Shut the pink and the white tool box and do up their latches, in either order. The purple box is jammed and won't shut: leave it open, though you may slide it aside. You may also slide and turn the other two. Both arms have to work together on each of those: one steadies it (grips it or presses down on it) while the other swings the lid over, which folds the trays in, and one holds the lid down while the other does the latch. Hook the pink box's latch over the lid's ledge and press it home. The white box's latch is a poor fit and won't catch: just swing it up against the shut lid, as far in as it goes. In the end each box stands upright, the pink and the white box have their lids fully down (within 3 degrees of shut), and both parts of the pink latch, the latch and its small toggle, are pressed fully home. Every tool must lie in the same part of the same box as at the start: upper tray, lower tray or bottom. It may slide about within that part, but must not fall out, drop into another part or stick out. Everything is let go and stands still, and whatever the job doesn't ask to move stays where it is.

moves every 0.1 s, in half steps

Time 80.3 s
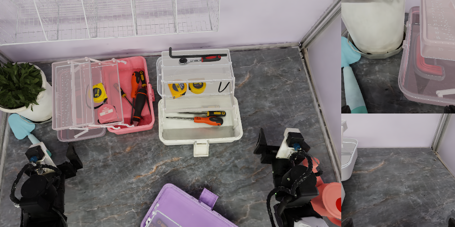C571 R581670295513526596599488490087 L410677282472540587595499531088

R486502501486498501460
R471502501471496504460
R458496504461496504466
R454490504458498506486
R458508496449500505493
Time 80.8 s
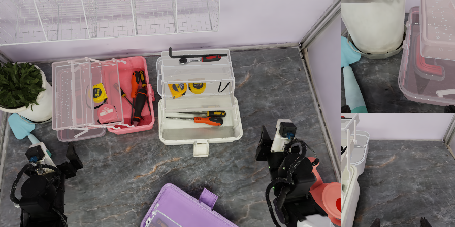C571 R574667298508541591599488497035 L410677282472540587595499531088

R463526487442502505500
R464528482439502505500
R464526482439502505500
R463530480438500503500
R461532477438500503500
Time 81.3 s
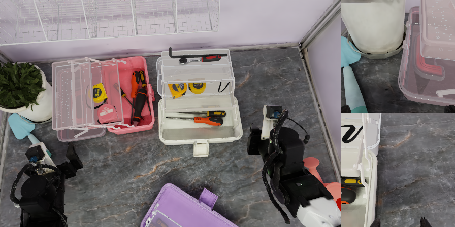C571 R565668299505567574600491502035 L410677282472540587595499531088

R461530474442498505500
R463524473449498505500
R470520473455500503500
R481514474467500502500
R485510479472502503500
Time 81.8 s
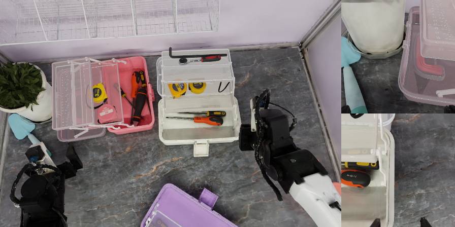C571 R559671298502583556600493506035 L410677282472540587595499531088

R484508482475502503500
R480504490475500503500
R476502491475500503500
R477502489475500503500
R483502487482500503500
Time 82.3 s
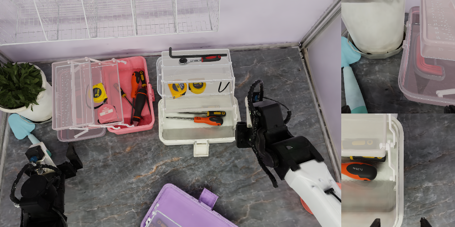C571 R556672298500589545600496507035 L410677282472540587595499531088

R491502487487500502500
R495502486491502502500
R496498491493502500500
R495496496
R495496496
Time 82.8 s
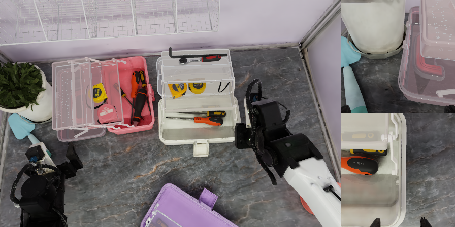C571 R556672296500591542600496507035 L410677282472540587595499531088

R494498499
hold
hold
hold
hold
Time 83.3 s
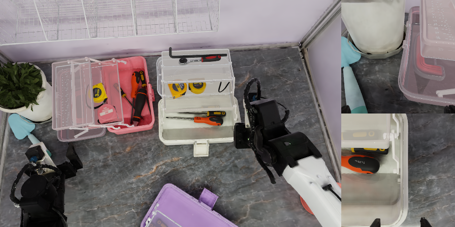C571 R555672296500592540600497507035 L410677282472540587595499531088

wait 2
R503516508
R503530515503498500500
R505536516
R506540515
R507540512
R508536511
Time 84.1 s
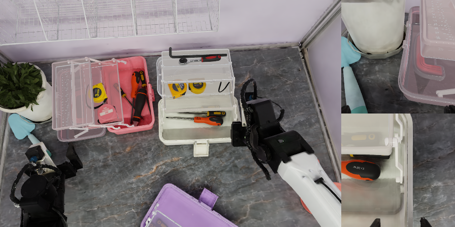C571 R554677298499591541600498507035 L410677282472540587595499531088

R510532510
R509530508
R508530507
R509530506
R511532504
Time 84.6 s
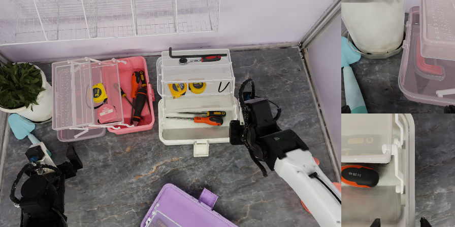C571 R554680300499591541600498507035 L410677282472540587595499531088

R510526503
R510520500
R510516497499496498465
R510516497498496497465
R505514496499496498486
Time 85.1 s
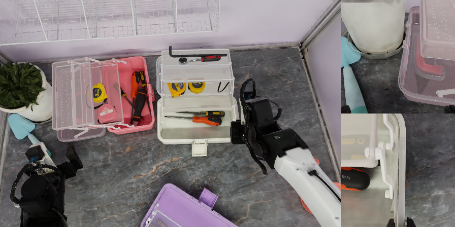C571 R555681301500591541600497506009 L410677282472540587595499531088

R503514498499496498492
R503514498499496498492
R505514496499496498492
R503514498
R502512496
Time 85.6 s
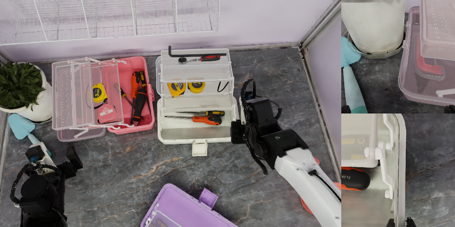C571 R556681301499591542600497508009 L410677282472540587595499531088

R502510493
R502510493
R502510493
R501510492
R501510492
R501510492
R509506481496508498491
R515504469496518498491
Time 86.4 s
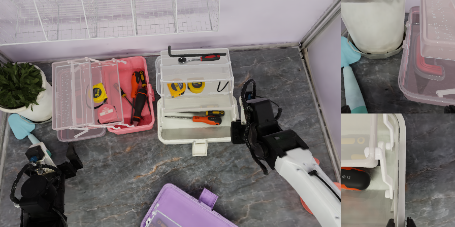C571 R556682301499590543600497508009 L410677282472540587595499531088

R525504449494532499491
R535502430494548499491
R543500416492560499491
R549500412492568499492
R550500413490572500491
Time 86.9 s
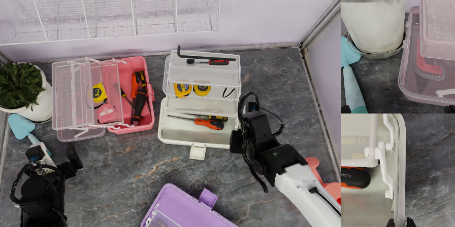C571 R556682293505589545600498492009 L410677282472540587595499531088

R556500414490578500491
R557498416490580497491
R558498417490584497491
R558498417492584496491
R558498420491584494491
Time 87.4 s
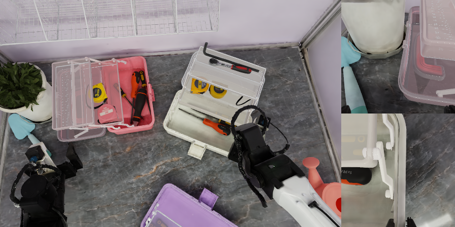C571 R558682284515590540593501462009 L410677282472540587595499531088

R557498433492570493491
R556498434491570492491
R553498436491566492491
R551496440491562492491
R549496442490564490491
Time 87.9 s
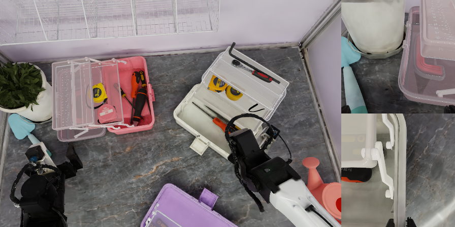C571 R559682278523591535580503440009 L410677282472540587595499531088

R547496443490566490491
R545496447490562490491
R545498447490566490491
R542496446490572490491
R542496449489570488491
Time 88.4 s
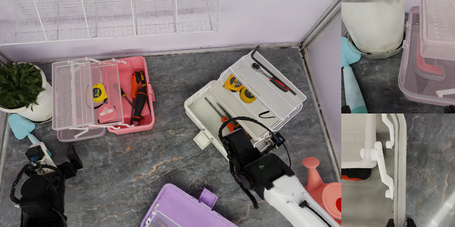C571 R559682275529592528564504423009 L410677282472540587595499531088

R543496451489564488491
R544496452489552488491
R544496452491540487491
R542496456489532486491
R539496459488528487491
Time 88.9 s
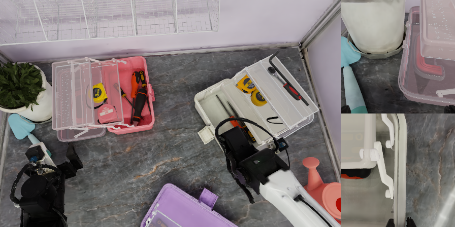C571 R560682274532592523551504414009 L410677282472540587595499531088

R540496460488524487491
R539496462488524487491
R540496460488522487491
R539496462488522487491
R537496463489520488491
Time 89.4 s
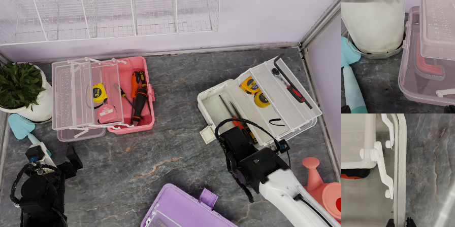C571 R561682273534592521548503412009 L410677282472540587595499531088

R532496466489516488491
R529496471490512490491
R524496475493508490491
R517496480494504492491
R514496485495502494491
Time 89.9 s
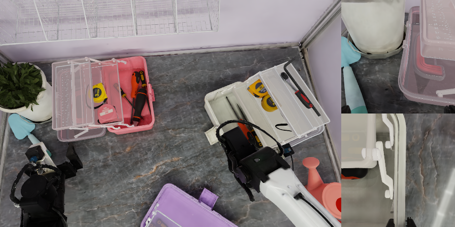C571 R563682270537591516542499409009 L410677282472540587595499531088

R512496489496500495491
R507498492
R504498495
R503498498
R503498498
R502498499500500500517
R498500501500500500517
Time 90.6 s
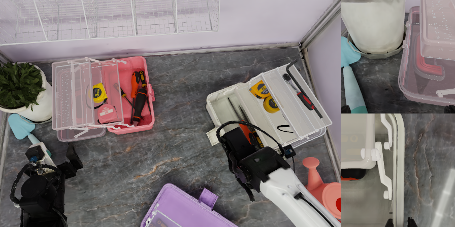C571 R565682268540591514540496408018 L410677282472540587595499531088

R497474502500498500514
R481446511503494508500
R460430534510482510500
R442422555516470515500
R423434577523456518500
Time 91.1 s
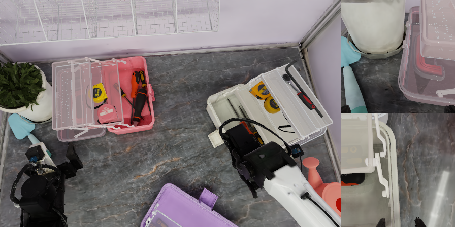C571 R567675269543589512539493408025 L410677282472540587595499531088

R407448593530446520500
R413462584527452520500
R404464596532450523500
R395460610536446526500
R400462604535450524500
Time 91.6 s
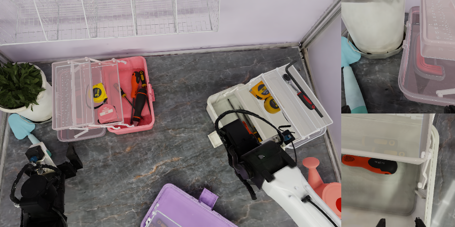C571 R560671277537589525557500418025 L410677282472540587595499531088

R391460608536446526500
R384460613536442526500
R393464601533450525500
R402466587529458523500
R393464591531454525500
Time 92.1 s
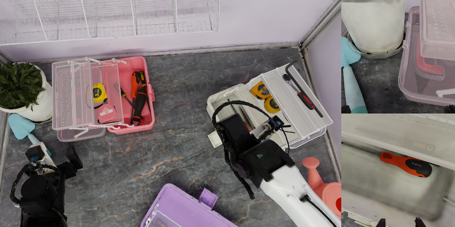C571 R555670285530588538570507429025 L410677282472540587595499531088

R378460605535446527500
R385462597532450526500
R394460583531456525500
R388456587532452526500
R371452602537444527500
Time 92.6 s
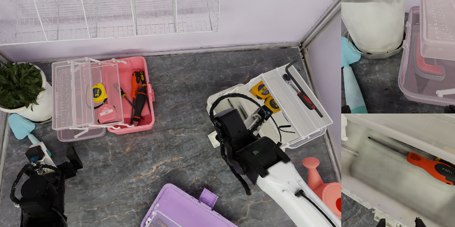C571 R548670293520587545579513440025 L410677282472540587595499531088

R380454596535450527500
R390452583533456525500
R384448588536452526500
R390446581535456524500
R376446594539450526500
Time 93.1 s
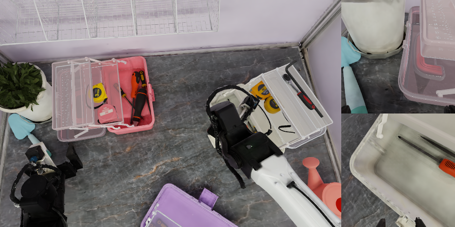C571 R541671300510585552586518453025 L410677282472540587595499531088

R388444580536456526500
R393442577535458524500
R380440583539452526474
R388440577536456526474
R374440588540448528491
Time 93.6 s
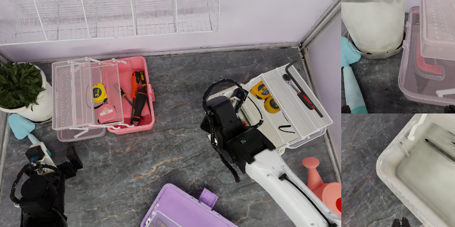C571 R534672307501583556590523464000 L410677282472540587595499531088

R387438576538456524500
R391434575538458524500
R380434581541452525500 L498496501497502500460
R387434576541456525500 L498496501497502500460
R374436585543450525500 L500492503494506499460
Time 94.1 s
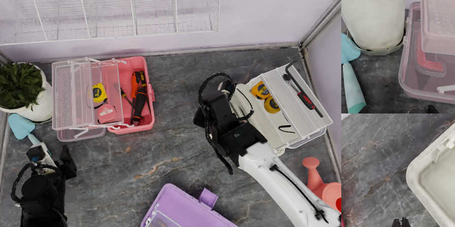C571 R527674313491581559593528476000 L410679281472543586595499531045

R389434572539456523500 L498484507497504500479
R389428572541456525500 L497476510500506500488
R377430576543452525500 L498468514500508500500
R385428570543456525500 L498470511503506500500
R374434578546450526500 L498468511500508500500
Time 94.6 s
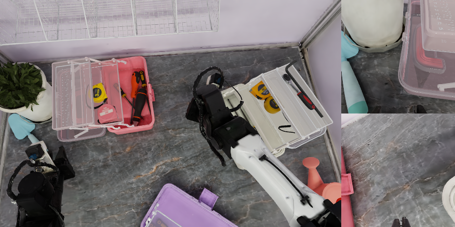C571 R520676319481577560594532488000 L410679281475547585596499529029

R387430563542456524500 L500472510501506502500
R385426567545454524500 L498472511501506502500
R373426571546450526500 L497468512500508503500
R383424564545454524500 L496470511501506502500
R372428569548450524500 L497466512501508502500
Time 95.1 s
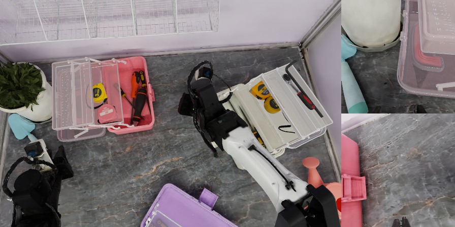C571 R511678325471574561593536501000 L410678282478550584596499526029

R375430562548450524500 L498468511500508500500
R384424558545454524500 L498470511501508502500
R377426559548450524500 L498468511500508503500
R369426562549446526500 L497468510498510501500
R378422557548452524500 L497468510501508502500
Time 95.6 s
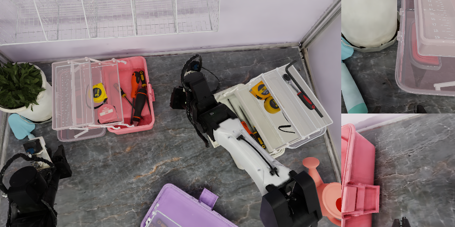C571 R502680333460569561591539515000 L410677282481553583597499523029

R382426549547452523500 L497466510501508502500
R399422535544458522500 L500472507501506502500
R394418541547456523500 L500470510501506502500
R394422538545458521500 L497468510503506500500
R395424540545458521500 L496466511504506502500
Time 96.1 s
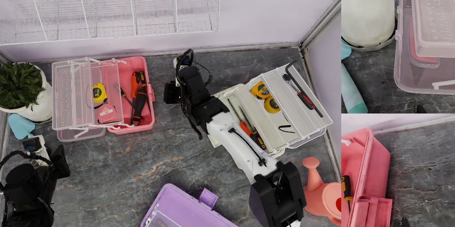C571 R495681339452565559587541526000 L410677282484556581598499521029

R400428534543458521500 L496466511504506502500
R406428524543460521500 L498466511504506502500
R411428521541462519500 L498466511504506502500
R414428518540464518500 L497468510504504502500
R414426521541464519500 L497466510505504504500
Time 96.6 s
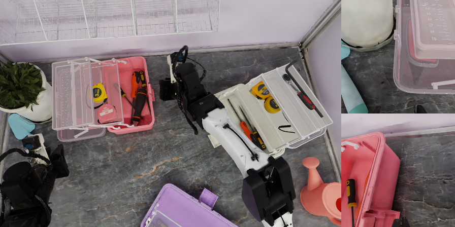C571 R490682342447561558584542533000 L410676283485558580598499519029

R414428518540464520500 L494466509507504502500
R418430513539466519500 L497470510507504502500
R426432510537468517500 L498482507
R430430507536470516500 L501492504
R432426505536470516500 L500494503
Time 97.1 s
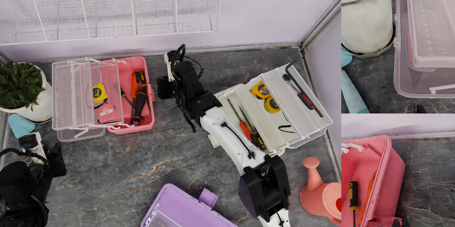C571 R488682343444560558583542537000 L410673284486556582599499517029

R433426507535472517500 L500494503
R433428507535472517500 L500494503
R439434505532476516500 L498496501
R449442505528480514500
R464452509525486514500
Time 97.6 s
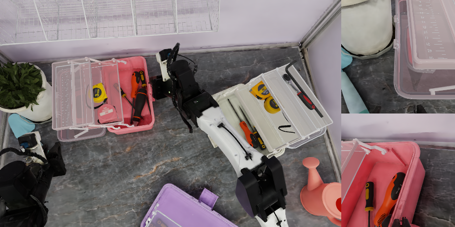C571 R481678342436554555577542548000 L410672284486555582599499517029

R481458514521494512500
R493466518516498508500
R499478516510502507500
R503486510506502505500
R503492508
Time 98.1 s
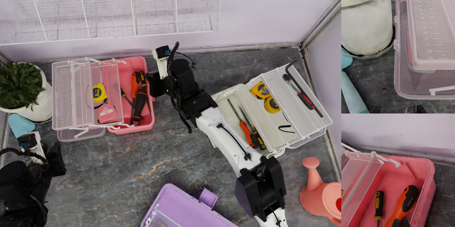C571 R479673344432546557574541554000 L410672284486555582599499517029

R502500503
R503506500
R503508498
R503508498
R503510498
R503510498
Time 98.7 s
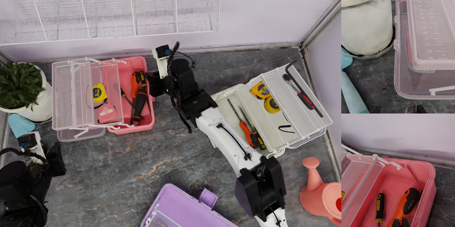C571 R479672344432545558573541554000 L410672284486555582599499517029

R503506498
hold
hold
hold
hold
L497506520499500498495
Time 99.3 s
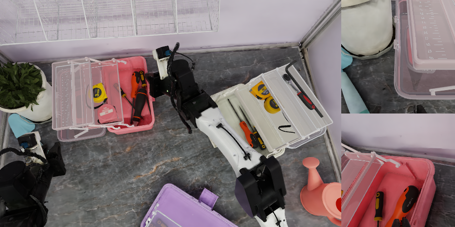C571 R479673344432546557574541554000 L410672284486555582599499517028

L493512538497500500495
L490518554
L491532559493500498500
L494542549493500498500
L495544541
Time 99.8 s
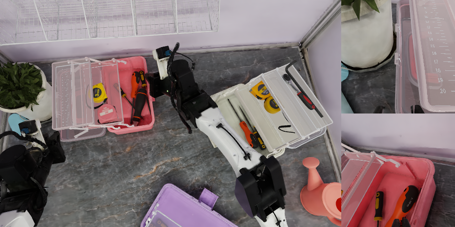C571 R479673344432546557574541554000 L408675293486557581599499517024

L499536526
L501536519
L503532518
L503532518
L503530515
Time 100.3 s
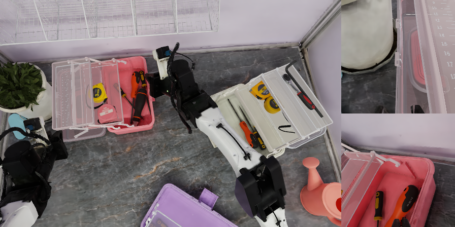C571 R479674344432546557574542553000 L407680296486557581598499517024

L504526512497500500500
R500496500 L504526512
R500496500 L504530512
R500496500 L503534510
R500496500 L503536510
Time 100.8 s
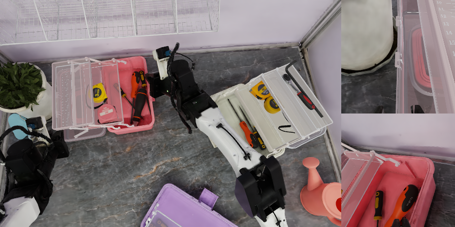C571 R479674344432546557574542553000 L407682297486558581598499517024

R498496501 L504530509
R498494501 L503522508498500501489
R498494501 L504516505498500501489
R500494503 L504516505498500501494
R500494503 L504518505
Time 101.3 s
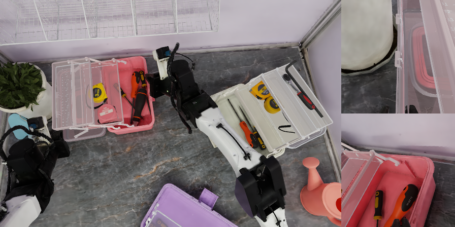C571 R479674344432547557574542553000 L406683298487558581598499517014

R500494503 L504516505
R498494501 L502516503
R498494501 L502514499497500500491
R500494503 L502514496497500500491
R500494503 L500514493
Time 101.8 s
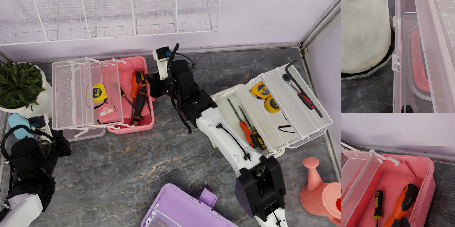C571 R479674344432547557574542553000 L407684299487556582599499517007

R498494501 L500512493
R498494501 L498512494
L498512494
L501512494
L501512494
L501512494
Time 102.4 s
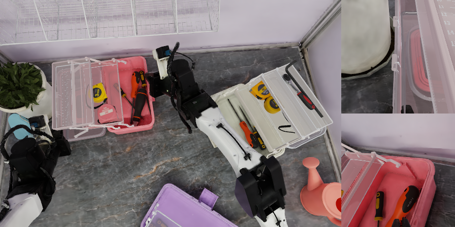C571 R479673344432546557574541554000 L407684299487556582599499517007

L500512493
L500512493
L500512493
L501512494
L501512494
L494504509497506500500
L489494526500514500500
L487494539500522500500
L484496542500524500500
L488496538500524500500
L494496532498522501500
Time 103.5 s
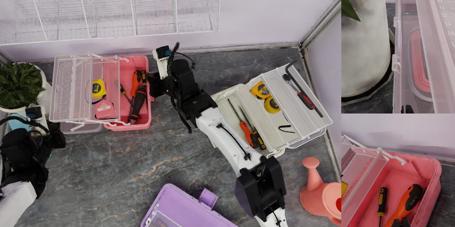C571 R479673344432546557574541554000 L404684307495556583600498508007

L498498524498520501500
L501498519498518501500
L502498516498518501500
L503498515498518501500
L505498516498518501500
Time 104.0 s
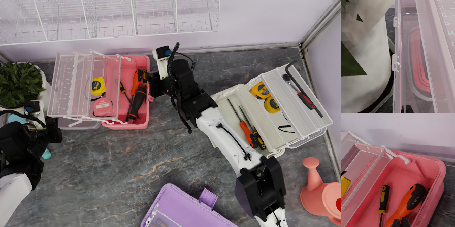C571 R479673344432546557574541554000 L402684311500556583600498502007

L506498515498518501500
L506498511497514500500
L507498502499512498500
L506498498499510498500
L506498498499510498500
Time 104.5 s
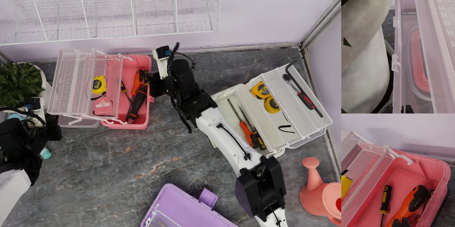C571 R479673344432546557574541554000 L402684313502556583600499499007

L506498498499510498500
L506498498499510498500
L506498498499508498500
L508498497499506498500
L508498497
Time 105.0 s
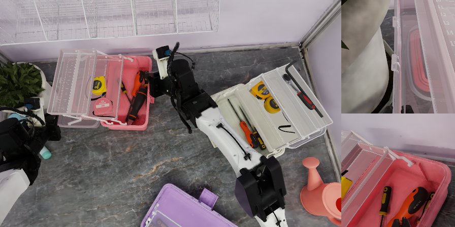C571 R479673344432546557574541554000 L402684313504556583600498496007

L506498498
L506498498
L506498498
L506498498
L506498498
L506498498
L506498498
L506498498
L504498499
L504498499
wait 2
R494510509
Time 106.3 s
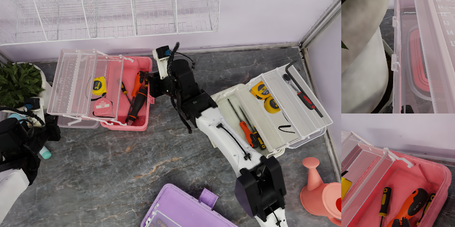C571 R479673344432546557574541554000 L402684313505556582600498496007

R489518516
R489532516
R495568506494500495500
R500598497487500492500
R504602495487500492500
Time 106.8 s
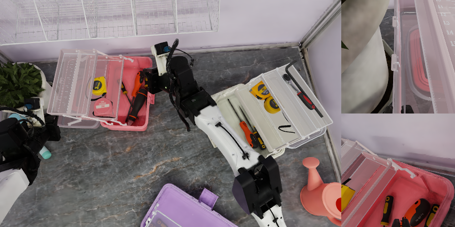C571 R477671346431543559573541555000 L402684313505556582600498496007

R508598491483502490500
R512598486481502487500
R514600482477502485500
R518610477471502481500
R517604480474502482500 L498496501501498514493
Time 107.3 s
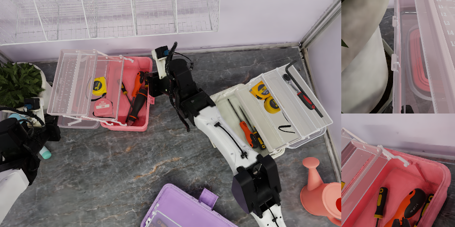C571 R478677345434549556575542552000 L402684312505557582600498496007

R514594482479502485500 L497492502502496526493
R511576487484502489500 L494474502502496540493
R511576487484502489500 L494458502503496555494
R512576489484502489500 L497442502506498565494
R512576489484502489500 L500434503505498571494
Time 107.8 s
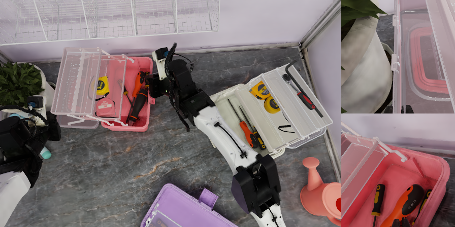C571 R479678345434550556575542551000 L403678312495557582599514496007

R511574487484502489500 L504430505506498575494
R509574488484502489500 L508428504506498575494
R509572488486502491500 L514430505506498575494
R512572489484502489500 L519434506506500575494
R512568486483502490500 L524436505505500574494
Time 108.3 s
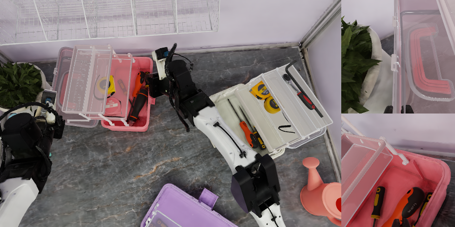C571 R478678345434549557575541552000 L407665312476550583587549496007

R512566486483502490500 L528438504505500574494
R511568484483502490500 L535442504503500575494
R511568484483502490500 L541446505502500573494
R513568483482502489500 L546456501501500572494
R513568483482502489500 L550462500499500570494
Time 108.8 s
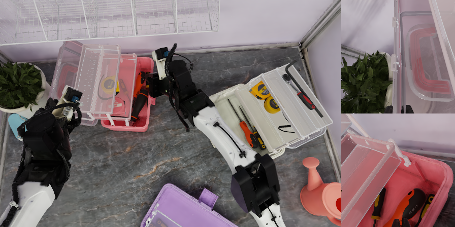C571 R478678346434549557575541552000 L416653312461536585563578496007

R513566483482500489500 L555472497498500568494
R513566483482500489500 L559478496497500567494
R513566483482500489500 L562486497495500568494
R511566482482500489500 L565494497494498566494
R510566483482500489500 L552502496492494560494
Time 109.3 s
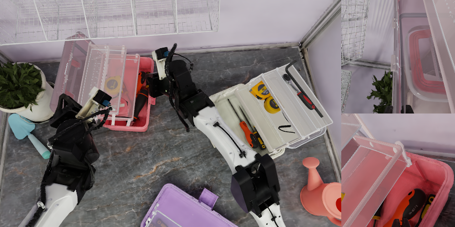C571 R478678346434549557575541552000 L428646312453519586532595497007

R510566483482500489500 L539508496492492553494
R511566482482500489500 L529512496490490547494
R511566482482500489500 L522514493489488543494
R508552484486500491500 L534526490482488533505
R506536488488500494500 L549536486477488522500
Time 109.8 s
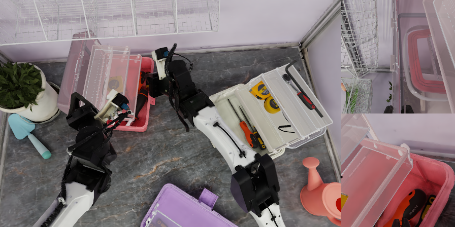C571 R478678346434548557575541552000 L437644312452510587512599496007

R506522491492500496500 L561542485471488514506
R504508495495500496500 L565550484468486507500
R500494497497500500500 L559558482467484502509
R497480500501498502500 L552562479466482498500
R498466501505498504500 L547564480466482495514
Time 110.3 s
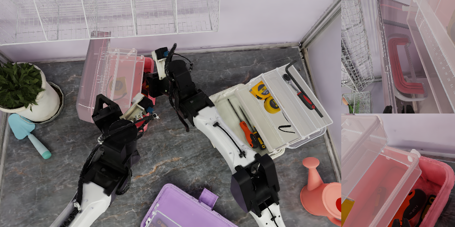C571 R478678346434548557575541552000 L454646310456524587510597478011

R501454502506498505500 L546566481467482492506
R515452497506498505500 L541562485471484487509
R527450493507496502500 L541556488475486483500
R540450490512492499500 L536548508474496482517
R549450496518488494500 L533536528474502482513
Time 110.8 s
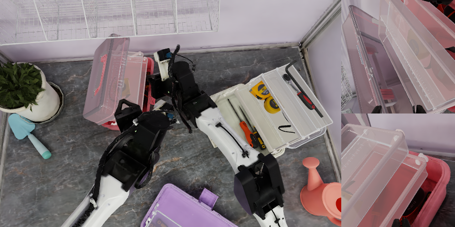C571 R481678344433548557574541554000 L468654308464547580515588455031

R555454504526482488500 L524530539479500481521
R553456508534476485500 L516524543483494480515
R539438509544468485500 L508522548491488482522
R519400516557462490500 L505520554498484484515
R513380521565460494500 L500516554509482488522
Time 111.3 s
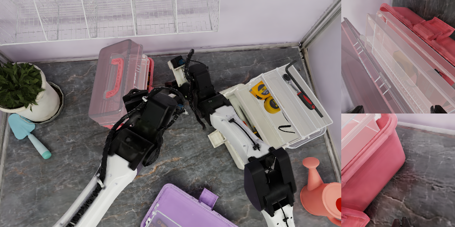C571 R496691344437558551575526561000 L476658314476564573522577440065

R512376523565458494500 L496514555515478494515
R512372523568458495500 L492514550518478497518
R511364529569456496500 L490510550520476500511
R500370517561460502540 L489510536520476500506
R482372506552460509540 L491508524520474500500
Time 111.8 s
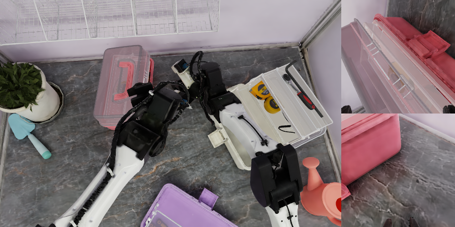C571 R502693345433557548562507578026 L479662317477565572525575440086

R468380494544462512540 L495496506519476499500
R467386489537464513540 L501490494517478500500
R467392485532464513540 L514486495513482498500
R467398482529464513521 L528480497512486496500
R467404482528464514505 L533454518517486485500
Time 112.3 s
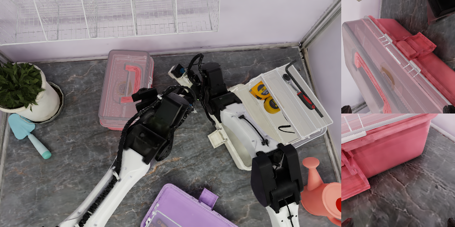C571 R499692341426554539548503588086 L483662313478568570528574438086

R469406481527466513500 L536436538521484475500
R468408484527466513500 L520440547517482470500
R468412484528466514500 L506456542512484469500
R465416483526464515500 L480478537503486470460
R463422483525466517500 L457488539500486470460
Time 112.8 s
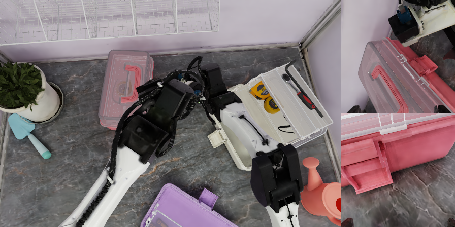C571 R497692335421554528535502594086 L489650316492569572541568439058

R464428484523470518500 L440496544500486473460
R467432489523476518500 L442496543503488473460
R468436491522480516500 L454488539508488477461
R471440494519484516500 L471482531511490482482
R469444495519486516500 L477472532514490485500
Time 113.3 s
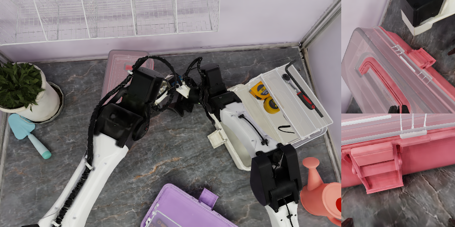C571 R495692334418552524528501596086 L480655319500577564549555433000

R468446494517486517500 L478464534518490487500
R468448494516488515500 L472462536519488489500
R471450494516488515500 L466462535519486489500
R472452493515490514500 L466462538518486491500
R474452495513490515500 L468464538518488491500
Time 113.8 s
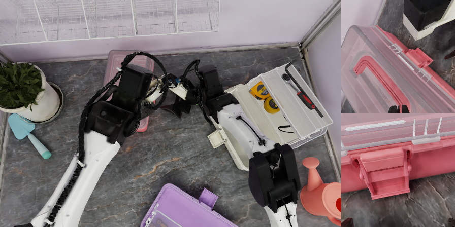C571 R493692332417550523526499597086 L477656319506579561552550430000

R479452498513492515500 L471462539520488493500
R484452499512492513500 L476462535521488495500
R486452501512492513500 L480462534522486499500
R488452501511494512500 L482460533522486499500
R487452499511494512500 L483460535523486501500
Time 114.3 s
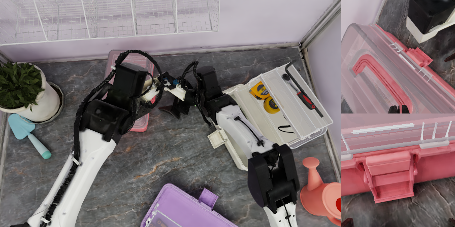C571 R491692331416549523525498597086 L476656320509580560553547430000

R488450501511494512500 L483460535523486501500
R490452503511494512500 L482462533523486501500
R494452505510496510500 L483466527520488500500
R496456508509498508500 L485472521514490499500
R497458510509500506500 L489486513507492500500
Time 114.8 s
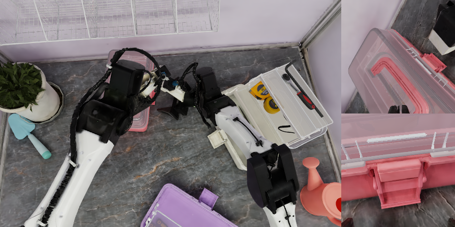C571 R490691330413546520522499598086 L475651323506574567556553437000

R500460510508500504500 L495500506
R500464510510500503500 L501506502
R500466510510500503500 L504506502
R499470508507500502500 L506506501
R496480505 L506506501
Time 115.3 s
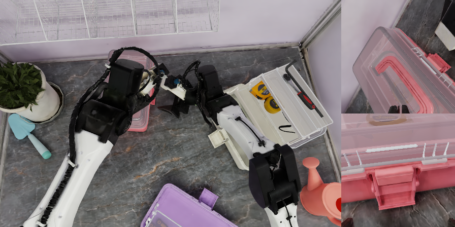C571 R491688331413544522523497597086 L474650324505573568557554439000

R494484502 L504508499
R494486502 L504510499
R494486502 L504512499
R495486504 L504512499
R497490502 L503516498
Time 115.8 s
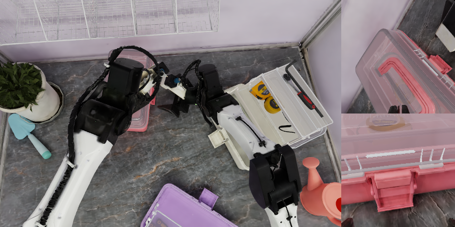C571 R490687332413544522523496597086 L474649324505572569558555439000

R498494501 L502518499
L502518499
L502516499
R502504499 L502510499
R502504499
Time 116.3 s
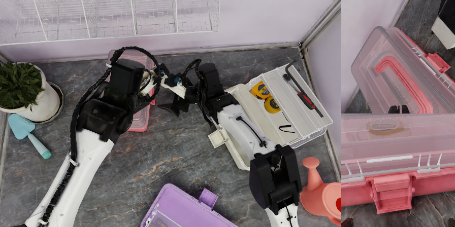C571 R490686332413543522523495597086 L474651324504573568557554438000

R502504499
R500504500
R500504500 L473510507495506496500
R502504499 L449524515488512491500
R502506499 L445526516487514492500
R487508499500500500493 L433536517484514492500
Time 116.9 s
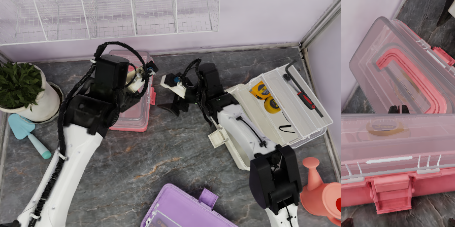C571 R490686332413543523523495597085 L466654326508576564558549435000

R471510501498498501493 L442542515483520490500
R474510502 L469530508487520492500
R467518499 L483534500491516494500
R467546492490500500500 L491538494495512496500
R470556493489502498494 L498542494498510497500
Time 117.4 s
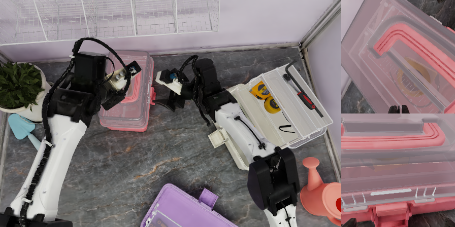C571 R486679333411539523521491597079 L458663328514581557556541428000

R472560496489502498494 L502538496500508497500
R478560497489504498494 L506518501506506498500
R481556501490504500500 L501530492
R486556501492504499493 L498540477491506502500
R486556501493504498494 L495546466482504503500
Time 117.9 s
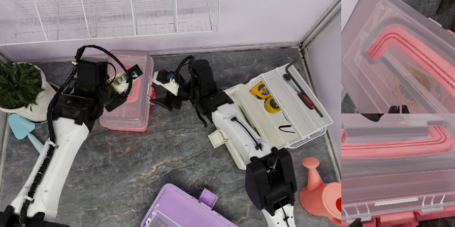C571 R483679332411539522521494598068 L459665329516578561556544430000

R486554501493502498500 L493552460476504505500
R487556499493502498500 L492552459476504505500
R487556499495502496487 L491556454474504505500
R487556499495502496487 L490560450471504504500
R489552498495502496494 L490564446468504507500
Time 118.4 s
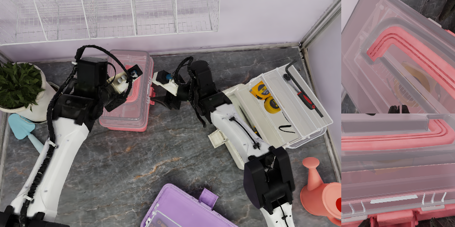C571 R483682333411539522522494597053 L459665329516578561556544430000

R490540497 L490568443466504505500
R495522494 L491570440465504506500
R499518496 L489572438463504507500
R502518496496502498485 L489572438463504507500
R502518496496502498485 L489572438465504506500
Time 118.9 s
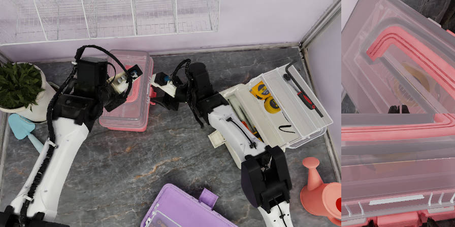C571 R481683332410539521521495598043 L459665329516578561556544429000

R503518498496502498491 L491572440465504506500
R506516501 L491572440465504506500
R506516501 L491572440465504506500
R506516501 L491572440465504506500
R506516501 L491572440465504506500
R506516501 L491572440465504506500
R506516501 L491572440465504506500
R506516501 L491572440465504506500
R506516501 L491572440465504506500
R506516501 L491572440465504506500
R506516501 L491572440465504506500
R506516501 L491572440465504506500
R514514502 L491572440465504506500
R521510502 L491572440465504506500
R527514500 L491572440465504506500
R533516501 L491572440465504506500
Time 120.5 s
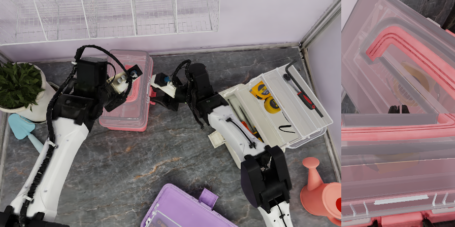C571 R481683332409537521520495598039 L459665329516578561556544429000

R532518499496504495515 L491572440465504506500
R532522499494506492515 L491572440465504506500
R526522498491504492518 L491572440465504506500
R515508497495502494510 L491572440465504506500
R504488502502500499506 L491572440465504506500
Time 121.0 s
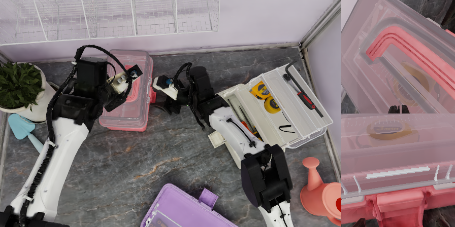C571 R483689332411541522523498597063 L459665329516578561556544429000

R501484504 L491572440465504506500
R499482506 L491572440465504506500
R502480509 L491572440465504506500
R503476510 L491572440465504506500
R504472512505500504500 L491572440465504506500
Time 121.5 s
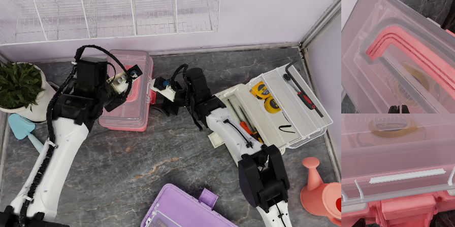C571 R481690331412542521523498597063 L459665329516578561556544429000

R507472512505500504500 L491572440465504506500
R508472511 L491572440465504506500
R510472510 L491572440465504506500
R510472510 L491572440465504506500
R510472510 L491572440465504506500
R510472510 L491572440465504506500
R509474508 L491572440465504506500
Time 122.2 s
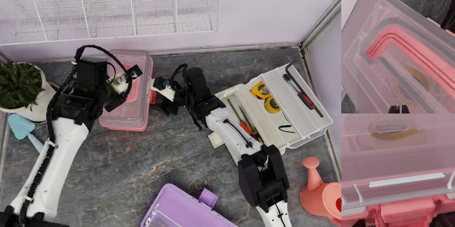C571 R481690331412542521523498597063 L459665329516578561556544429000

R504476505 L491572440465504506500
R502478503 L491572440465504506500
R502480503 L491572440465504506500
R501480502 L491572440465504506500
R500484500 L491572440465504506500
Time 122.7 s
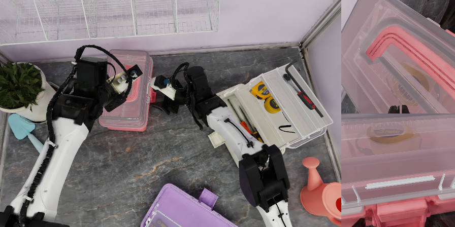C571 R482689332411541522522497597063 L459665329516578561556544429000

R499486498 L491572440465504506500
R499488498 L491572440465504506500
R499488498 L491572440465504506500
R500488500 L491572440465504506500
R500490500 L491572440465504506500
R499494498 L491572440465504506500
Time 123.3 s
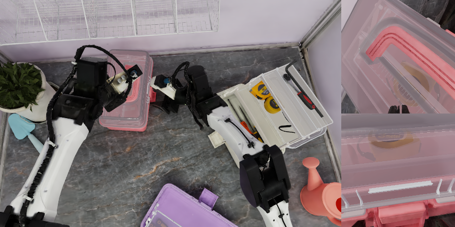C571 R482687332411540522522497597063 L459665329516578561556544429000

L491572440465504506500
L491572440465504506500
R502506499 L491572440465504506500
R502506499 L491572440465504506500
R502506499 L491572440465504506500
R500506497 L491572440465504506500
R500506497 L491572440465504506500
R499506498499500498490 L491572440465504506500
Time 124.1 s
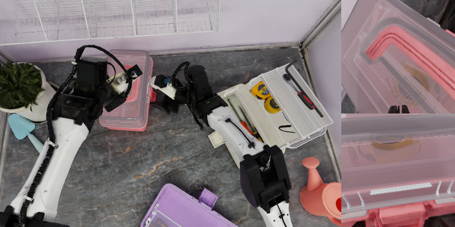C571 R482687332411540522522497597061 L459665329516578561556544429000

R498504501500500500490 L491572440465504506500
R498502501500500500479 L491572440465504506500
R498502501500500500485 L491572440465504506500
R498502501500500500492 L491572440465504506500
R499502506 L491572440465504506500
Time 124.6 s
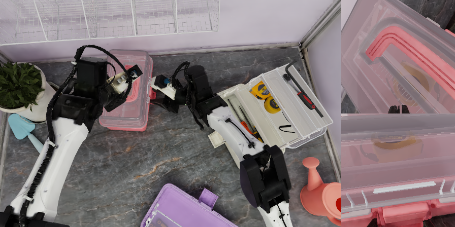C571 R482687331411540521521497598039 L459665329516578561556544429000

R499500506 L492570442465504506500
R499502506 L491570440465504506500
R499502506 L491570440465504506500
R500500507 L492570442465504506500
R500500507 L492570442465504506500
R500500507 L492570442465502506500
R499500506 L491570440465502506500
R499500506 L491570440465502506500
R499500506 L492570442465504506500
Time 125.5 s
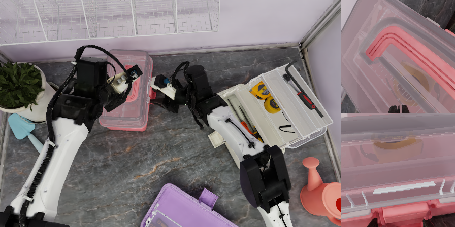C571 R482687331411541521522498598039 L459665329516578561555544429000

R499500506 L491570440465504506500
L492570442465502506500
L492570442465502506500
L491570440465502506500
L492570442465504506500
L492570442465504506500
R501502504503498500520 L492570442465502506500
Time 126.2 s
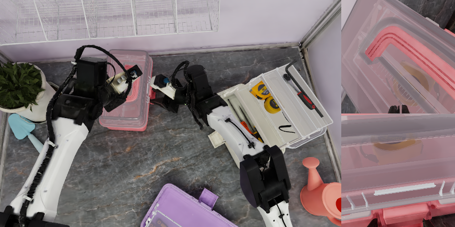C571 R481686332411540521522497598043 L459665329516578561555544429000

R502502503502496503520 L492570442465502506500
R503508498500492503511 L492570442465502506500
R502526486491486502500 L492570442465504506500
R499528486490484500500 L492570442465504506500
R498528484489486498500 L492570442465502506500
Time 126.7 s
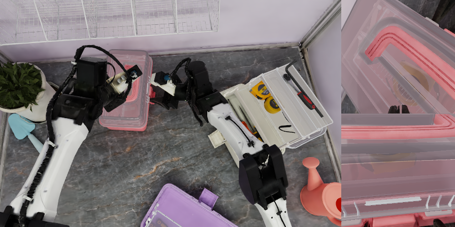C571 R480684334409536519518493598059 L459665329516578561555544429000

R500526483489490498500 L492570442465502506500
R500526483488494497500 L492570442465502506500
R502526486489496496500 L492570442465504506500
R504526485489498496500 L492570442465504506500
R505526486489498496500 L492570442465504506500
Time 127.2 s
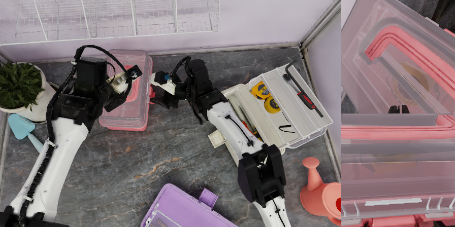C571 R480684334408536517516493599059 L459665329516578561555544429000

R505526486489498496500 L492570442465502506500
R505526486489498496500 L492570442465502506500
R504526485489498496500 L492570442465502506500
R503524488490498497500 L492570442465502506500
R503522488490498497500 L492570442465504506500
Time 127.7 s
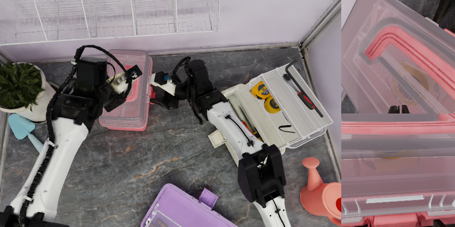C571 R481684333409537516515494599059 L459665329516578561555544429000

R503520490492498499500 L492570442465504506500
R503518490494498499500 L492570442465502506500
R501514492 L492570442465502506500
R499506496 L492570442465502506500
R499496498 L492570442465504506500
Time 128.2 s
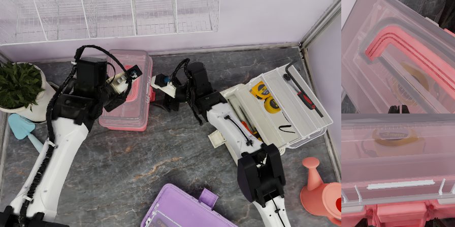C571 R481688332409539515515497599059 L459665329516578561555544429000

R497490500 L492570442465504506500
R497490500 L492570442465502506500
R498490501 L492570442465502506500
R500490503 L492570442465502506500
R500490503 L492570442465504506500
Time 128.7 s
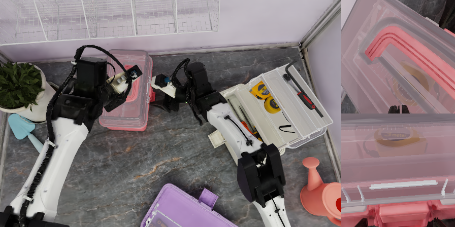C571 R481688332409538514514498599059 L459665329516578561555544429000

R497492502 L492570442465504506500
R497492502 L492570442465502506500
R500492503 L492570442465502506500
R501492504 L492570442465502506500
R500492503 L492570442465504506500
R498492501 L492570442465504506500
R498494501 L492570442465502506500
R500490503 L492570442465502506500
R498488504 L492570442465502506500
R498488504500502500492 L492570442465502506500
R497490502500502500492 L492570442465504506500
R498494501499502498483 L492570442465504506500
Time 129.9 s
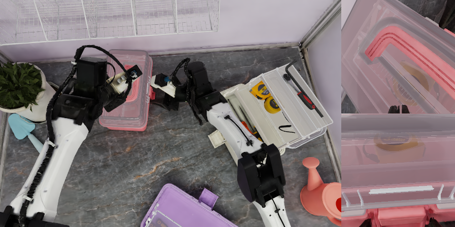C571 R481687332409538515514496599049 L459665329516578561555544429000

R500494503499502498487 L492570442465502506500
R501496502497500500492 L492570442465502506500
R501496502497502500492 L492570442465502506500
R498496501497500500492 L492570442465502506500
R498496501 L492570442465502506500
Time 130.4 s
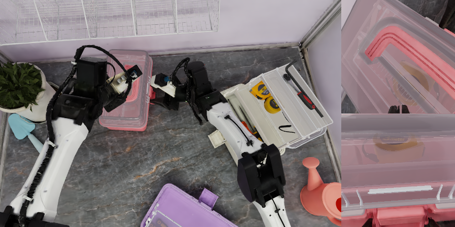C571 R481687332409538515514496599047 L459665329516578561555544429000

R500496503 L492570442465502506500
R498496501 L492570442465502506500
R498496501 L492570442465502506500
R498496501 L492570442465502506500
R498496501 L492570442465502506500
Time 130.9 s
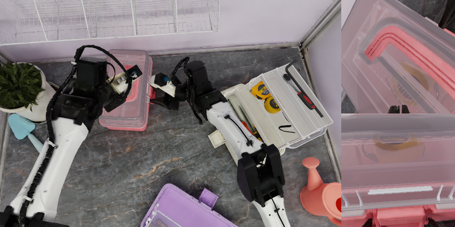C571 R481687333409539515514496599047 L458665329516578560555544429000

R498496501 L492570442465502506500
R500496500 L492570442465502506500
R500496500 L492570442465502506500
R499496498 L492570442465502506500
R499496498 L492570442465504506500
R500496500 L492570442465502506500
R500496500 L492570442465502506500
R500496500 L492570442465502506500
R504496499498502491490 L492570442465502506500
R509496498497504482490 L492570442465502506500
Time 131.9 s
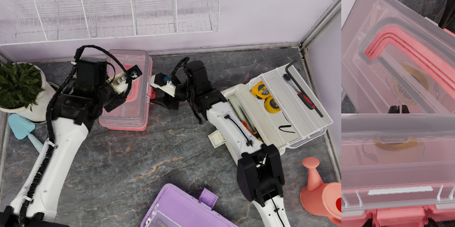C571 R481687333409540514514496599047 L458665329516578560555544429000

R514492499498504474490 L492570442465502506500
R520492500498506467490 L492570442465502506500
R520492500497506470490 L492570442465502506500
R519492499499506471490 L492570442465502506500
R514496499499504478490 L495570442465504506500
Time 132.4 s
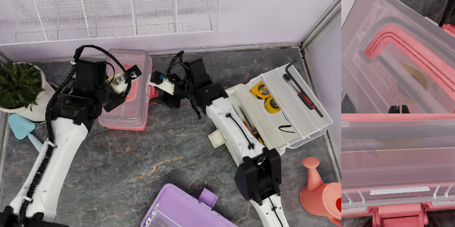C571 R482685333416552515515495599047 L458665329515578560555544429000

R512500499499504486490 L495570442465504506500
R510500497500502493490 L495570442466504505500
R509500498501502494490 L495570442466504505500
R509500498501502494490 L495570442466502505500
R508500497500502493490 L495570442466504505500
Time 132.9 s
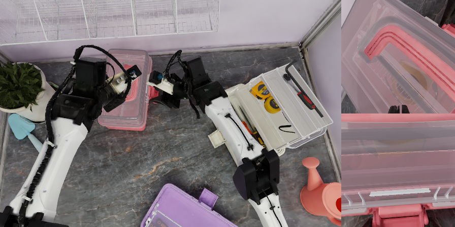C571 R482685332417554515515495599047 L458665329515578560555544429000

R508500497500502493490 L495570442466504505500
R508500497500502493490 L495570442465504506500
R509500498501502494490 L497570442464504504500
R509500498 L496570444465502503500
R506502498 L496570444466502505500
R506502501 L496570444466502505500
R506502501 L494570445466502505500
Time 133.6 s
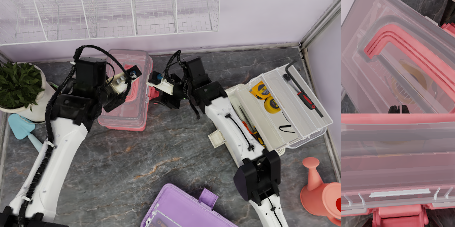C571 R483685332419556516516495599047 L458665329516578560555543429000

R504502499 L494570445466502505500
R504502499 L494570445466502505500
R504502499 L494570445466502505500
L494570445466502505500
L494570445466502505500
L494570445466502505500
L494570445466502505500
L494570445466502505500
L494570445466502505500
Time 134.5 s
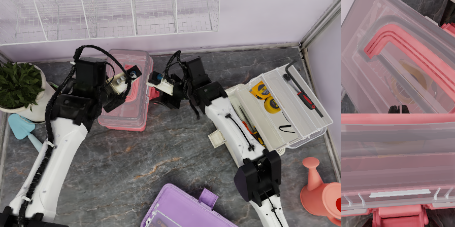C571 R483685332419556516516495599047 L458665329516579560555543429000

R501500502500498500523 L494570445468502507500
R501500502500498500523 L494570445468502507500
R512494496503504500534 L494570445466502505500
R509492488508508504518 L492570446466502505500
R519492481507518512510 L492570446468502507500
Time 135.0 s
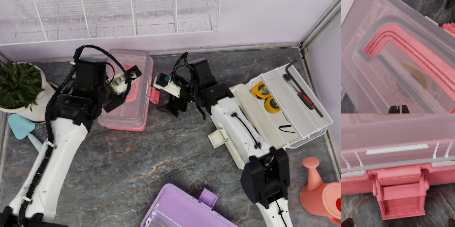C571 R490690329422560516520501598086 L458665329516578560555543429000

R519468496512526523500 L494570445468502507500
R505460514518536524500 L494570445466502505500
R495460526521542519500 L492570446466502505500
R479472533522546513500 L492570446466502505500
R474484532520550510500 L494570445466502505500
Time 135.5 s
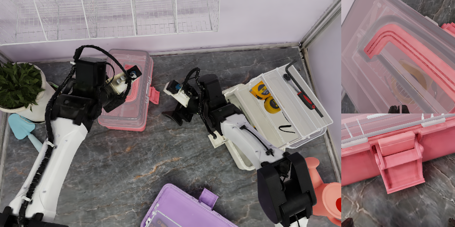C571 R496691326424556533541501591086 L458665329516578560555543429000

R461492531517548510500 L494570445468502507500
R458494531516544508500 L494570445468502507500
R465488533516536508500 L492570446466502505500
R472488533514524509500 L492570446466502505500
R479498528510516507500 L492570446466502505500
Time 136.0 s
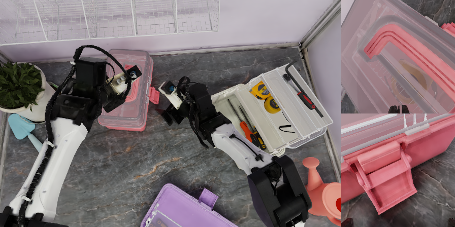C571 R493692329432554550558497581086 L458665329516578560555543429000

R477508522508510507500 L494570445468502507500
R473514520506506505500 L494570445466502505500
R470518520506504505500 L494570445466502505500
R467524522506502505500 L492570446466502505500
R469528515505502504500 L494570445468502507500
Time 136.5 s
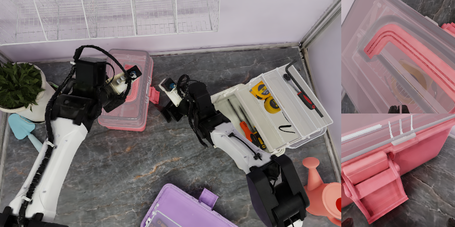C571 R492691332433552553561497579086 L458665329516578560555543429000

R470526510 L494570445466502505500
R473520507 L494570445466502505500
R472516506504500505500 L492570446466502505500
R472516506504500505500 L494570445466502505500
R472516506504500505500 L494570445468502507500
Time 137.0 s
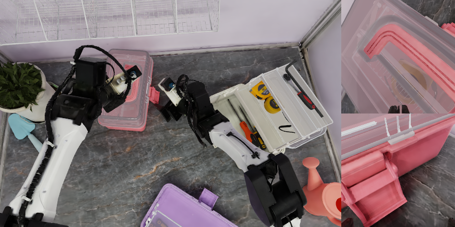C571 R492693333433552554561497579086 L458665329516578560555543429000

R475516503 L494570445468502507500
R484510502 L494570445466502505500
R494498505 L492570446466502505500
R500490507 L492570446466502505500
R502492506 L494570445466502505500
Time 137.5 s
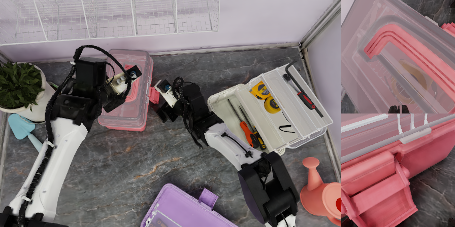C571 R489695333432550554561497579086 L458665329516578560555543429000

R502496503 L494570445466502505500
L494570445466502505500
L494570445466502505500
L494570445468502507500
L494570445466502505500
L492570446466502505500
R498502511500504500500 L492570446466502505500
R493502525500506500500 L494570445468502507500
R497506527499506498500 L494570445466502505500
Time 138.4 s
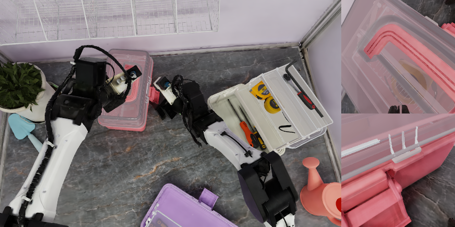C571 R487692336432548556562496579086 L458665329516578560555543429000

R505516521496504498500 L494570445466502505500
R519520509495504496500 L492570446466502505500
R529516506495504496500 L494570445466502505500
R538512504495504496500 L494570445466502505500
R546510501495504496500 L494570445466502505500
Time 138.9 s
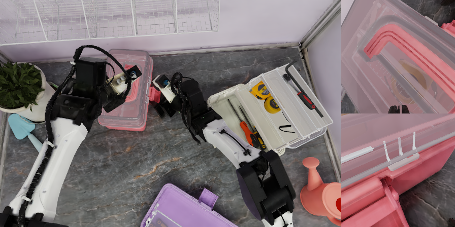C571 R487693336432548555561497579087 L458665329516578560555543429000

R547504503496504495500 L494570445466502505500
R548494504499504496500 L494570445466502505500
R536474506 L494570445468502507500
R531460505 L492570446468502507500
R525446507 L492570446466502505500
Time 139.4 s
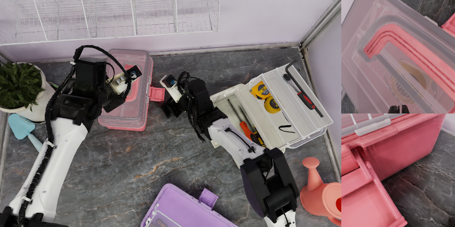C571 R493696337433551554562499578087 L458665329516578560555543429000

R524434509 L492570446466502505500
R520422510 L494570445468502507500
R515414514507502500500 L494570445468502507500
R508406514508502501500 L492570446466502505500
R503402510508500501500 L492570446466502505500
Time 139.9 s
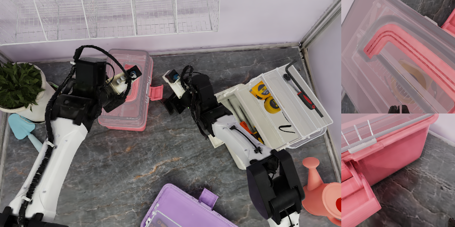C571 R495690339435552555564499577087 L458665329516578560555543429000

R496408505507498500500 L492570446466502505500
R492416503506498501500 L494570445468502507500
R488426501 L494570445468502507500
R488436501 L494570445466502505500
R487444499 L492570446466502505500
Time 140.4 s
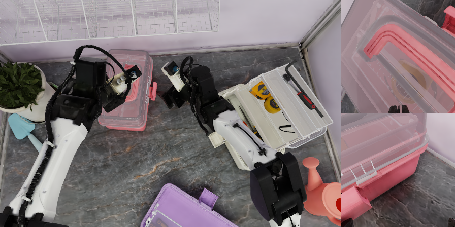C571 R494682342435551556564498577087 L458665329516578560555543429000

R480452497 L492570446466502505500
R482464493 L494570445468502507500
R480472490 L494570445468502507500
R480478490 L494570445466502505500
R484480492 L492570446466502505500
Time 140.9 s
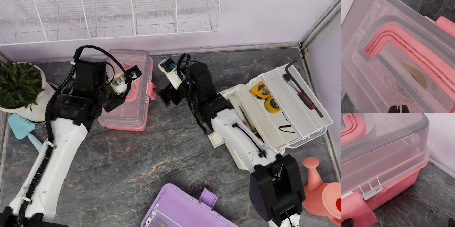C571 R492678342434550557564497577087 L458665329516578560555543429000

R488484494 L492570446468502507500
R492490493 L492570446466502505500
R494496492 L494570445466502505500
R496498491 L494570445468502507500
R496496491 L494570445468502507500
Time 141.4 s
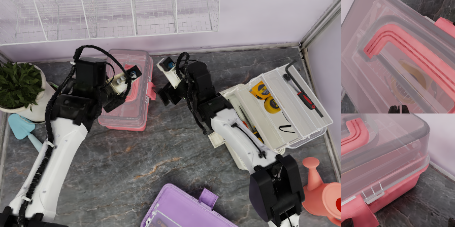C571 R491677342434550557564496577087 L458665329516578560555543429000

R494496492 L492570446466502505500
R495494494 L492570446466502505500
R498492497 L492570446468502507500
R498492497 L494570445466502505500
R498492497 L494570445466502505500
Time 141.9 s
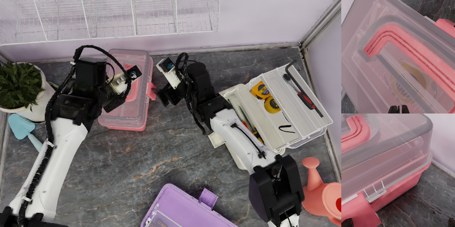C571 R491678342435551556564497577087 L458665329516578560555543429000

R498490497 L494570445466502505500
R498490497 L492570446468502507500
R498492497 L494570445468502507500
R498492497 L494570445466502505500
R498492497 L492570446466502505500
R498492497 L492570446468502507500
R499492498 L494570445466502505500
R499494498 L492570446466502505500
L492570446466502505500
L494570445466502505500
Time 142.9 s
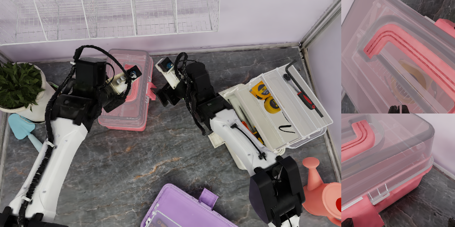C571 R490676341434550556563496577087 L458665329516578560555543429000

R504504502 L494570445466502505500
R503504500 L494570445466502505500
R503504500 L492570446468502507500
R503504500 L494570445468502507500
R504512502 L494570445466502505500
R507520502 L492570446466502505500
R504530502 L492570446466502505500
R501536502 L494570445468502507500
R494538505 L494570445468502507500
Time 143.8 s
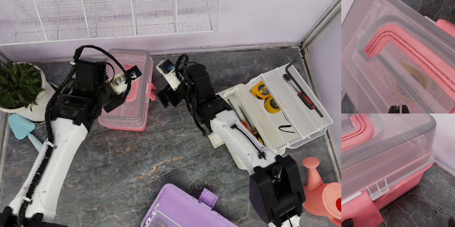C571 R491678341434550556563497577087 L458665329516578560555543429000

R489542506 L494570445466502505500
R484544505 L492570446466502505500
R478550504 L492570446466502505500
R475554503 L494570445468502507500
R471554504 L494570445466502505500
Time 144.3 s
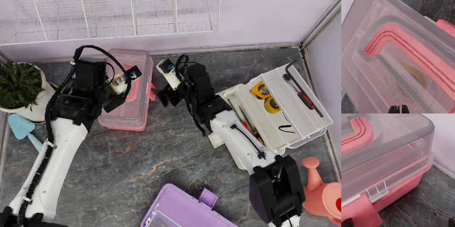C571 R491678341434549557563496577087 L458665329516578560555543429000

R471554504 L494570445466502505500
R471552501 L492570446466502505500
R490548497 L495570446466502505500
R505544496 L495570446466502505500
R511544494 L495570446466502505500
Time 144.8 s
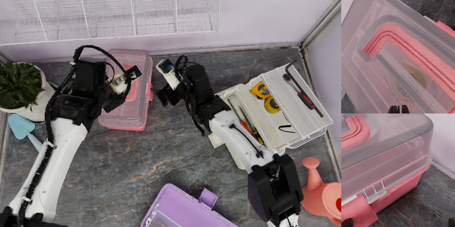C571 R490679342434549557564496577087 L458665329516579560555543429000

R518542487 L495570446466502505500
R521526487 L495570446466502505500
R521506492 L495570446466502505500
R518480497507500500500 L495570446466502505500
R517466503511500502500 L495570446466502505500
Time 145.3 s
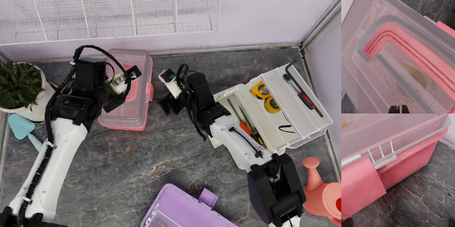C571 R492687336434553553563500578087 L458665329516579560555543429000

R518468504511502502500 L495570446466502505500
R521478502510502500500 L495570446466502505500
R520490503507502500500 L494570448466502505500
R516494508506500498500 L494570448466502505500
R511494512507500500500 L495570446466502505500
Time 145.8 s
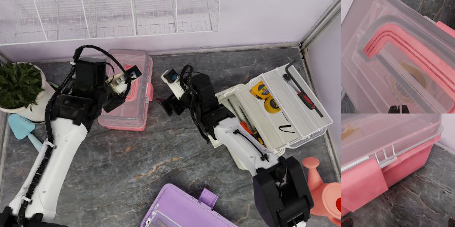C571 R494684335434552554563499578087 L458665329516579560555543429000

R508492511507500500500 L495570446466502505500
R508492511507500500500 L495570446466502505500
R507494510 L495570446466502505500
R509496508 L495570446466502505500
R506498505 L495570446466502505500
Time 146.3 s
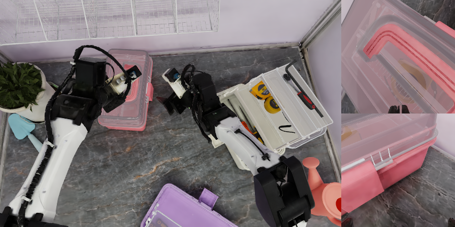C571 R495683336434550556563497578087 L458665329516579560555543429000

R502500503 L495570446466502505500
L495570446466502505500
L494570448466502505500
L494570448466502505500
R491508514 L493574443465502506500
R483514530 L493578440463502507500
R471518531 L493582436460502507500
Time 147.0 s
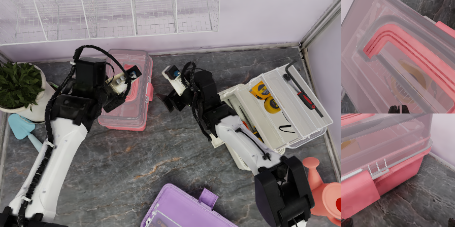C571 R494679339433547558563495578087 L458665329516579560555543429000

R465538523 L491584434459502508500
R469566505488502494500 L491584434459502508500
R465574496484502492500 L490584433459502508500
R465566496484502492500 L491584434460502507500
R467556499486504495500 L490584436460502507500
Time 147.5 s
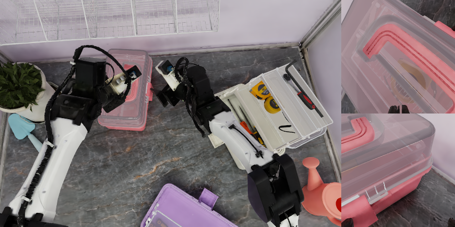C571 R490678343433545559563493577087 L458665329516579560555543429000

R470556497486502495500 L491584434460502507500
R470562490485502496500 L491584434460502507500
R471566487485500496500 L493584433460502507500
R471566484485500496500 L491584434460502507500
R471568484485498496500 L491584434460502507500
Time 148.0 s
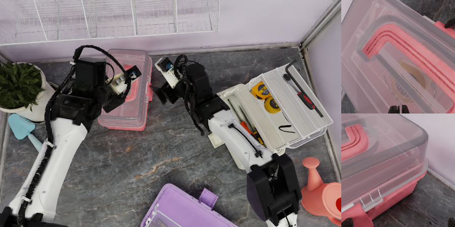C571 R489677344434545560564492576087 L458665328515579560555543429000

R471568484485498496500 L491584434460502507500
R491564482485498496500 L491584434460502507500
R506562481485498496500 L491584434460502507500
R517560480486498495500 L491584434460502507500
R524556472485498496500 L491584434460502507500
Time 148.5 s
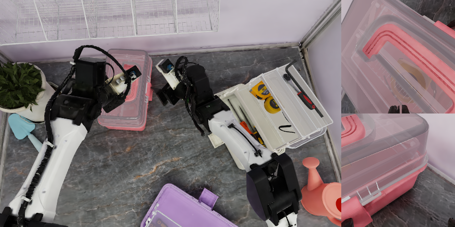C571 R490681343435548559564494576087 L458665328515579560555543429000

R522540469488498497500 L491584434460502507500
R522508479 L491584434460502507500
R520474490 L494584435460502507500
R520450497509500506500 L491584434460502507500
R519446499509500506500 L491584434460502507500
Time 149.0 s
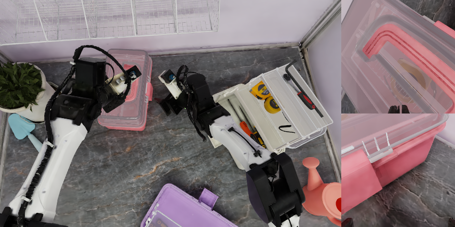C571 R493688337435553554563498577087 L458665328515579560555543429000

R519454496508500504500 L491584434460502507500
R519466499505500504500 L491584434460502507500
R518476501 L491584434460502507500
R516480505 L491584434460502507500
R515480507 L494584435460502507500
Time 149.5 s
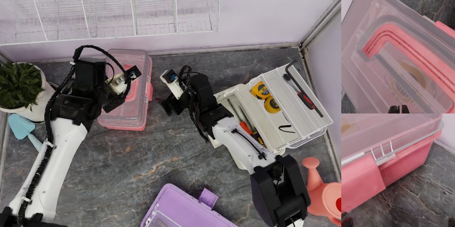C571 R494686336434552555563498578087 L458665328515579560555543429000

R514478505 L491584434460502507500
R511480504 L491584434460502507500
R505482504 L491584434460502507500
R501490502 L491584434460502507500
L491584434460502507500
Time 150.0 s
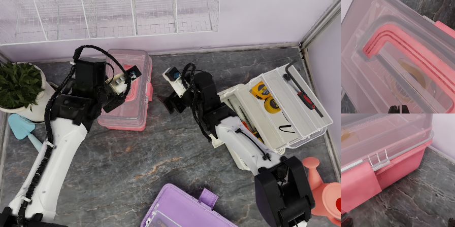C571 R495682337434550556563497577087 L458665328515579560555543429000

R499506498 L491584434460502507500
R499506498 L491584434460502507500
R499506498 L491584434460502507500
R500506500 L491584434460502507500
R502506499 L491584434460502507500
R502506499 L491584434460502507500
R499506498 L493584436460502507500
R500504500 L493584436460502507500
R500504500 L491584434460502507500
R500504500 L491584434460502507500
L491584434460502507500
L493584436460502507500
R501504502 L491584434460502507500
R500504500 L491584434460502507500
L491584434460502507500
L491584434460502507500
L491584434460502507500
R492512516 L493584436460502507500
R484522532 L493584436460502507500
R473524535 L491584434460502507500
R472538526 L491584434460502507500
R471538501494496499500 L499584434459504505500
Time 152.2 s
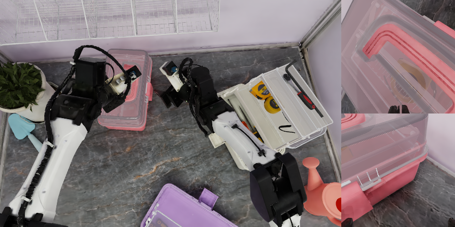C571 R493681342433548557563495577087 L458665328515579560555543429000

R463526490497490502500 L506584434460506502500
R455510483499488506500 L509582434460508500500
R455502483502486509500 L510582433459508498500
R461502487502486509500 L512582432459508498500
R459500488502486509500 L515582432459508498500
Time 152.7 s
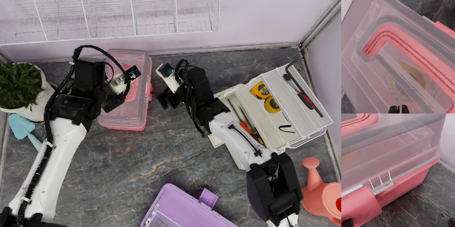C571 R489681340431547555561496579087 L458665328516579560555543429000

R455498486503484510500 L517582433460510497500
R451494484504482512500 L520580433459510495500
R450492482504482512500 L522580432459510495500
R446490480504482512500 L529580431459512495500
R443488477505480514500 L533580431460514492500
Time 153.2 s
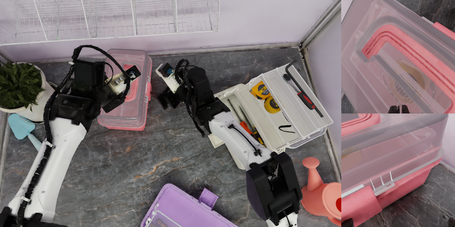C571 R489682340430547554560497580087 L458665328517579559555542428000

R443486477505480514500 L533580431460514492500
R443486477505480514500 L532580432461512494500
R443486477505480514500 L527580433460512497500
R443486477504482512500 L526580434460510497500
R443488477504482512500 L526580434460510497500
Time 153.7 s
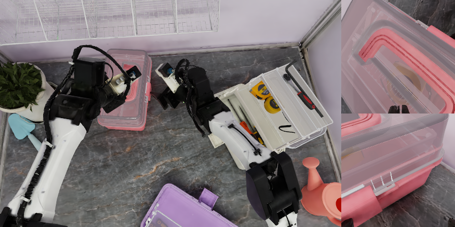C571 R489682341429546553559497581087 L459664328519579559555541427000

R446488478504482512500 L524580435460510497500
R449488478504484512500 L524580435462510498500
R449488478504484512500 L524580435462510498500
R449488478503484510500 L524580435462510498500
R449488478503484510500 L524580435462510498500
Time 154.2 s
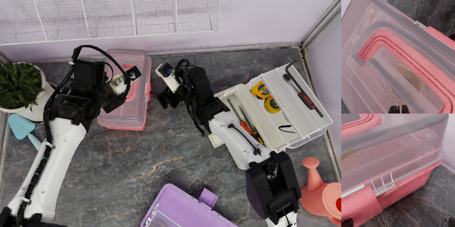C571 R488682341428545553558497581087 L459664328519579558555541427000

R472492486498498501500 L511578440464506502500
R488494491495508494500 L500576446466504505500
R494496492494510492500 L498576447466504505500
R506498491494512492500 L490574450469500508500
R514496492495510494500 L484572452468500511500
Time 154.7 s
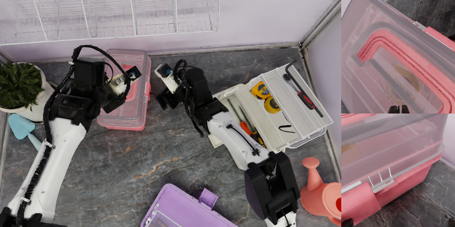C571 R489683340431548554560497580087 L459664328519579558555540427000

R520494490496508495500 L478572454469498513500
R526492491496508495500 L474572455469496513500
R526484498499508496500 L477570455469498513500
R528476501502510499500 L481570454471498511500
R533474501503510498500 L483572453471498511500
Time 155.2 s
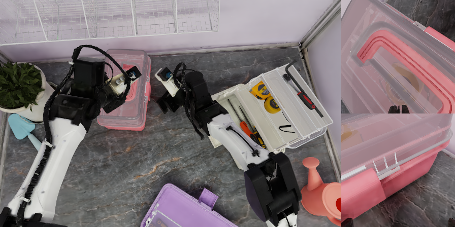C571 R489686338432551553560498580087 L459664328519579558555540427000

R537474500503508498500 L483570453469498513500
R538472504504508499500 L483572453469498513500
R534470505504508499500 L483570453469498513500
R530472507504508499500 L483570453469498513500
R527472510504508499500 L483570453469498513500
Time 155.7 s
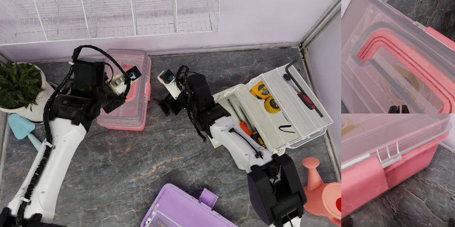C571 R491686336432551553561498579087 L459664328519579558555541427000

R523472511504506499500 L483570453468498511500
R522472509504506499500 L483570453468498511500
R522472509504506499500 L483570453471498511500
R522474509504506499500 L483570453471498511500
R520476510504506499500 L483570453469498513500
R515484507504506499500 L483570453469498513500
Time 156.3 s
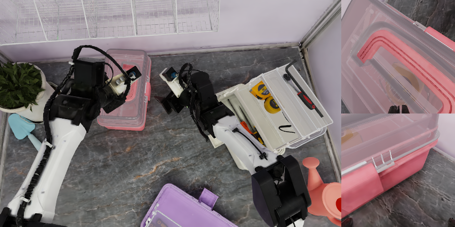C571 R493682337433550555562497578087 L459664328519579558555541427000

R507498502 L483570453468498511500
R502508499 L483570453468498511500
R500510500 L483570453468498511500
R500508500 L483570453469500513500
R499506498 L484570455469500513500
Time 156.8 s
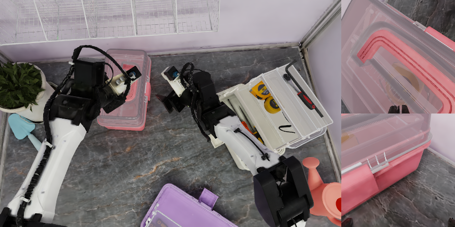C571 R494682337434550557564496577087 L459664328519579558555541427000

R499508498 L483570453468498511500
R499508498 L483570453468498511500
R500506500 L483570453470498510500
R500506500 L483570453468498511500
R500506500 L484570455468498511500
R500506500 L484570455469498513500
R500506500 L484570455471500511500
R499506498 L484570455471500511500
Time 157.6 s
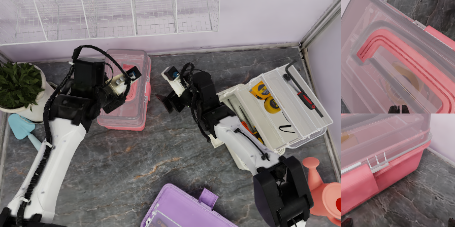C571 R495682337434550557564496577087 L459664327519579558555541427000

R499506498 L484570455470498510500
R500506500 L484570455470498510500
R500506500 L484570455470498510500
R500504500 L484570455471500511500
R503476498 L484570455471500511500
R506446495 L484570455470500510500
R505436494 L484570455470498510500
R514406492500502500460 L484570455470498510500
R524374492504504502460 L484570455470498510500
R526370495504506502460 L484570455470500510500
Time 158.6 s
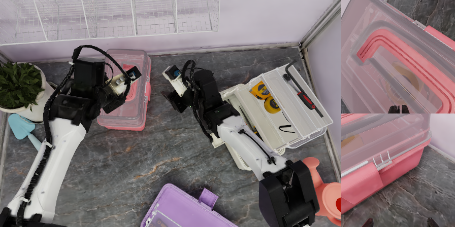C571 R497677335436553555564498577043 L459664327519579558555541427000

R548378494504514502460 L484570455470500510500
R567404490500522500461 L484570455470500510500
R580428484495526496482 L484570455470498510500
R591448478492532496500 L484570455470498510500
R592458477489534496500 L484570455470498510500
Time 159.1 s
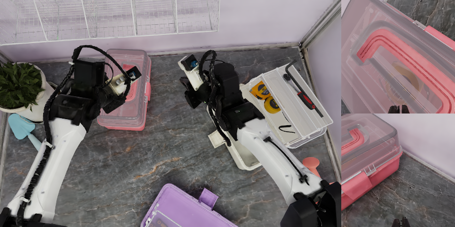C571 R509662334444553564573496568000 L459664327519579558555541427000

R595462474489534496500 L484570455470500510500
R568466485492526499500 L484570455471500511500
R571466485494526499500 L488560459473500510500
R576468481492528499500 L488548464477498509500
R588468475490532497500 L489538468479498508500
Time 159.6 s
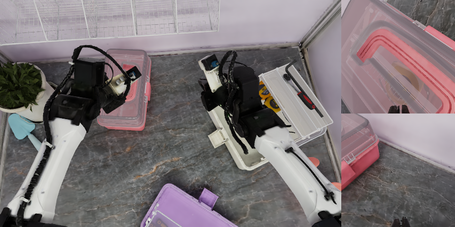C571 R523658331455557569583497556000 L459664327519579558555541427000

R569464482494526499500 L489538468479498508500
R572462487494524499500 L489528476483500507500
R576468489494524499500 L493516483489500506500
R591474488492526499500 L496506491494500505500
R572476487492520499500 L496508491494500505500
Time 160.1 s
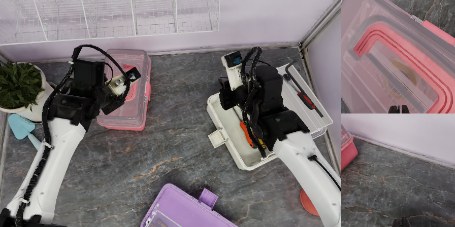C571 R538654331467559573590496544000 L458664326518581556555539426000

R573474491494520499500 L498498497498500504500
R575476494494518499500 L498486504502500503500
R585472497494518499500 L500476510504500502500
R565472497497514500500 L500476510506500501500
R567464503500512500500 L501464512508500501500
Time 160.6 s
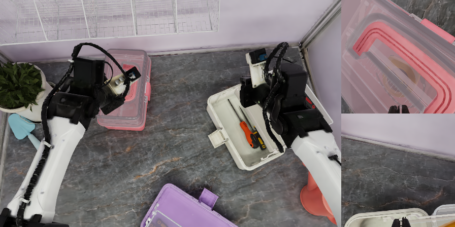C571 R554655331477563574594496533000 L458664325517582554555538425000

R566458511503510500500 L501454512508500501500
R575452517503508500500 L502440513510500500500
R555456514503506500500 L501448514510500500500
R556470518 L505454506507498500500
R555490521 L511458504505494496500
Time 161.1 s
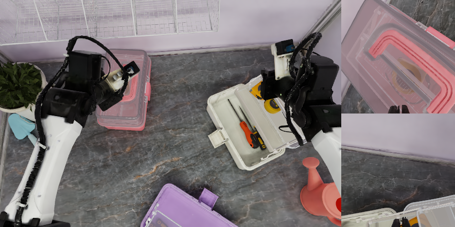C571 R567649335482561577597496526000 L458657326517581556555540426000

R563498531496498501500 L514450505505492494500
R549506523 L512456506505492494500
R551510525494498499500 L524466502505488486500
R549508529494494499500 L536478501505482479500
R557504540496494501500 L547482500505478474500
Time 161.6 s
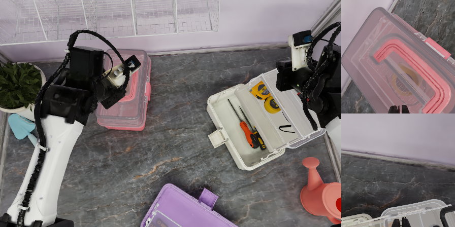C571 R580648342484562577597495524000 L462654326518580557562535430000

R543504528496494501500 L538480504507482480500
R549510523494494502500 L538460507512480476500
R549510526494494502500 L538442512519476471500
R557508537497492502500 L546442511519474469500
R539512523494494502500 L533436511519478476500
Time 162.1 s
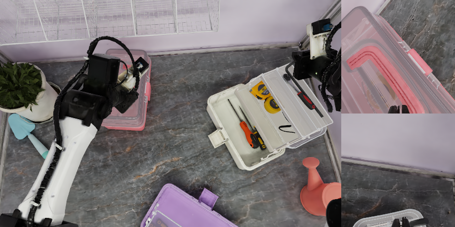C571 R593648350484561578597495524000 L469660325521581555573524436000

R545516521492494503500 L541420512524478472500
R548516524492494503500 L544414510525476469500
R556514536495494504500 L548418507525474467500
R545536524492494503500 L567420503524476462500
R536558511490494503500 L582424500523478461500
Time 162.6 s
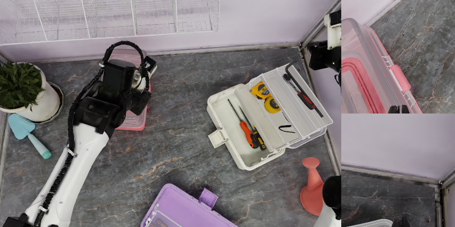C571 R606649357485560578597494523000 L479659324525577559583514446000

R518564501488494504500 L582424500523480461500
R503560500492494503500 L585426497524486462500
R490554500495494504500 L582430494524492465500
R484554499498494504500 L582430494523498468500
R487528499 L560424501524498475500
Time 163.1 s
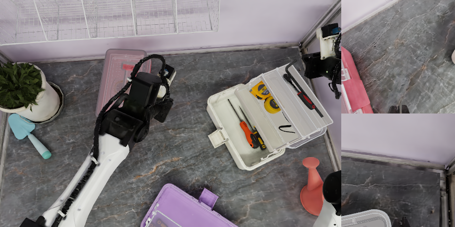C571 R608665356483566573597498524000 L496662320534572561586502449000

R488494504507494500500 L562428497523506478500
R488470507510496500500 L567438490522512479500
R489468506510496500500 L581448482520520480500
R488474501506496501500 L565442487521516482500
R487474499506496501500 L572444487520522483500
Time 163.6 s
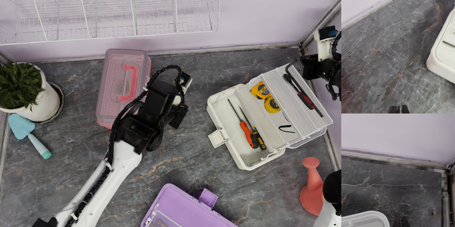C571 R608666357483565574597497525000 L508663316543568559582498442000

R487474499506496501500 L575456484519526486500
R489474498 L586464479519532486500
R492476499 L568468487519526489500
R497484500 L574484485516526491500
L577502486514528492500
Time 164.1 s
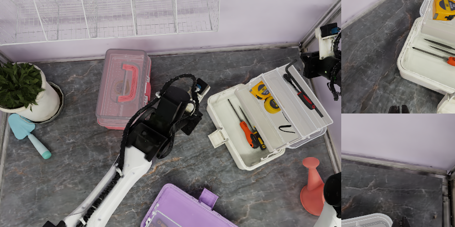C571 R606662357482563576596497526000 L520661311555563555572497431000

R502506499 L579512486512528493500
R502508499 L583514488512526493500
R502508499 L579502496516520491500
R503506500 L571486505518516487500
R503506500 L554472512518512487500
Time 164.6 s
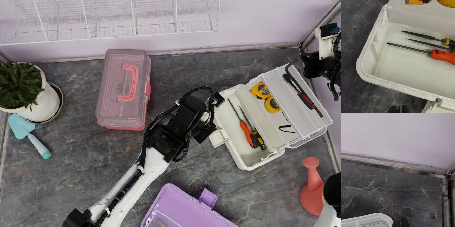C571 R606662357481563576596497526000 L531672306560565546563495423000

R503506500 L545468517518508487500
R503506500 L539468519517504490500
R503506500 L537472517517504490500
R503506500 L538476514516504491500
R503506500 L533478515514502492500
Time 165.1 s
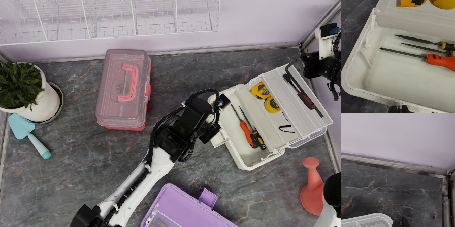C571 R606662357481563576596497526000 L536675306562564545561495421000

R503504500 L531474519514500492500
R503504500 L530472520516500491500
R503504500 L527472520516500491500
R502504499 L525474517514500492500
R500504500 L521474515512500493500
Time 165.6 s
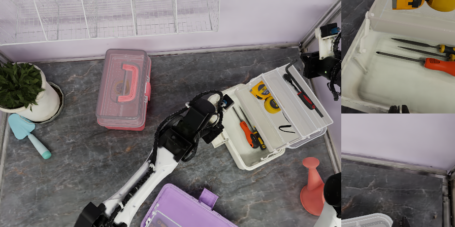C571 R606662357481563576596497526000 L538676307563563545561496421000

R500504500 L516474515512498493500
R500504500 L517474513511498494500
R500504500 L517474513511498494500
L517474513511500494500
R503504500 L514476512510500493500
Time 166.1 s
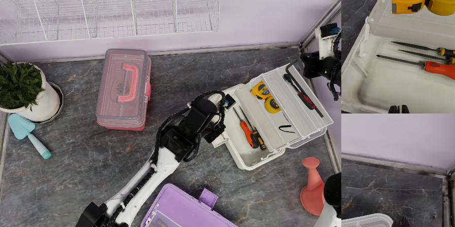C571 R606662357481563576596497526000 L540675307564561547561497421000

R502504499 L507480510508500494500
R500504500 L502482509506498495500
L498488507
L498494504
R502504499 L497496500
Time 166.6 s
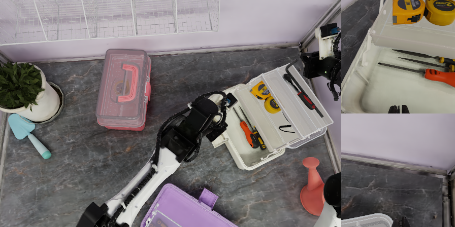C571 R606662357481563576596497526000 L541673309565558549561499421000

hold
hold
hold
hold
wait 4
L499496498
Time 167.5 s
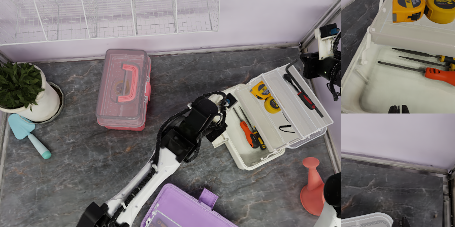C571 R606662356482563575596497526000 L541674309565559549561499421000

L498494501
L500494500
L500492500
L500494500
L500494500
R482498496 L500494500
R464498489 L500494500
R448494484 L500494500
R435464483507500500500 L500494500
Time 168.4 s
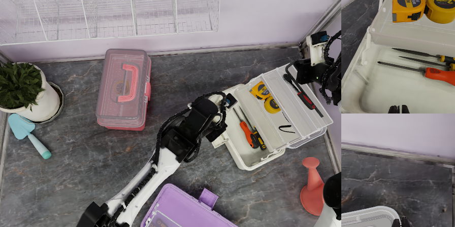C571 R604669354483566573597497526000 L541674308565559549561499421000

R429444485510500500500 L500494500
R424454484507500502500 L500494500
R423468483 L500494500
R429476481 L500494500
R455454483 L500494500
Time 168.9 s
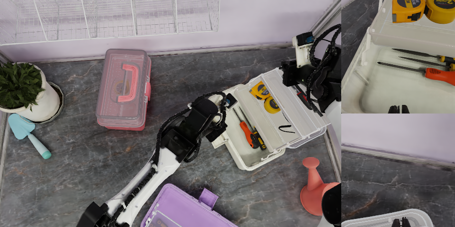C571 R590665351482564575596496527000 L541674308565559549561499421000

R481430487 L500494500
R509412476504504502528 L500496500
R524394462504504502528
R535404442508504501519
R544426428510504503500
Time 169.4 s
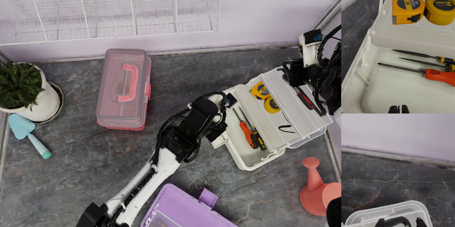C571 R593657345484564575597496525027 L541673308565558549561499421000

R548456417508502504500
R531470447507498502500
R528472454510496500500
R529470451513496501500
R533470433513496501500
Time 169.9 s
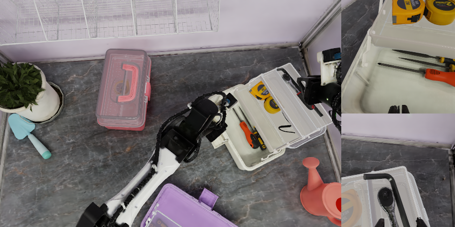C571 R602659332485566574598499521027 L541673308565558549561499421000

R526458454516496498500
R531452457519496499500
R530458453519496499500
R534470438514496499500
R527468455512496499500
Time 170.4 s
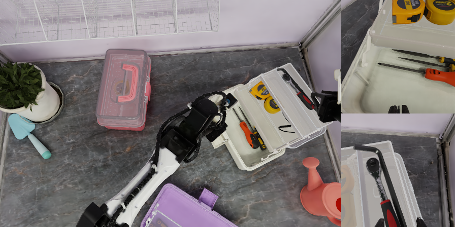C571 R611658320487564576598498518027 L541673308565558549561499421000

R528464457513496498500
R528468450514494499500
R532476432513494501500
R524472452512494499500
R526468454513494498500
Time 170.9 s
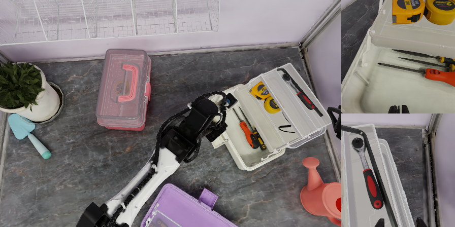C571 R620658309489561578599498516027 L541673308565558549561499421000

R523472451513492498500
R529480434512494499500
R523476451510496500500
R520484453510494500500
R519496451510492500500
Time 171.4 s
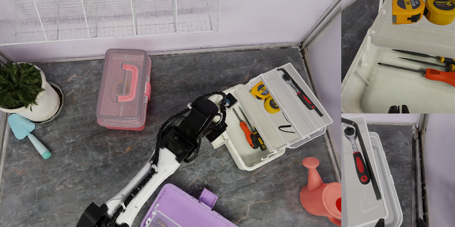C571 R627658299490559580599497514027 L541673308565558549561499421000

R520506446508492501500
R519520461509494498500
R505522484510492497500
R495526496510490497500
R495512504509492498500
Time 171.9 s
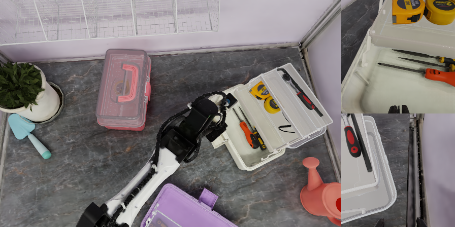C571 R631666292490558581599497514027 L541673308565558549561499421000

R496514508509492498500
R499518508507494500500
R496526508504494502500
R498524507502496503500
R496518508504496502500
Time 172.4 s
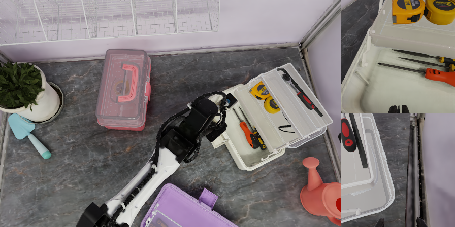C571 R632670293490557581599496515027 L541673308565558549561499421000

R495514506504496502500
R495516506502496503500
R495518506502496503500
R494514505502496503500
R494510502504496505500
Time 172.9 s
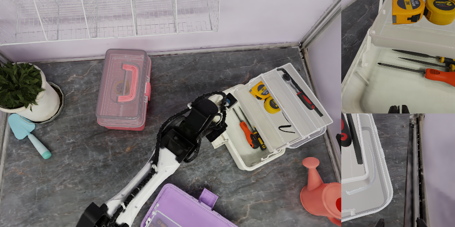C571 R632673293490557582599495515027 L541673308565558549561499421000

R494502502504496505500
R492500503501496504500
R492502503501496504500
R492502503501496504500
R494502502501496504500
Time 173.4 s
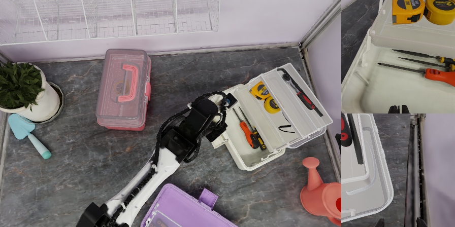C571 R632673293489556582599496516027 L541673308565558549561499421000

R496500501
hold
hold
hold
hold
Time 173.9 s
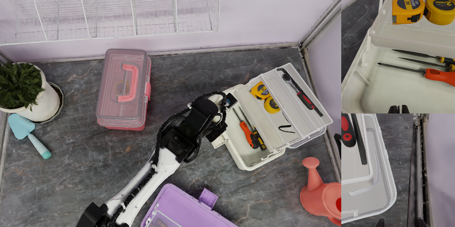C571 R631673293487555582598497517027 L541673308565558549561499421000

hold
R493502520497492500500 L505504504
R486504538497482500500 L510510510
R480508554497476500500 L510522510
R470510557497472500500 L505544506
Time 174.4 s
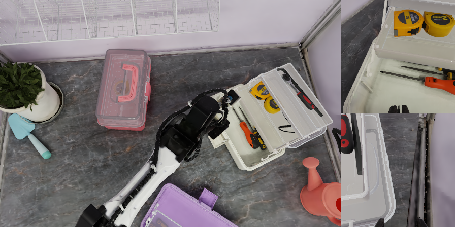C571 R630674299481557580597497525027 L542668310566555551561500421000

R467518547497472500500 L500576500492500506500
R473526537497476500500 L498590497490500507500
R480520520497484500500 L498590497489500508500
R484524512497488500500 L493598490487500512500
R486522508500488500500 L489598488483500515500
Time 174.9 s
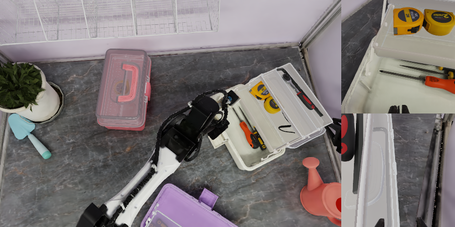C571 R628679305473558577593496536027 L542670310566556550561499421000

R484526512498488501500 L487600485482500516500
R484520509498490501500 L488596487482500516500
R483516507498492501500 L488598487482500516500
R489510508500494500500 L487598485482498516500
R492512509502494499500 L487594485482498516500
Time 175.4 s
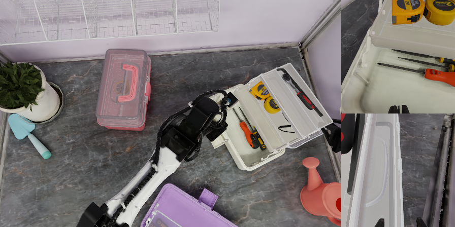C571 R626683306469559575592497540027 L541673308564560548561498421000

R493516510500494500500 L487592485483498515500
R491516512503494500500 L483594487482498516500
R494512509 L484590489483498515500
R496510505502496499485 L487588489485498513500
R498510504499498498485 L491582492487498512500
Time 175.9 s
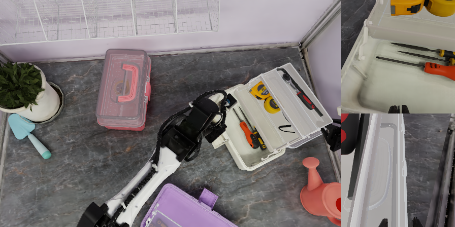C571 R625683308466557575590497543017 L540675307563562546561497421000

R500512503498500497492 L491580492488498511500
R500514500 L491578494488498511500
R500514500 L491578494488498511500
R500514500 L491574494488498511500
R500514500494500499492 L488572491488498511500
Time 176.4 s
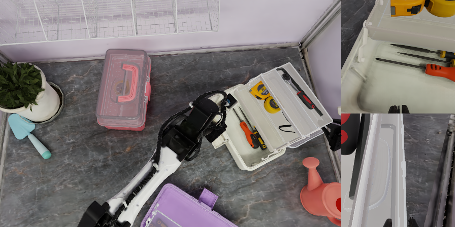C571 R625683308466557575590496544012 L541676308564561547561498421000

R500514500496500498492 L486570488487498512500
R498514497494502499494 L485568486485498513500
R495516494492502503500 L484566485485498513500
R495516494492502503500 L484562485485498513500
R494516495492502503500 L483562483485498513500
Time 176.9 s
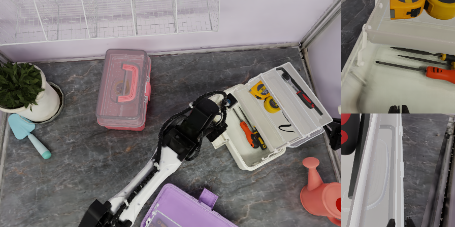C571 R625683309466556576590495544008 L541676309564560548561498421000

R494516495492502503500 L483562483485500513500
R495514494494502502500 L483562483485498513500
R494514495494502502500 L484562482485498513500
R494516495492502503500 L484562482485500513500
R495516494492502503500 L483562483485498513500
R495514494494502502500 L483562483485498513500
R494514495494502502500 L484562482485500513500
R494514495492502503500 L483562483485498513500
R498500497501502492492 L483562483485498513500
R500486500509502481492 L484562482485500513500
R500468500515502469492 L483562483485498513500
R499452498520502456492 L483562483485498513500
R496436498524502448492 L483556483485500513500
R496420501528502440492 L484552482487500512500
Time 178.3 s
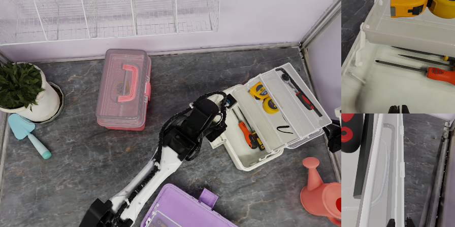C571 R624681307474557578589483542008 L541677309563561548561498421000

R494400505532500432492 L484550482487500512500
R492384509537498428492 L486550481487500512500
R485374506539496429492 L486548481486500511500
R478374504542494429492 L486548481486500511500
R470380500542492432492 L486548481486500511500
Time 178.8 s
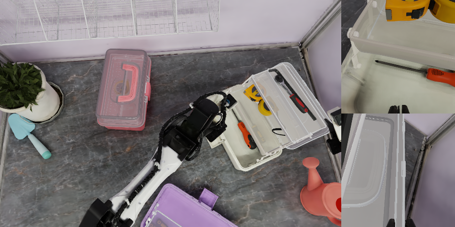C571 R621669305495553585578449537008 L541678309563561548561498421000

R462386496540492433492 L486550481486500511500
R454394492539490434492 L486548481486500511500
R447402489538490437492 L486548481486500511500
R441414484535488440492 L486548481486500511500
R434426481532488442492 L486548481486500511500
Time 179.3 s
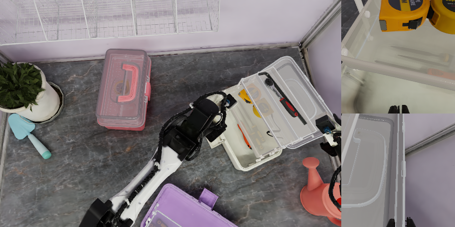C571 R614655302510537592554420526008 L541678309563561548561498421000

R428438476527486443492 L486548481486500511500
R423448473524486445492 L486548481486500511500
R417462469521486447492 L486548481486500511500
R415474466518486447492 L484548482486500511500
R427488469512488456492 L484548482486500511500
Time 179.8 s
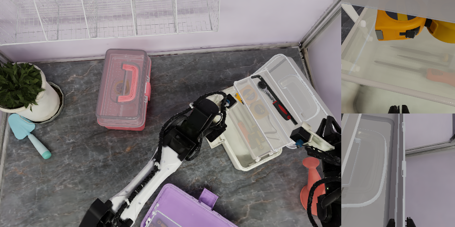C571 R602645297520517597523403513008 L541678309563561548561498421000

R443498473507492462492 L486548481486500511500
R454508474502494469492 L486548481487500512500
R459512475500496470492 L486548481487500512500
R448528466486496478492 L489534486489500508500
R435542456475498486492 L494518489492502506500
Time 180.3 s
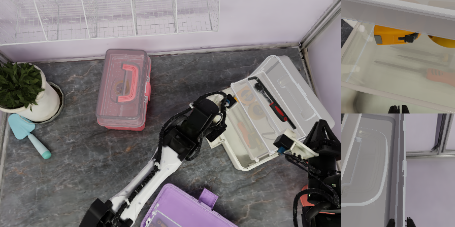C571 R594642294523508597505400507008 L541678309563561548561498421000

R425548449467496492505 L497502492495502504500
R422558445462496496500 L500488497498502501500
R429566448458496496509 L504474499503502498500
R438570449455496496500 L508462504505502494500
R439572451453496500514 L500448507507502492500
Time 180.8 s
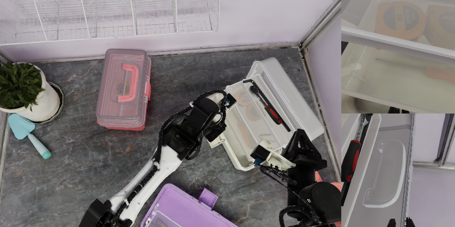C571 R578645287520520596500402520010 L540677309562563547561498421000

R442572451454496502506 L492434509508502491500
R449530458470496507509 L478422507508500491500
R446500468481494514505 L466410505510500490500
R450482492481488519517 L447400509512492489500
R451476514477482519512 L433390520513484488500
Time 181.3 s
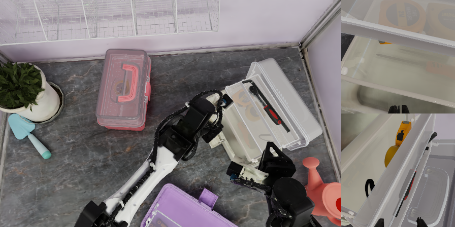C571 R564656281511545589495411546031 L536677308562564546562496422000

R459480525477486519520 L425384533519476486500
R462486523480490520515 L426372542524470482500
R476490508489496518522 L457362539529478479500
R487486499496498515515 L488342538535486474500
R498482497501500514508 L512334536539494472500
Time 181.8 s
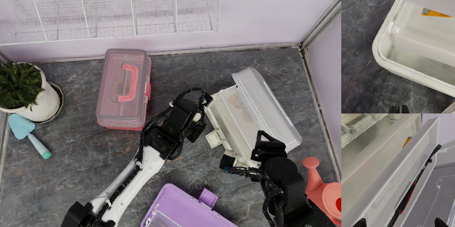C571 R558657284504557582496418557062 L524681309552569550572496430000

R500476500505502514500 L515338531537496473500
R500476500507502512500 L515346527535498474500
R500476500507502512500 L513348525534498475500
R500476500506502511500 L513356525532498476500
R490482510503502510500 L491368529532490479500
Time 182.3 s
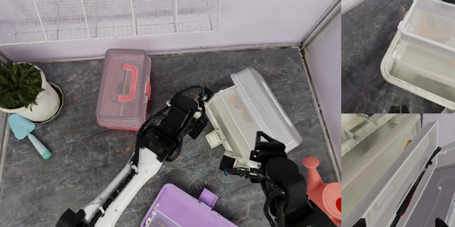C571 R557656284501558581498419558062 L525669311556561556572497431000

R481486521502502509500 L467394532527480483500
R475492531503504508514 L465436526516482488500
R472504533504504505514 L473474520508486494500
R476514525504504502518 L485496513503494498500
R475510521507504500511 L495504506
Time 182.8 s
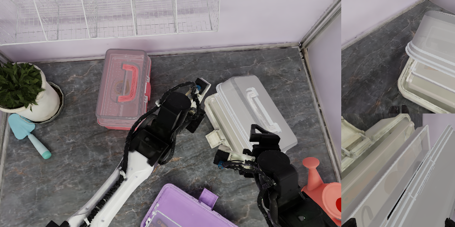C571 R553658287499560580502420560084 L521658315555552566577499436000

R486512508507506500506 L498502504
R494514499506508501500 L498500504
R495508484504508502500 L498500504
R493504468502504503500 L498502504
R479498461499500506500 L497502502
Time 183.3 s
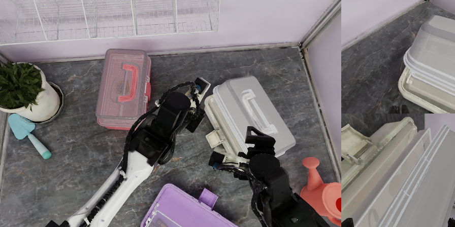C571 R550659284499560580505420560087 L520658315555551566577499437000

R468488464498500507500
R476482488496510518500
R489480508493520528500
R499478523492528536500
R500486527490530540500
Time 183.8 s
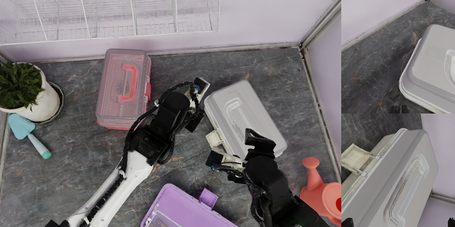C571 R547654283496562578522424561087 L520658315555551566578499437000

R502494526486530542500
R502496526486528542500
R506498528488528544460
R509500528488528544460
R514502532488528544460
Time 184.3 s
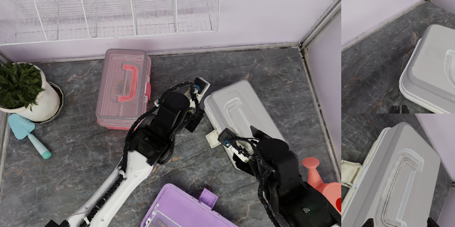C571 R550653289495567574553439558043 L520658315555551566578499437000

R516502535489526546460
R519504536489524543461 L504510472498490501540
R518506534489522543482 L507522445498480501540
R509506528492516533500 L508518440498476501540
R510504527492516533500 L519500431503474498540
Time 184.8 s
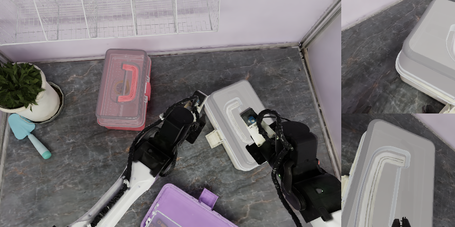C571 R557653295491570571576459550000 L520666307548556567582500443055

R513504531492516533500 L519484434508470494540
R514504529494514529500 L504484448508470494522
R517504533495516531500 L502490446505466494506
R515506531494516532500 L501496444505462494500
R511502532496514528500 L499500448504466495500
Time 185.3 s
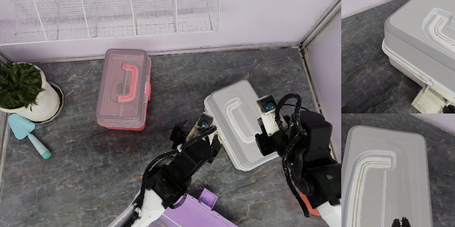C571 R562654299487572569589477540000 L523668294536555575590501456086

R516506535495516531500 L505506442505466496500
R516510535495516534500 L503510443505466496500
R514510532497514530500 L497508455503470498500
R507518527500508520500 L500514466503474498500
R494518522504502512500 L499514478503478498500
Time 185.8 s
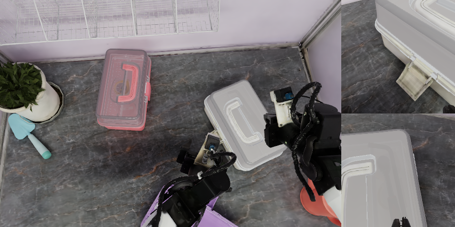C571 R568657303483573567595495530000 L526672282527554580595501468086

R491522519506498505500 L500522483503480498500
R493526515505498504500 L499528486500484500500
R494532509 L501536492500488503500
R493532508 L506542491498494504500
R493530508 L505548494499496506500
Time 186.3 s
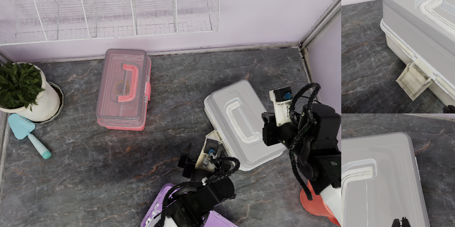C571 R567659304482571568596497529000 L526672281523552582597498474086

R496530508 L505552494498496507500
R496528508 L505552494498496507500
R495528506 L507550492498496507500
R495528506 L507546492498496507500
R496526505 L505540494498498507500
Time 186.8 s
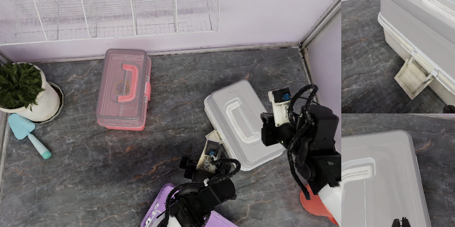C571 R567660304481571568596497529000 L527676281522552583597499475086

R496524505 L502536493498498507500
R495522504 L501532494496498505500
R495520504 L499532496498498507500
R495520504 L499532496498498507500
R497518502 L499532496496498508500
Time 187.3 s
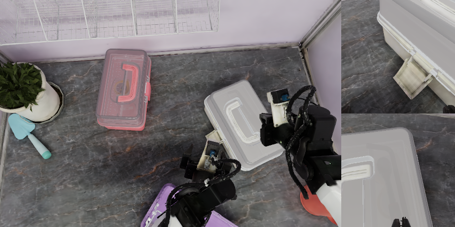C571 R567662305481571568596497529000 L527677281522552583597499476086

R498510504 L498530494496498508500
L499520496
L498508497
L499500498
hold
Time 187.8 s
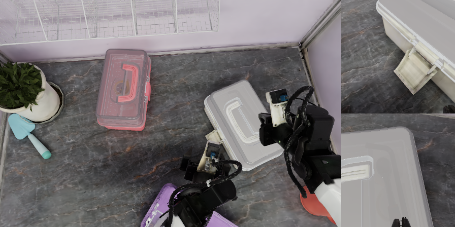C571 R567663305481570569595497530000 L527680280520554582597501476086

hold
R500512497 L510516500
R499522496497500500500 L517530500
R499524496 L518532501
R502524489492500499500 L517516503
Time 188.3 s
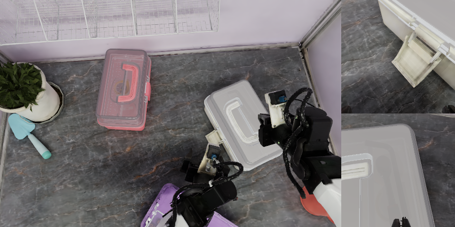C571 R567664305481570569595496530000 L528687279518556581597504476086

R503528480486500498500 L512492506504500492500
R505534474482500496500 L512478509506500491500
R505534474482500499500 L512478509506500491500
R505538469479502498500 L509480508506500491500
R504544465476502498500 L509480508506500491500
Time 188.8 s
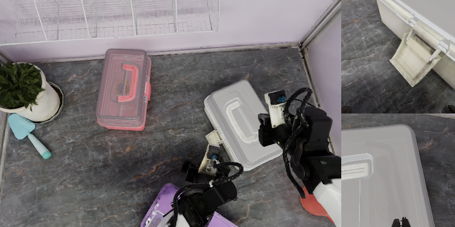C571 R567664305481570569595496531000 L528687279518555581597503476086

R503548460473502497500 L508482507505500494500
R507552455470502497500 L505488504
R509556451468502497500 L502490503
R509556451468502497500 L501492502
R506554454469502495500 L501494502
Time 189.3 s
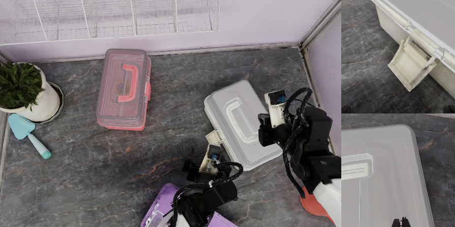C571 R567664305481570569595496531000 L529686280520553582597501476086

R506554454469502495500 L500494500
R506554454469502495500 L500494500
R508554454469502495500 L500496500
R508554454469502495500 L500496500
R508552454469502495500 L500496500
R507552455469502495500 L500496500
R507552455470502497500
R507552455470502497500 L500496500
R507552455470502497500
R507552455470502497500
R507552455470502497500
R505552456470502497500
R504552455470502497500
R504552455470502497500
R507552455470502497500
R507552455470502497500
R507552455470502497500
R506560448468502497500 L507518517502500499500
R507570442462502496500 L515538534506498498500
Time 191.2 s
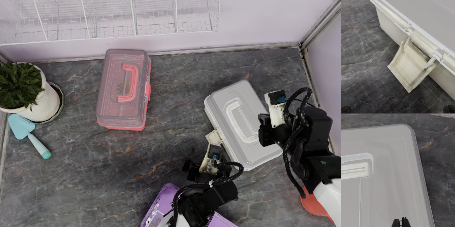C571 R567664305481570569595496531000 L530684281520552583597500476086

R510578436459502495500 L518550544
R509586428456502495500 L514572542
R509586428456502495500 L494576539496500508500
R509586428456502495500 L484562539495500506500
R509586428456502495500 L483546537495502504500
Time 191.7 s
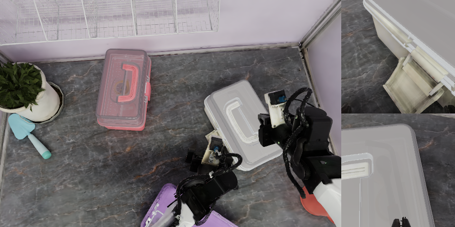C571 R567664305481570569595496531000 L531688288519549585597500478086

R509586428456502495500 L485540533
R509586428456502495500 L479542518495504504500
R509586428456502495500 L470542507494504505500
R509586428456502495500 L456534505494502505500
R509586428456502495500 L446524500494500505500
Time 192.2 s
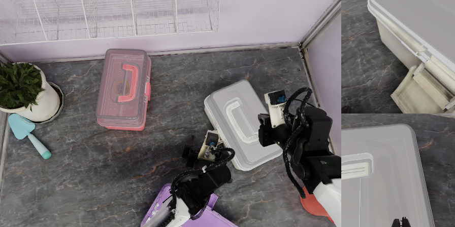C571 R566664305481570569595496531000 L529689291522550584597500475087

R509586428456502495500 L445500503494498505500
R509586428456502495500 L453476507
R509586428456502495500 L464464509
R509586428456502495500 L467462512
R509586428456502495500 L475468516
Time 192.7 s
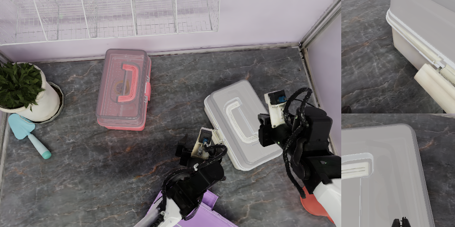C571 R566664305481570569595496531000 L524682292521550584597499476087

R508586430456502495500 L488478514
R508586430456502495500 L500490510495500504500
R509586428456502495500 L505496506495500504500
R511586430456502495500 L506502505496500505500
R509586428456502495500 L508506504495500506500
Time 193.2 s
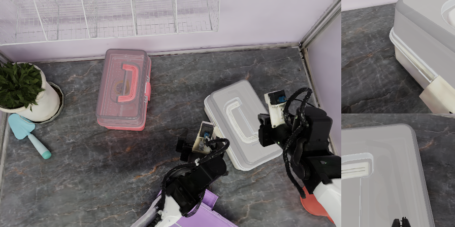C571 R566664305481570569595496531000 L525676294521549585597499477087

R508586430456502495500 L510510503494500505500
R508586430456502495500 L504520502494500505500
R509586428456502495500 L503530500493500508500
R511586430456502495500 L506534501493500508500
R509586428456502495500 L507534502492500506500
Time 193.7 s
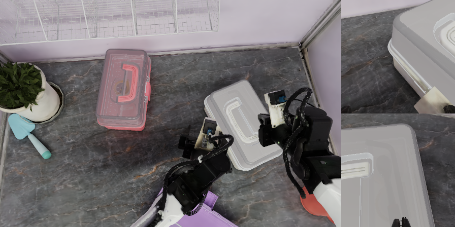C571 R566664305481570569595496531000 L526671296521548585597498477087

R509586428456502495500 L504538502492500506500
R508586430456502495500 L500550497492500509500
R509586428456502495500 L498556494490500510500
R509586428456502495500 L496556495492500509500
R509586428456502495500 L499550496490500507500
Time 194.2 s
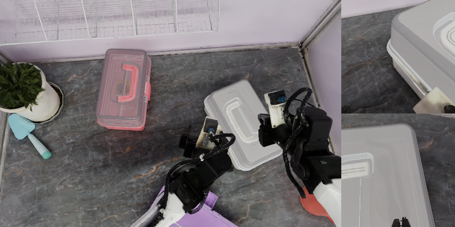C571 R566664305481570569595496531000 L526674296520549585597500477087

R509586428456502495500 L499534496494500505500
R509586428456502495500 L500516497
R509586428456502495500
R509586428456502495500 L503496500
R508586430456502495500 L503498500
R508586430456502495500 L503498500
R509586428456502495500 L503498500
R511586430456502495500 L503498500
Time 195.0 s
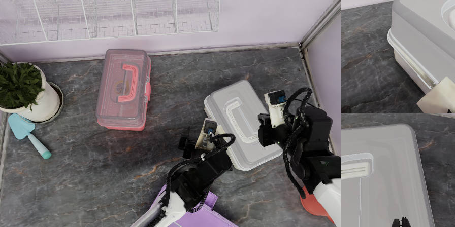C571 R566664305481570569595496531000 L526677296519552584597501478087

R509586428456502495500
R509586428456502495500
R508586430456502495500
R509586428456502495500
R509586428456502495500
R509586428456502495500
R508586430456502495500
R509586428456502495500
R509586428456502495500
R509586428456502495500
R509586428456502495500
R509586428456502495500
R509586428456502495500 L493506498
R508586430456502495500 L485516493
R509586428456502495500 L485522493
R509586428456502495500 L485526493
R509586428456502495500 L492522499
R509586428456502495500 L496526501
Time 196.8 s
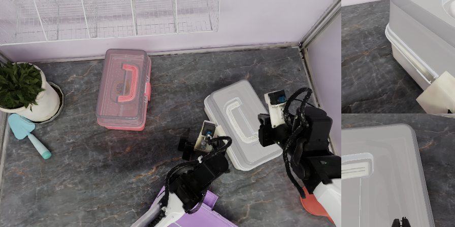C571 R566664305481570569595496531000 L526679295521551584597499476087

R509586428456502495500 L500530503
R509586428456502495500 L501534504
R505586426455502496500 L505530506
R503586426456500498500 L509520508
R501586424454500499500 L514506509
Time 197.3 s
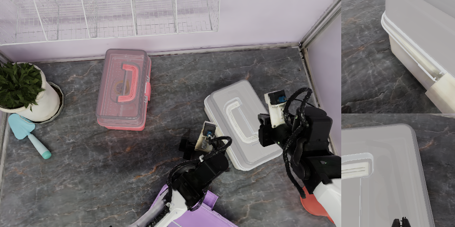C571 R566664305481570569595496531000 L527685296520552583597500477087

R501588424454500499500 L516500508
R500588423454500499500 L515496507
R497588422454498499500 L519492506
R495588419453498500500 L523486508
R492588419452496503500 L528484507504502495500
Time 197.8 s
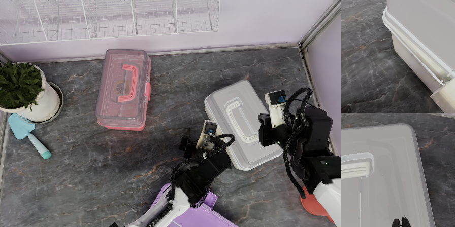C571 R567664305481570569595496531000 L527687297516553583598504479087

R490590418452496503500 L529482506504502495500
R490588418452496503500 L528480504504504492500
R490590418452496503500 L527480503504504492500
R490590418452496503500 L527480503506504491500
R488590419452496503500 L527480503506504491500
R488590419452496503500 L527480503506504491500
R490590418452496503500 L527480503506504491500
R488588419452496503500 L528480501506504491500
R488590419452496503500 L527480503506504491500
R495584426456498500500 L514488499506504491500
R501578434460500500500 L499496496506504491500
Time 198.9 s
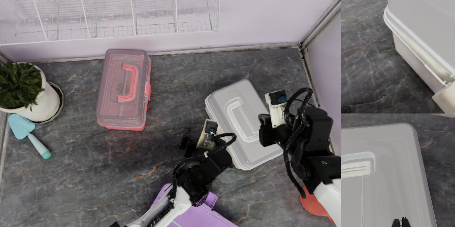C571 R567664305481570569595496531000 L527687298515554583598504479087

R506572441463502497500 L488492487506504491500
R510568450468502497500 L473488477504504492500
R510568450468502497500 L469472471
R509568448468502497500 L476448471506500495500
R506568448468502497500 L486432478508498494500
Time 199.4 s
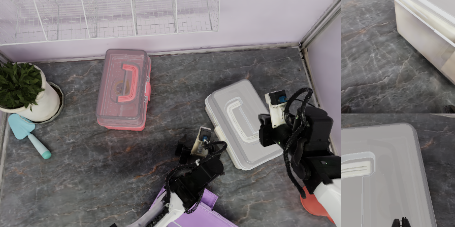C571 R567664305481570569595496531000 L524690293519554582597502476087

R506568448468502497500 L489440478508498494500
R506568448468502497500 L486456478
R506568448468502497500 L481470477
R506568448468502497500 L477472479
R506568448468502497500 L477466482503494500500
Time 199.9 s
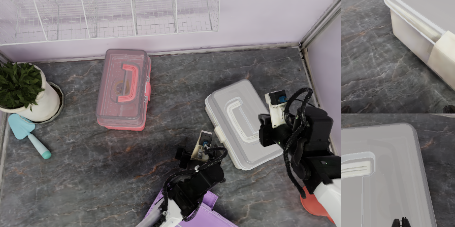C571 R567664305481570569595496531000 L524687289522553582597500474087

R506568448468502497500 L478462484504494499500
R506568448468502497500 L480462490504494499500
R506568448468502497500 L480470493504494502500
R506568448468502497500 L479474495504494502500
R506568448468502497500 L479476495504494502500
R506568448468502497500 L479476495504494502500
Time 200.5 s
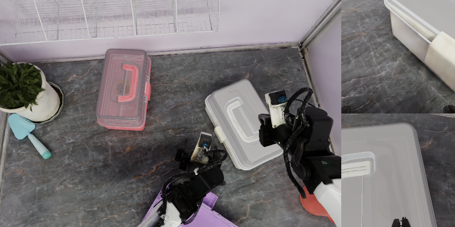C571 R567664305481570569595496531000 L524686287522553582597500474087

R506568448468502497500 L480474497504494502500
R506568448468502497500 L486474498504494502500
R506568448468502497500 L490482500
R506568448468502497500 L492500496
R506568448468502497500 L495512496
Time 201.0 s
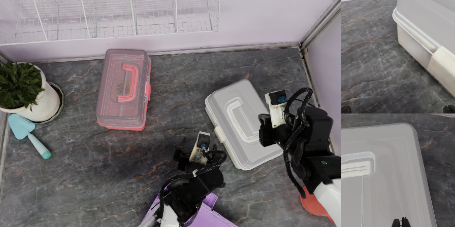C571 R567664305481570569595496531000 L522681288520550584597500477087

R508568450468502497500 L495514496
R508568450468502497500 L498510497
R506568448468502497500 L499508498
R506568448468502497500 L500506500
R506568448468502497500 L502504499
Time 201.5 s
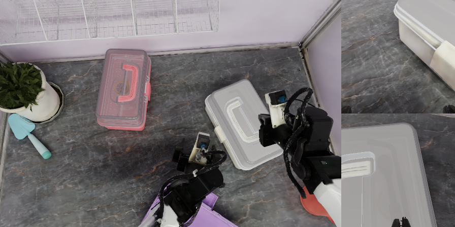C571 R567664305481570569595496531000 L522682287519551584597501477087

R506568448468502497500 L500504500
R506568448468502497500
R506568448468502497500
R508568450468502497500
R508568450468502497500
R506568448468502497500
R506568448468502497500
R505554456472500499500 L500496500
R506538464476500498500 L497488500
R503524470482500499500 L496482498
R502510479486500498500 L493474498
R501494487492500499500 L492466496
R501480494497500500500 L492458496
R501464492500500500540 L493456498
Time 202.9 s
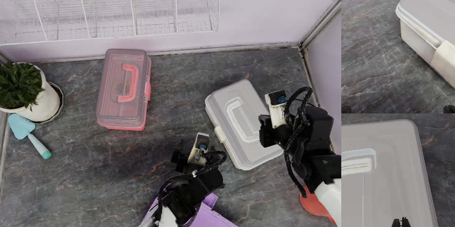C571 R567665304481572567595496531007 L521680286519552583597502477087

R501448492503500500540 L493462498
R502440493506500501540 L494470499
R501432492508500501540 L494474499
R502424493512500503540 L494476499
R500418497515500504521 L497474500
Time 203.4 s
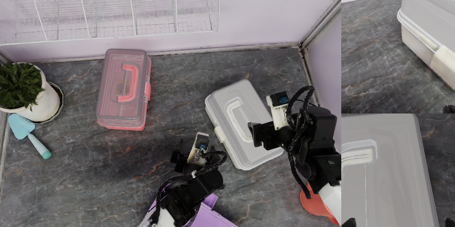C571 R568663301482576563595497531084 L520678286519552583597502477087

R501420502517500503505 L497474500
R500424503517500503500 L497474500
R501426502515498504500 L497474500
R501426502517498503500 L499476498
R501424504517500503500 L500476500
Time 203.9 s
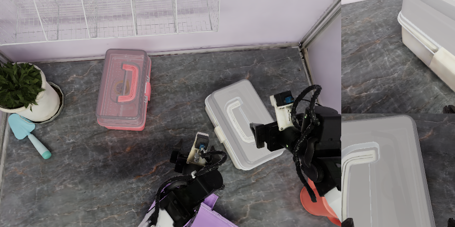C571 R568659300482576563595498531086 L520676286519552583597502477087

R499430506517500503500 L498478501
R498436507517500503500 L498480501
R498440507517500503500 L500478500
R499442508517500503500 L500478500
R499440508517500503500 L500478500
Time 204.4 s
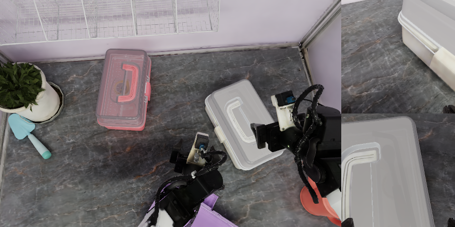C571 R568658299482576563595498531086 L520676285519552583597502477087

R497440510517500503500 L501480502
R497446510517500503500 L503488500
R498464507511500502500
R498488504
R499500506
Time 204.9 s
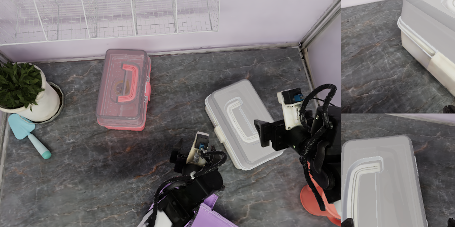C571 R568651300481571568595496531086 L520674285520551583597501477087

R499502506
R499502506
R499502506
R501502504
R500504503
R500506503
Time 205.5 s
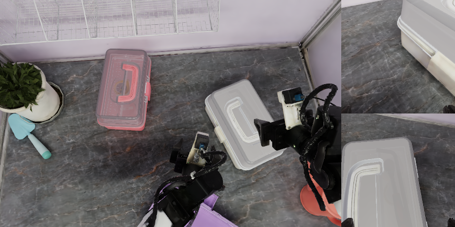C571 R568650300481570569595496531086 L520674285520552583597501477087

R500506503
R501506502
R500504500
hold
hold
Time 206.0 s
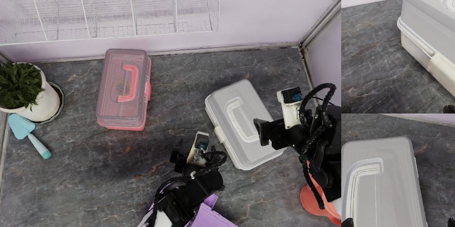C571 R568651301481571568595496531086 L520673285520551583597501477087

hold
hold
hold
hold
hold
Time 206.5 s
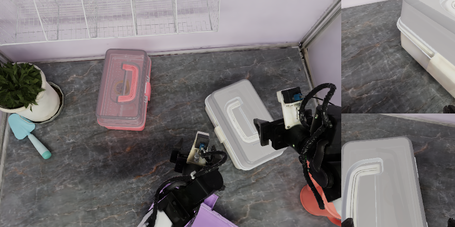C571 R568651301481571568595496531086 L520673285520551584597501477087

hold
hold
hold
hold
hold
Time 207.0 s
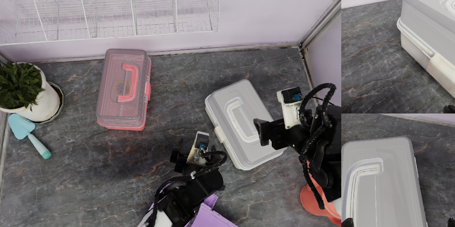C571 R568651301481571568595496531086 L520673285520551584597501477087

hold
hold
hold
hold
hold
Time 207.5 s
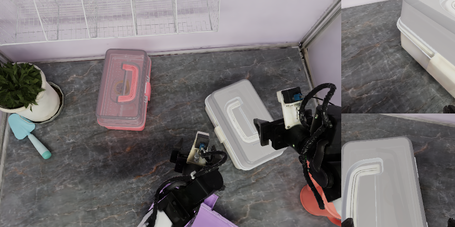C571 R568651301481571568595496531086 L520673285520551584597501477087

done
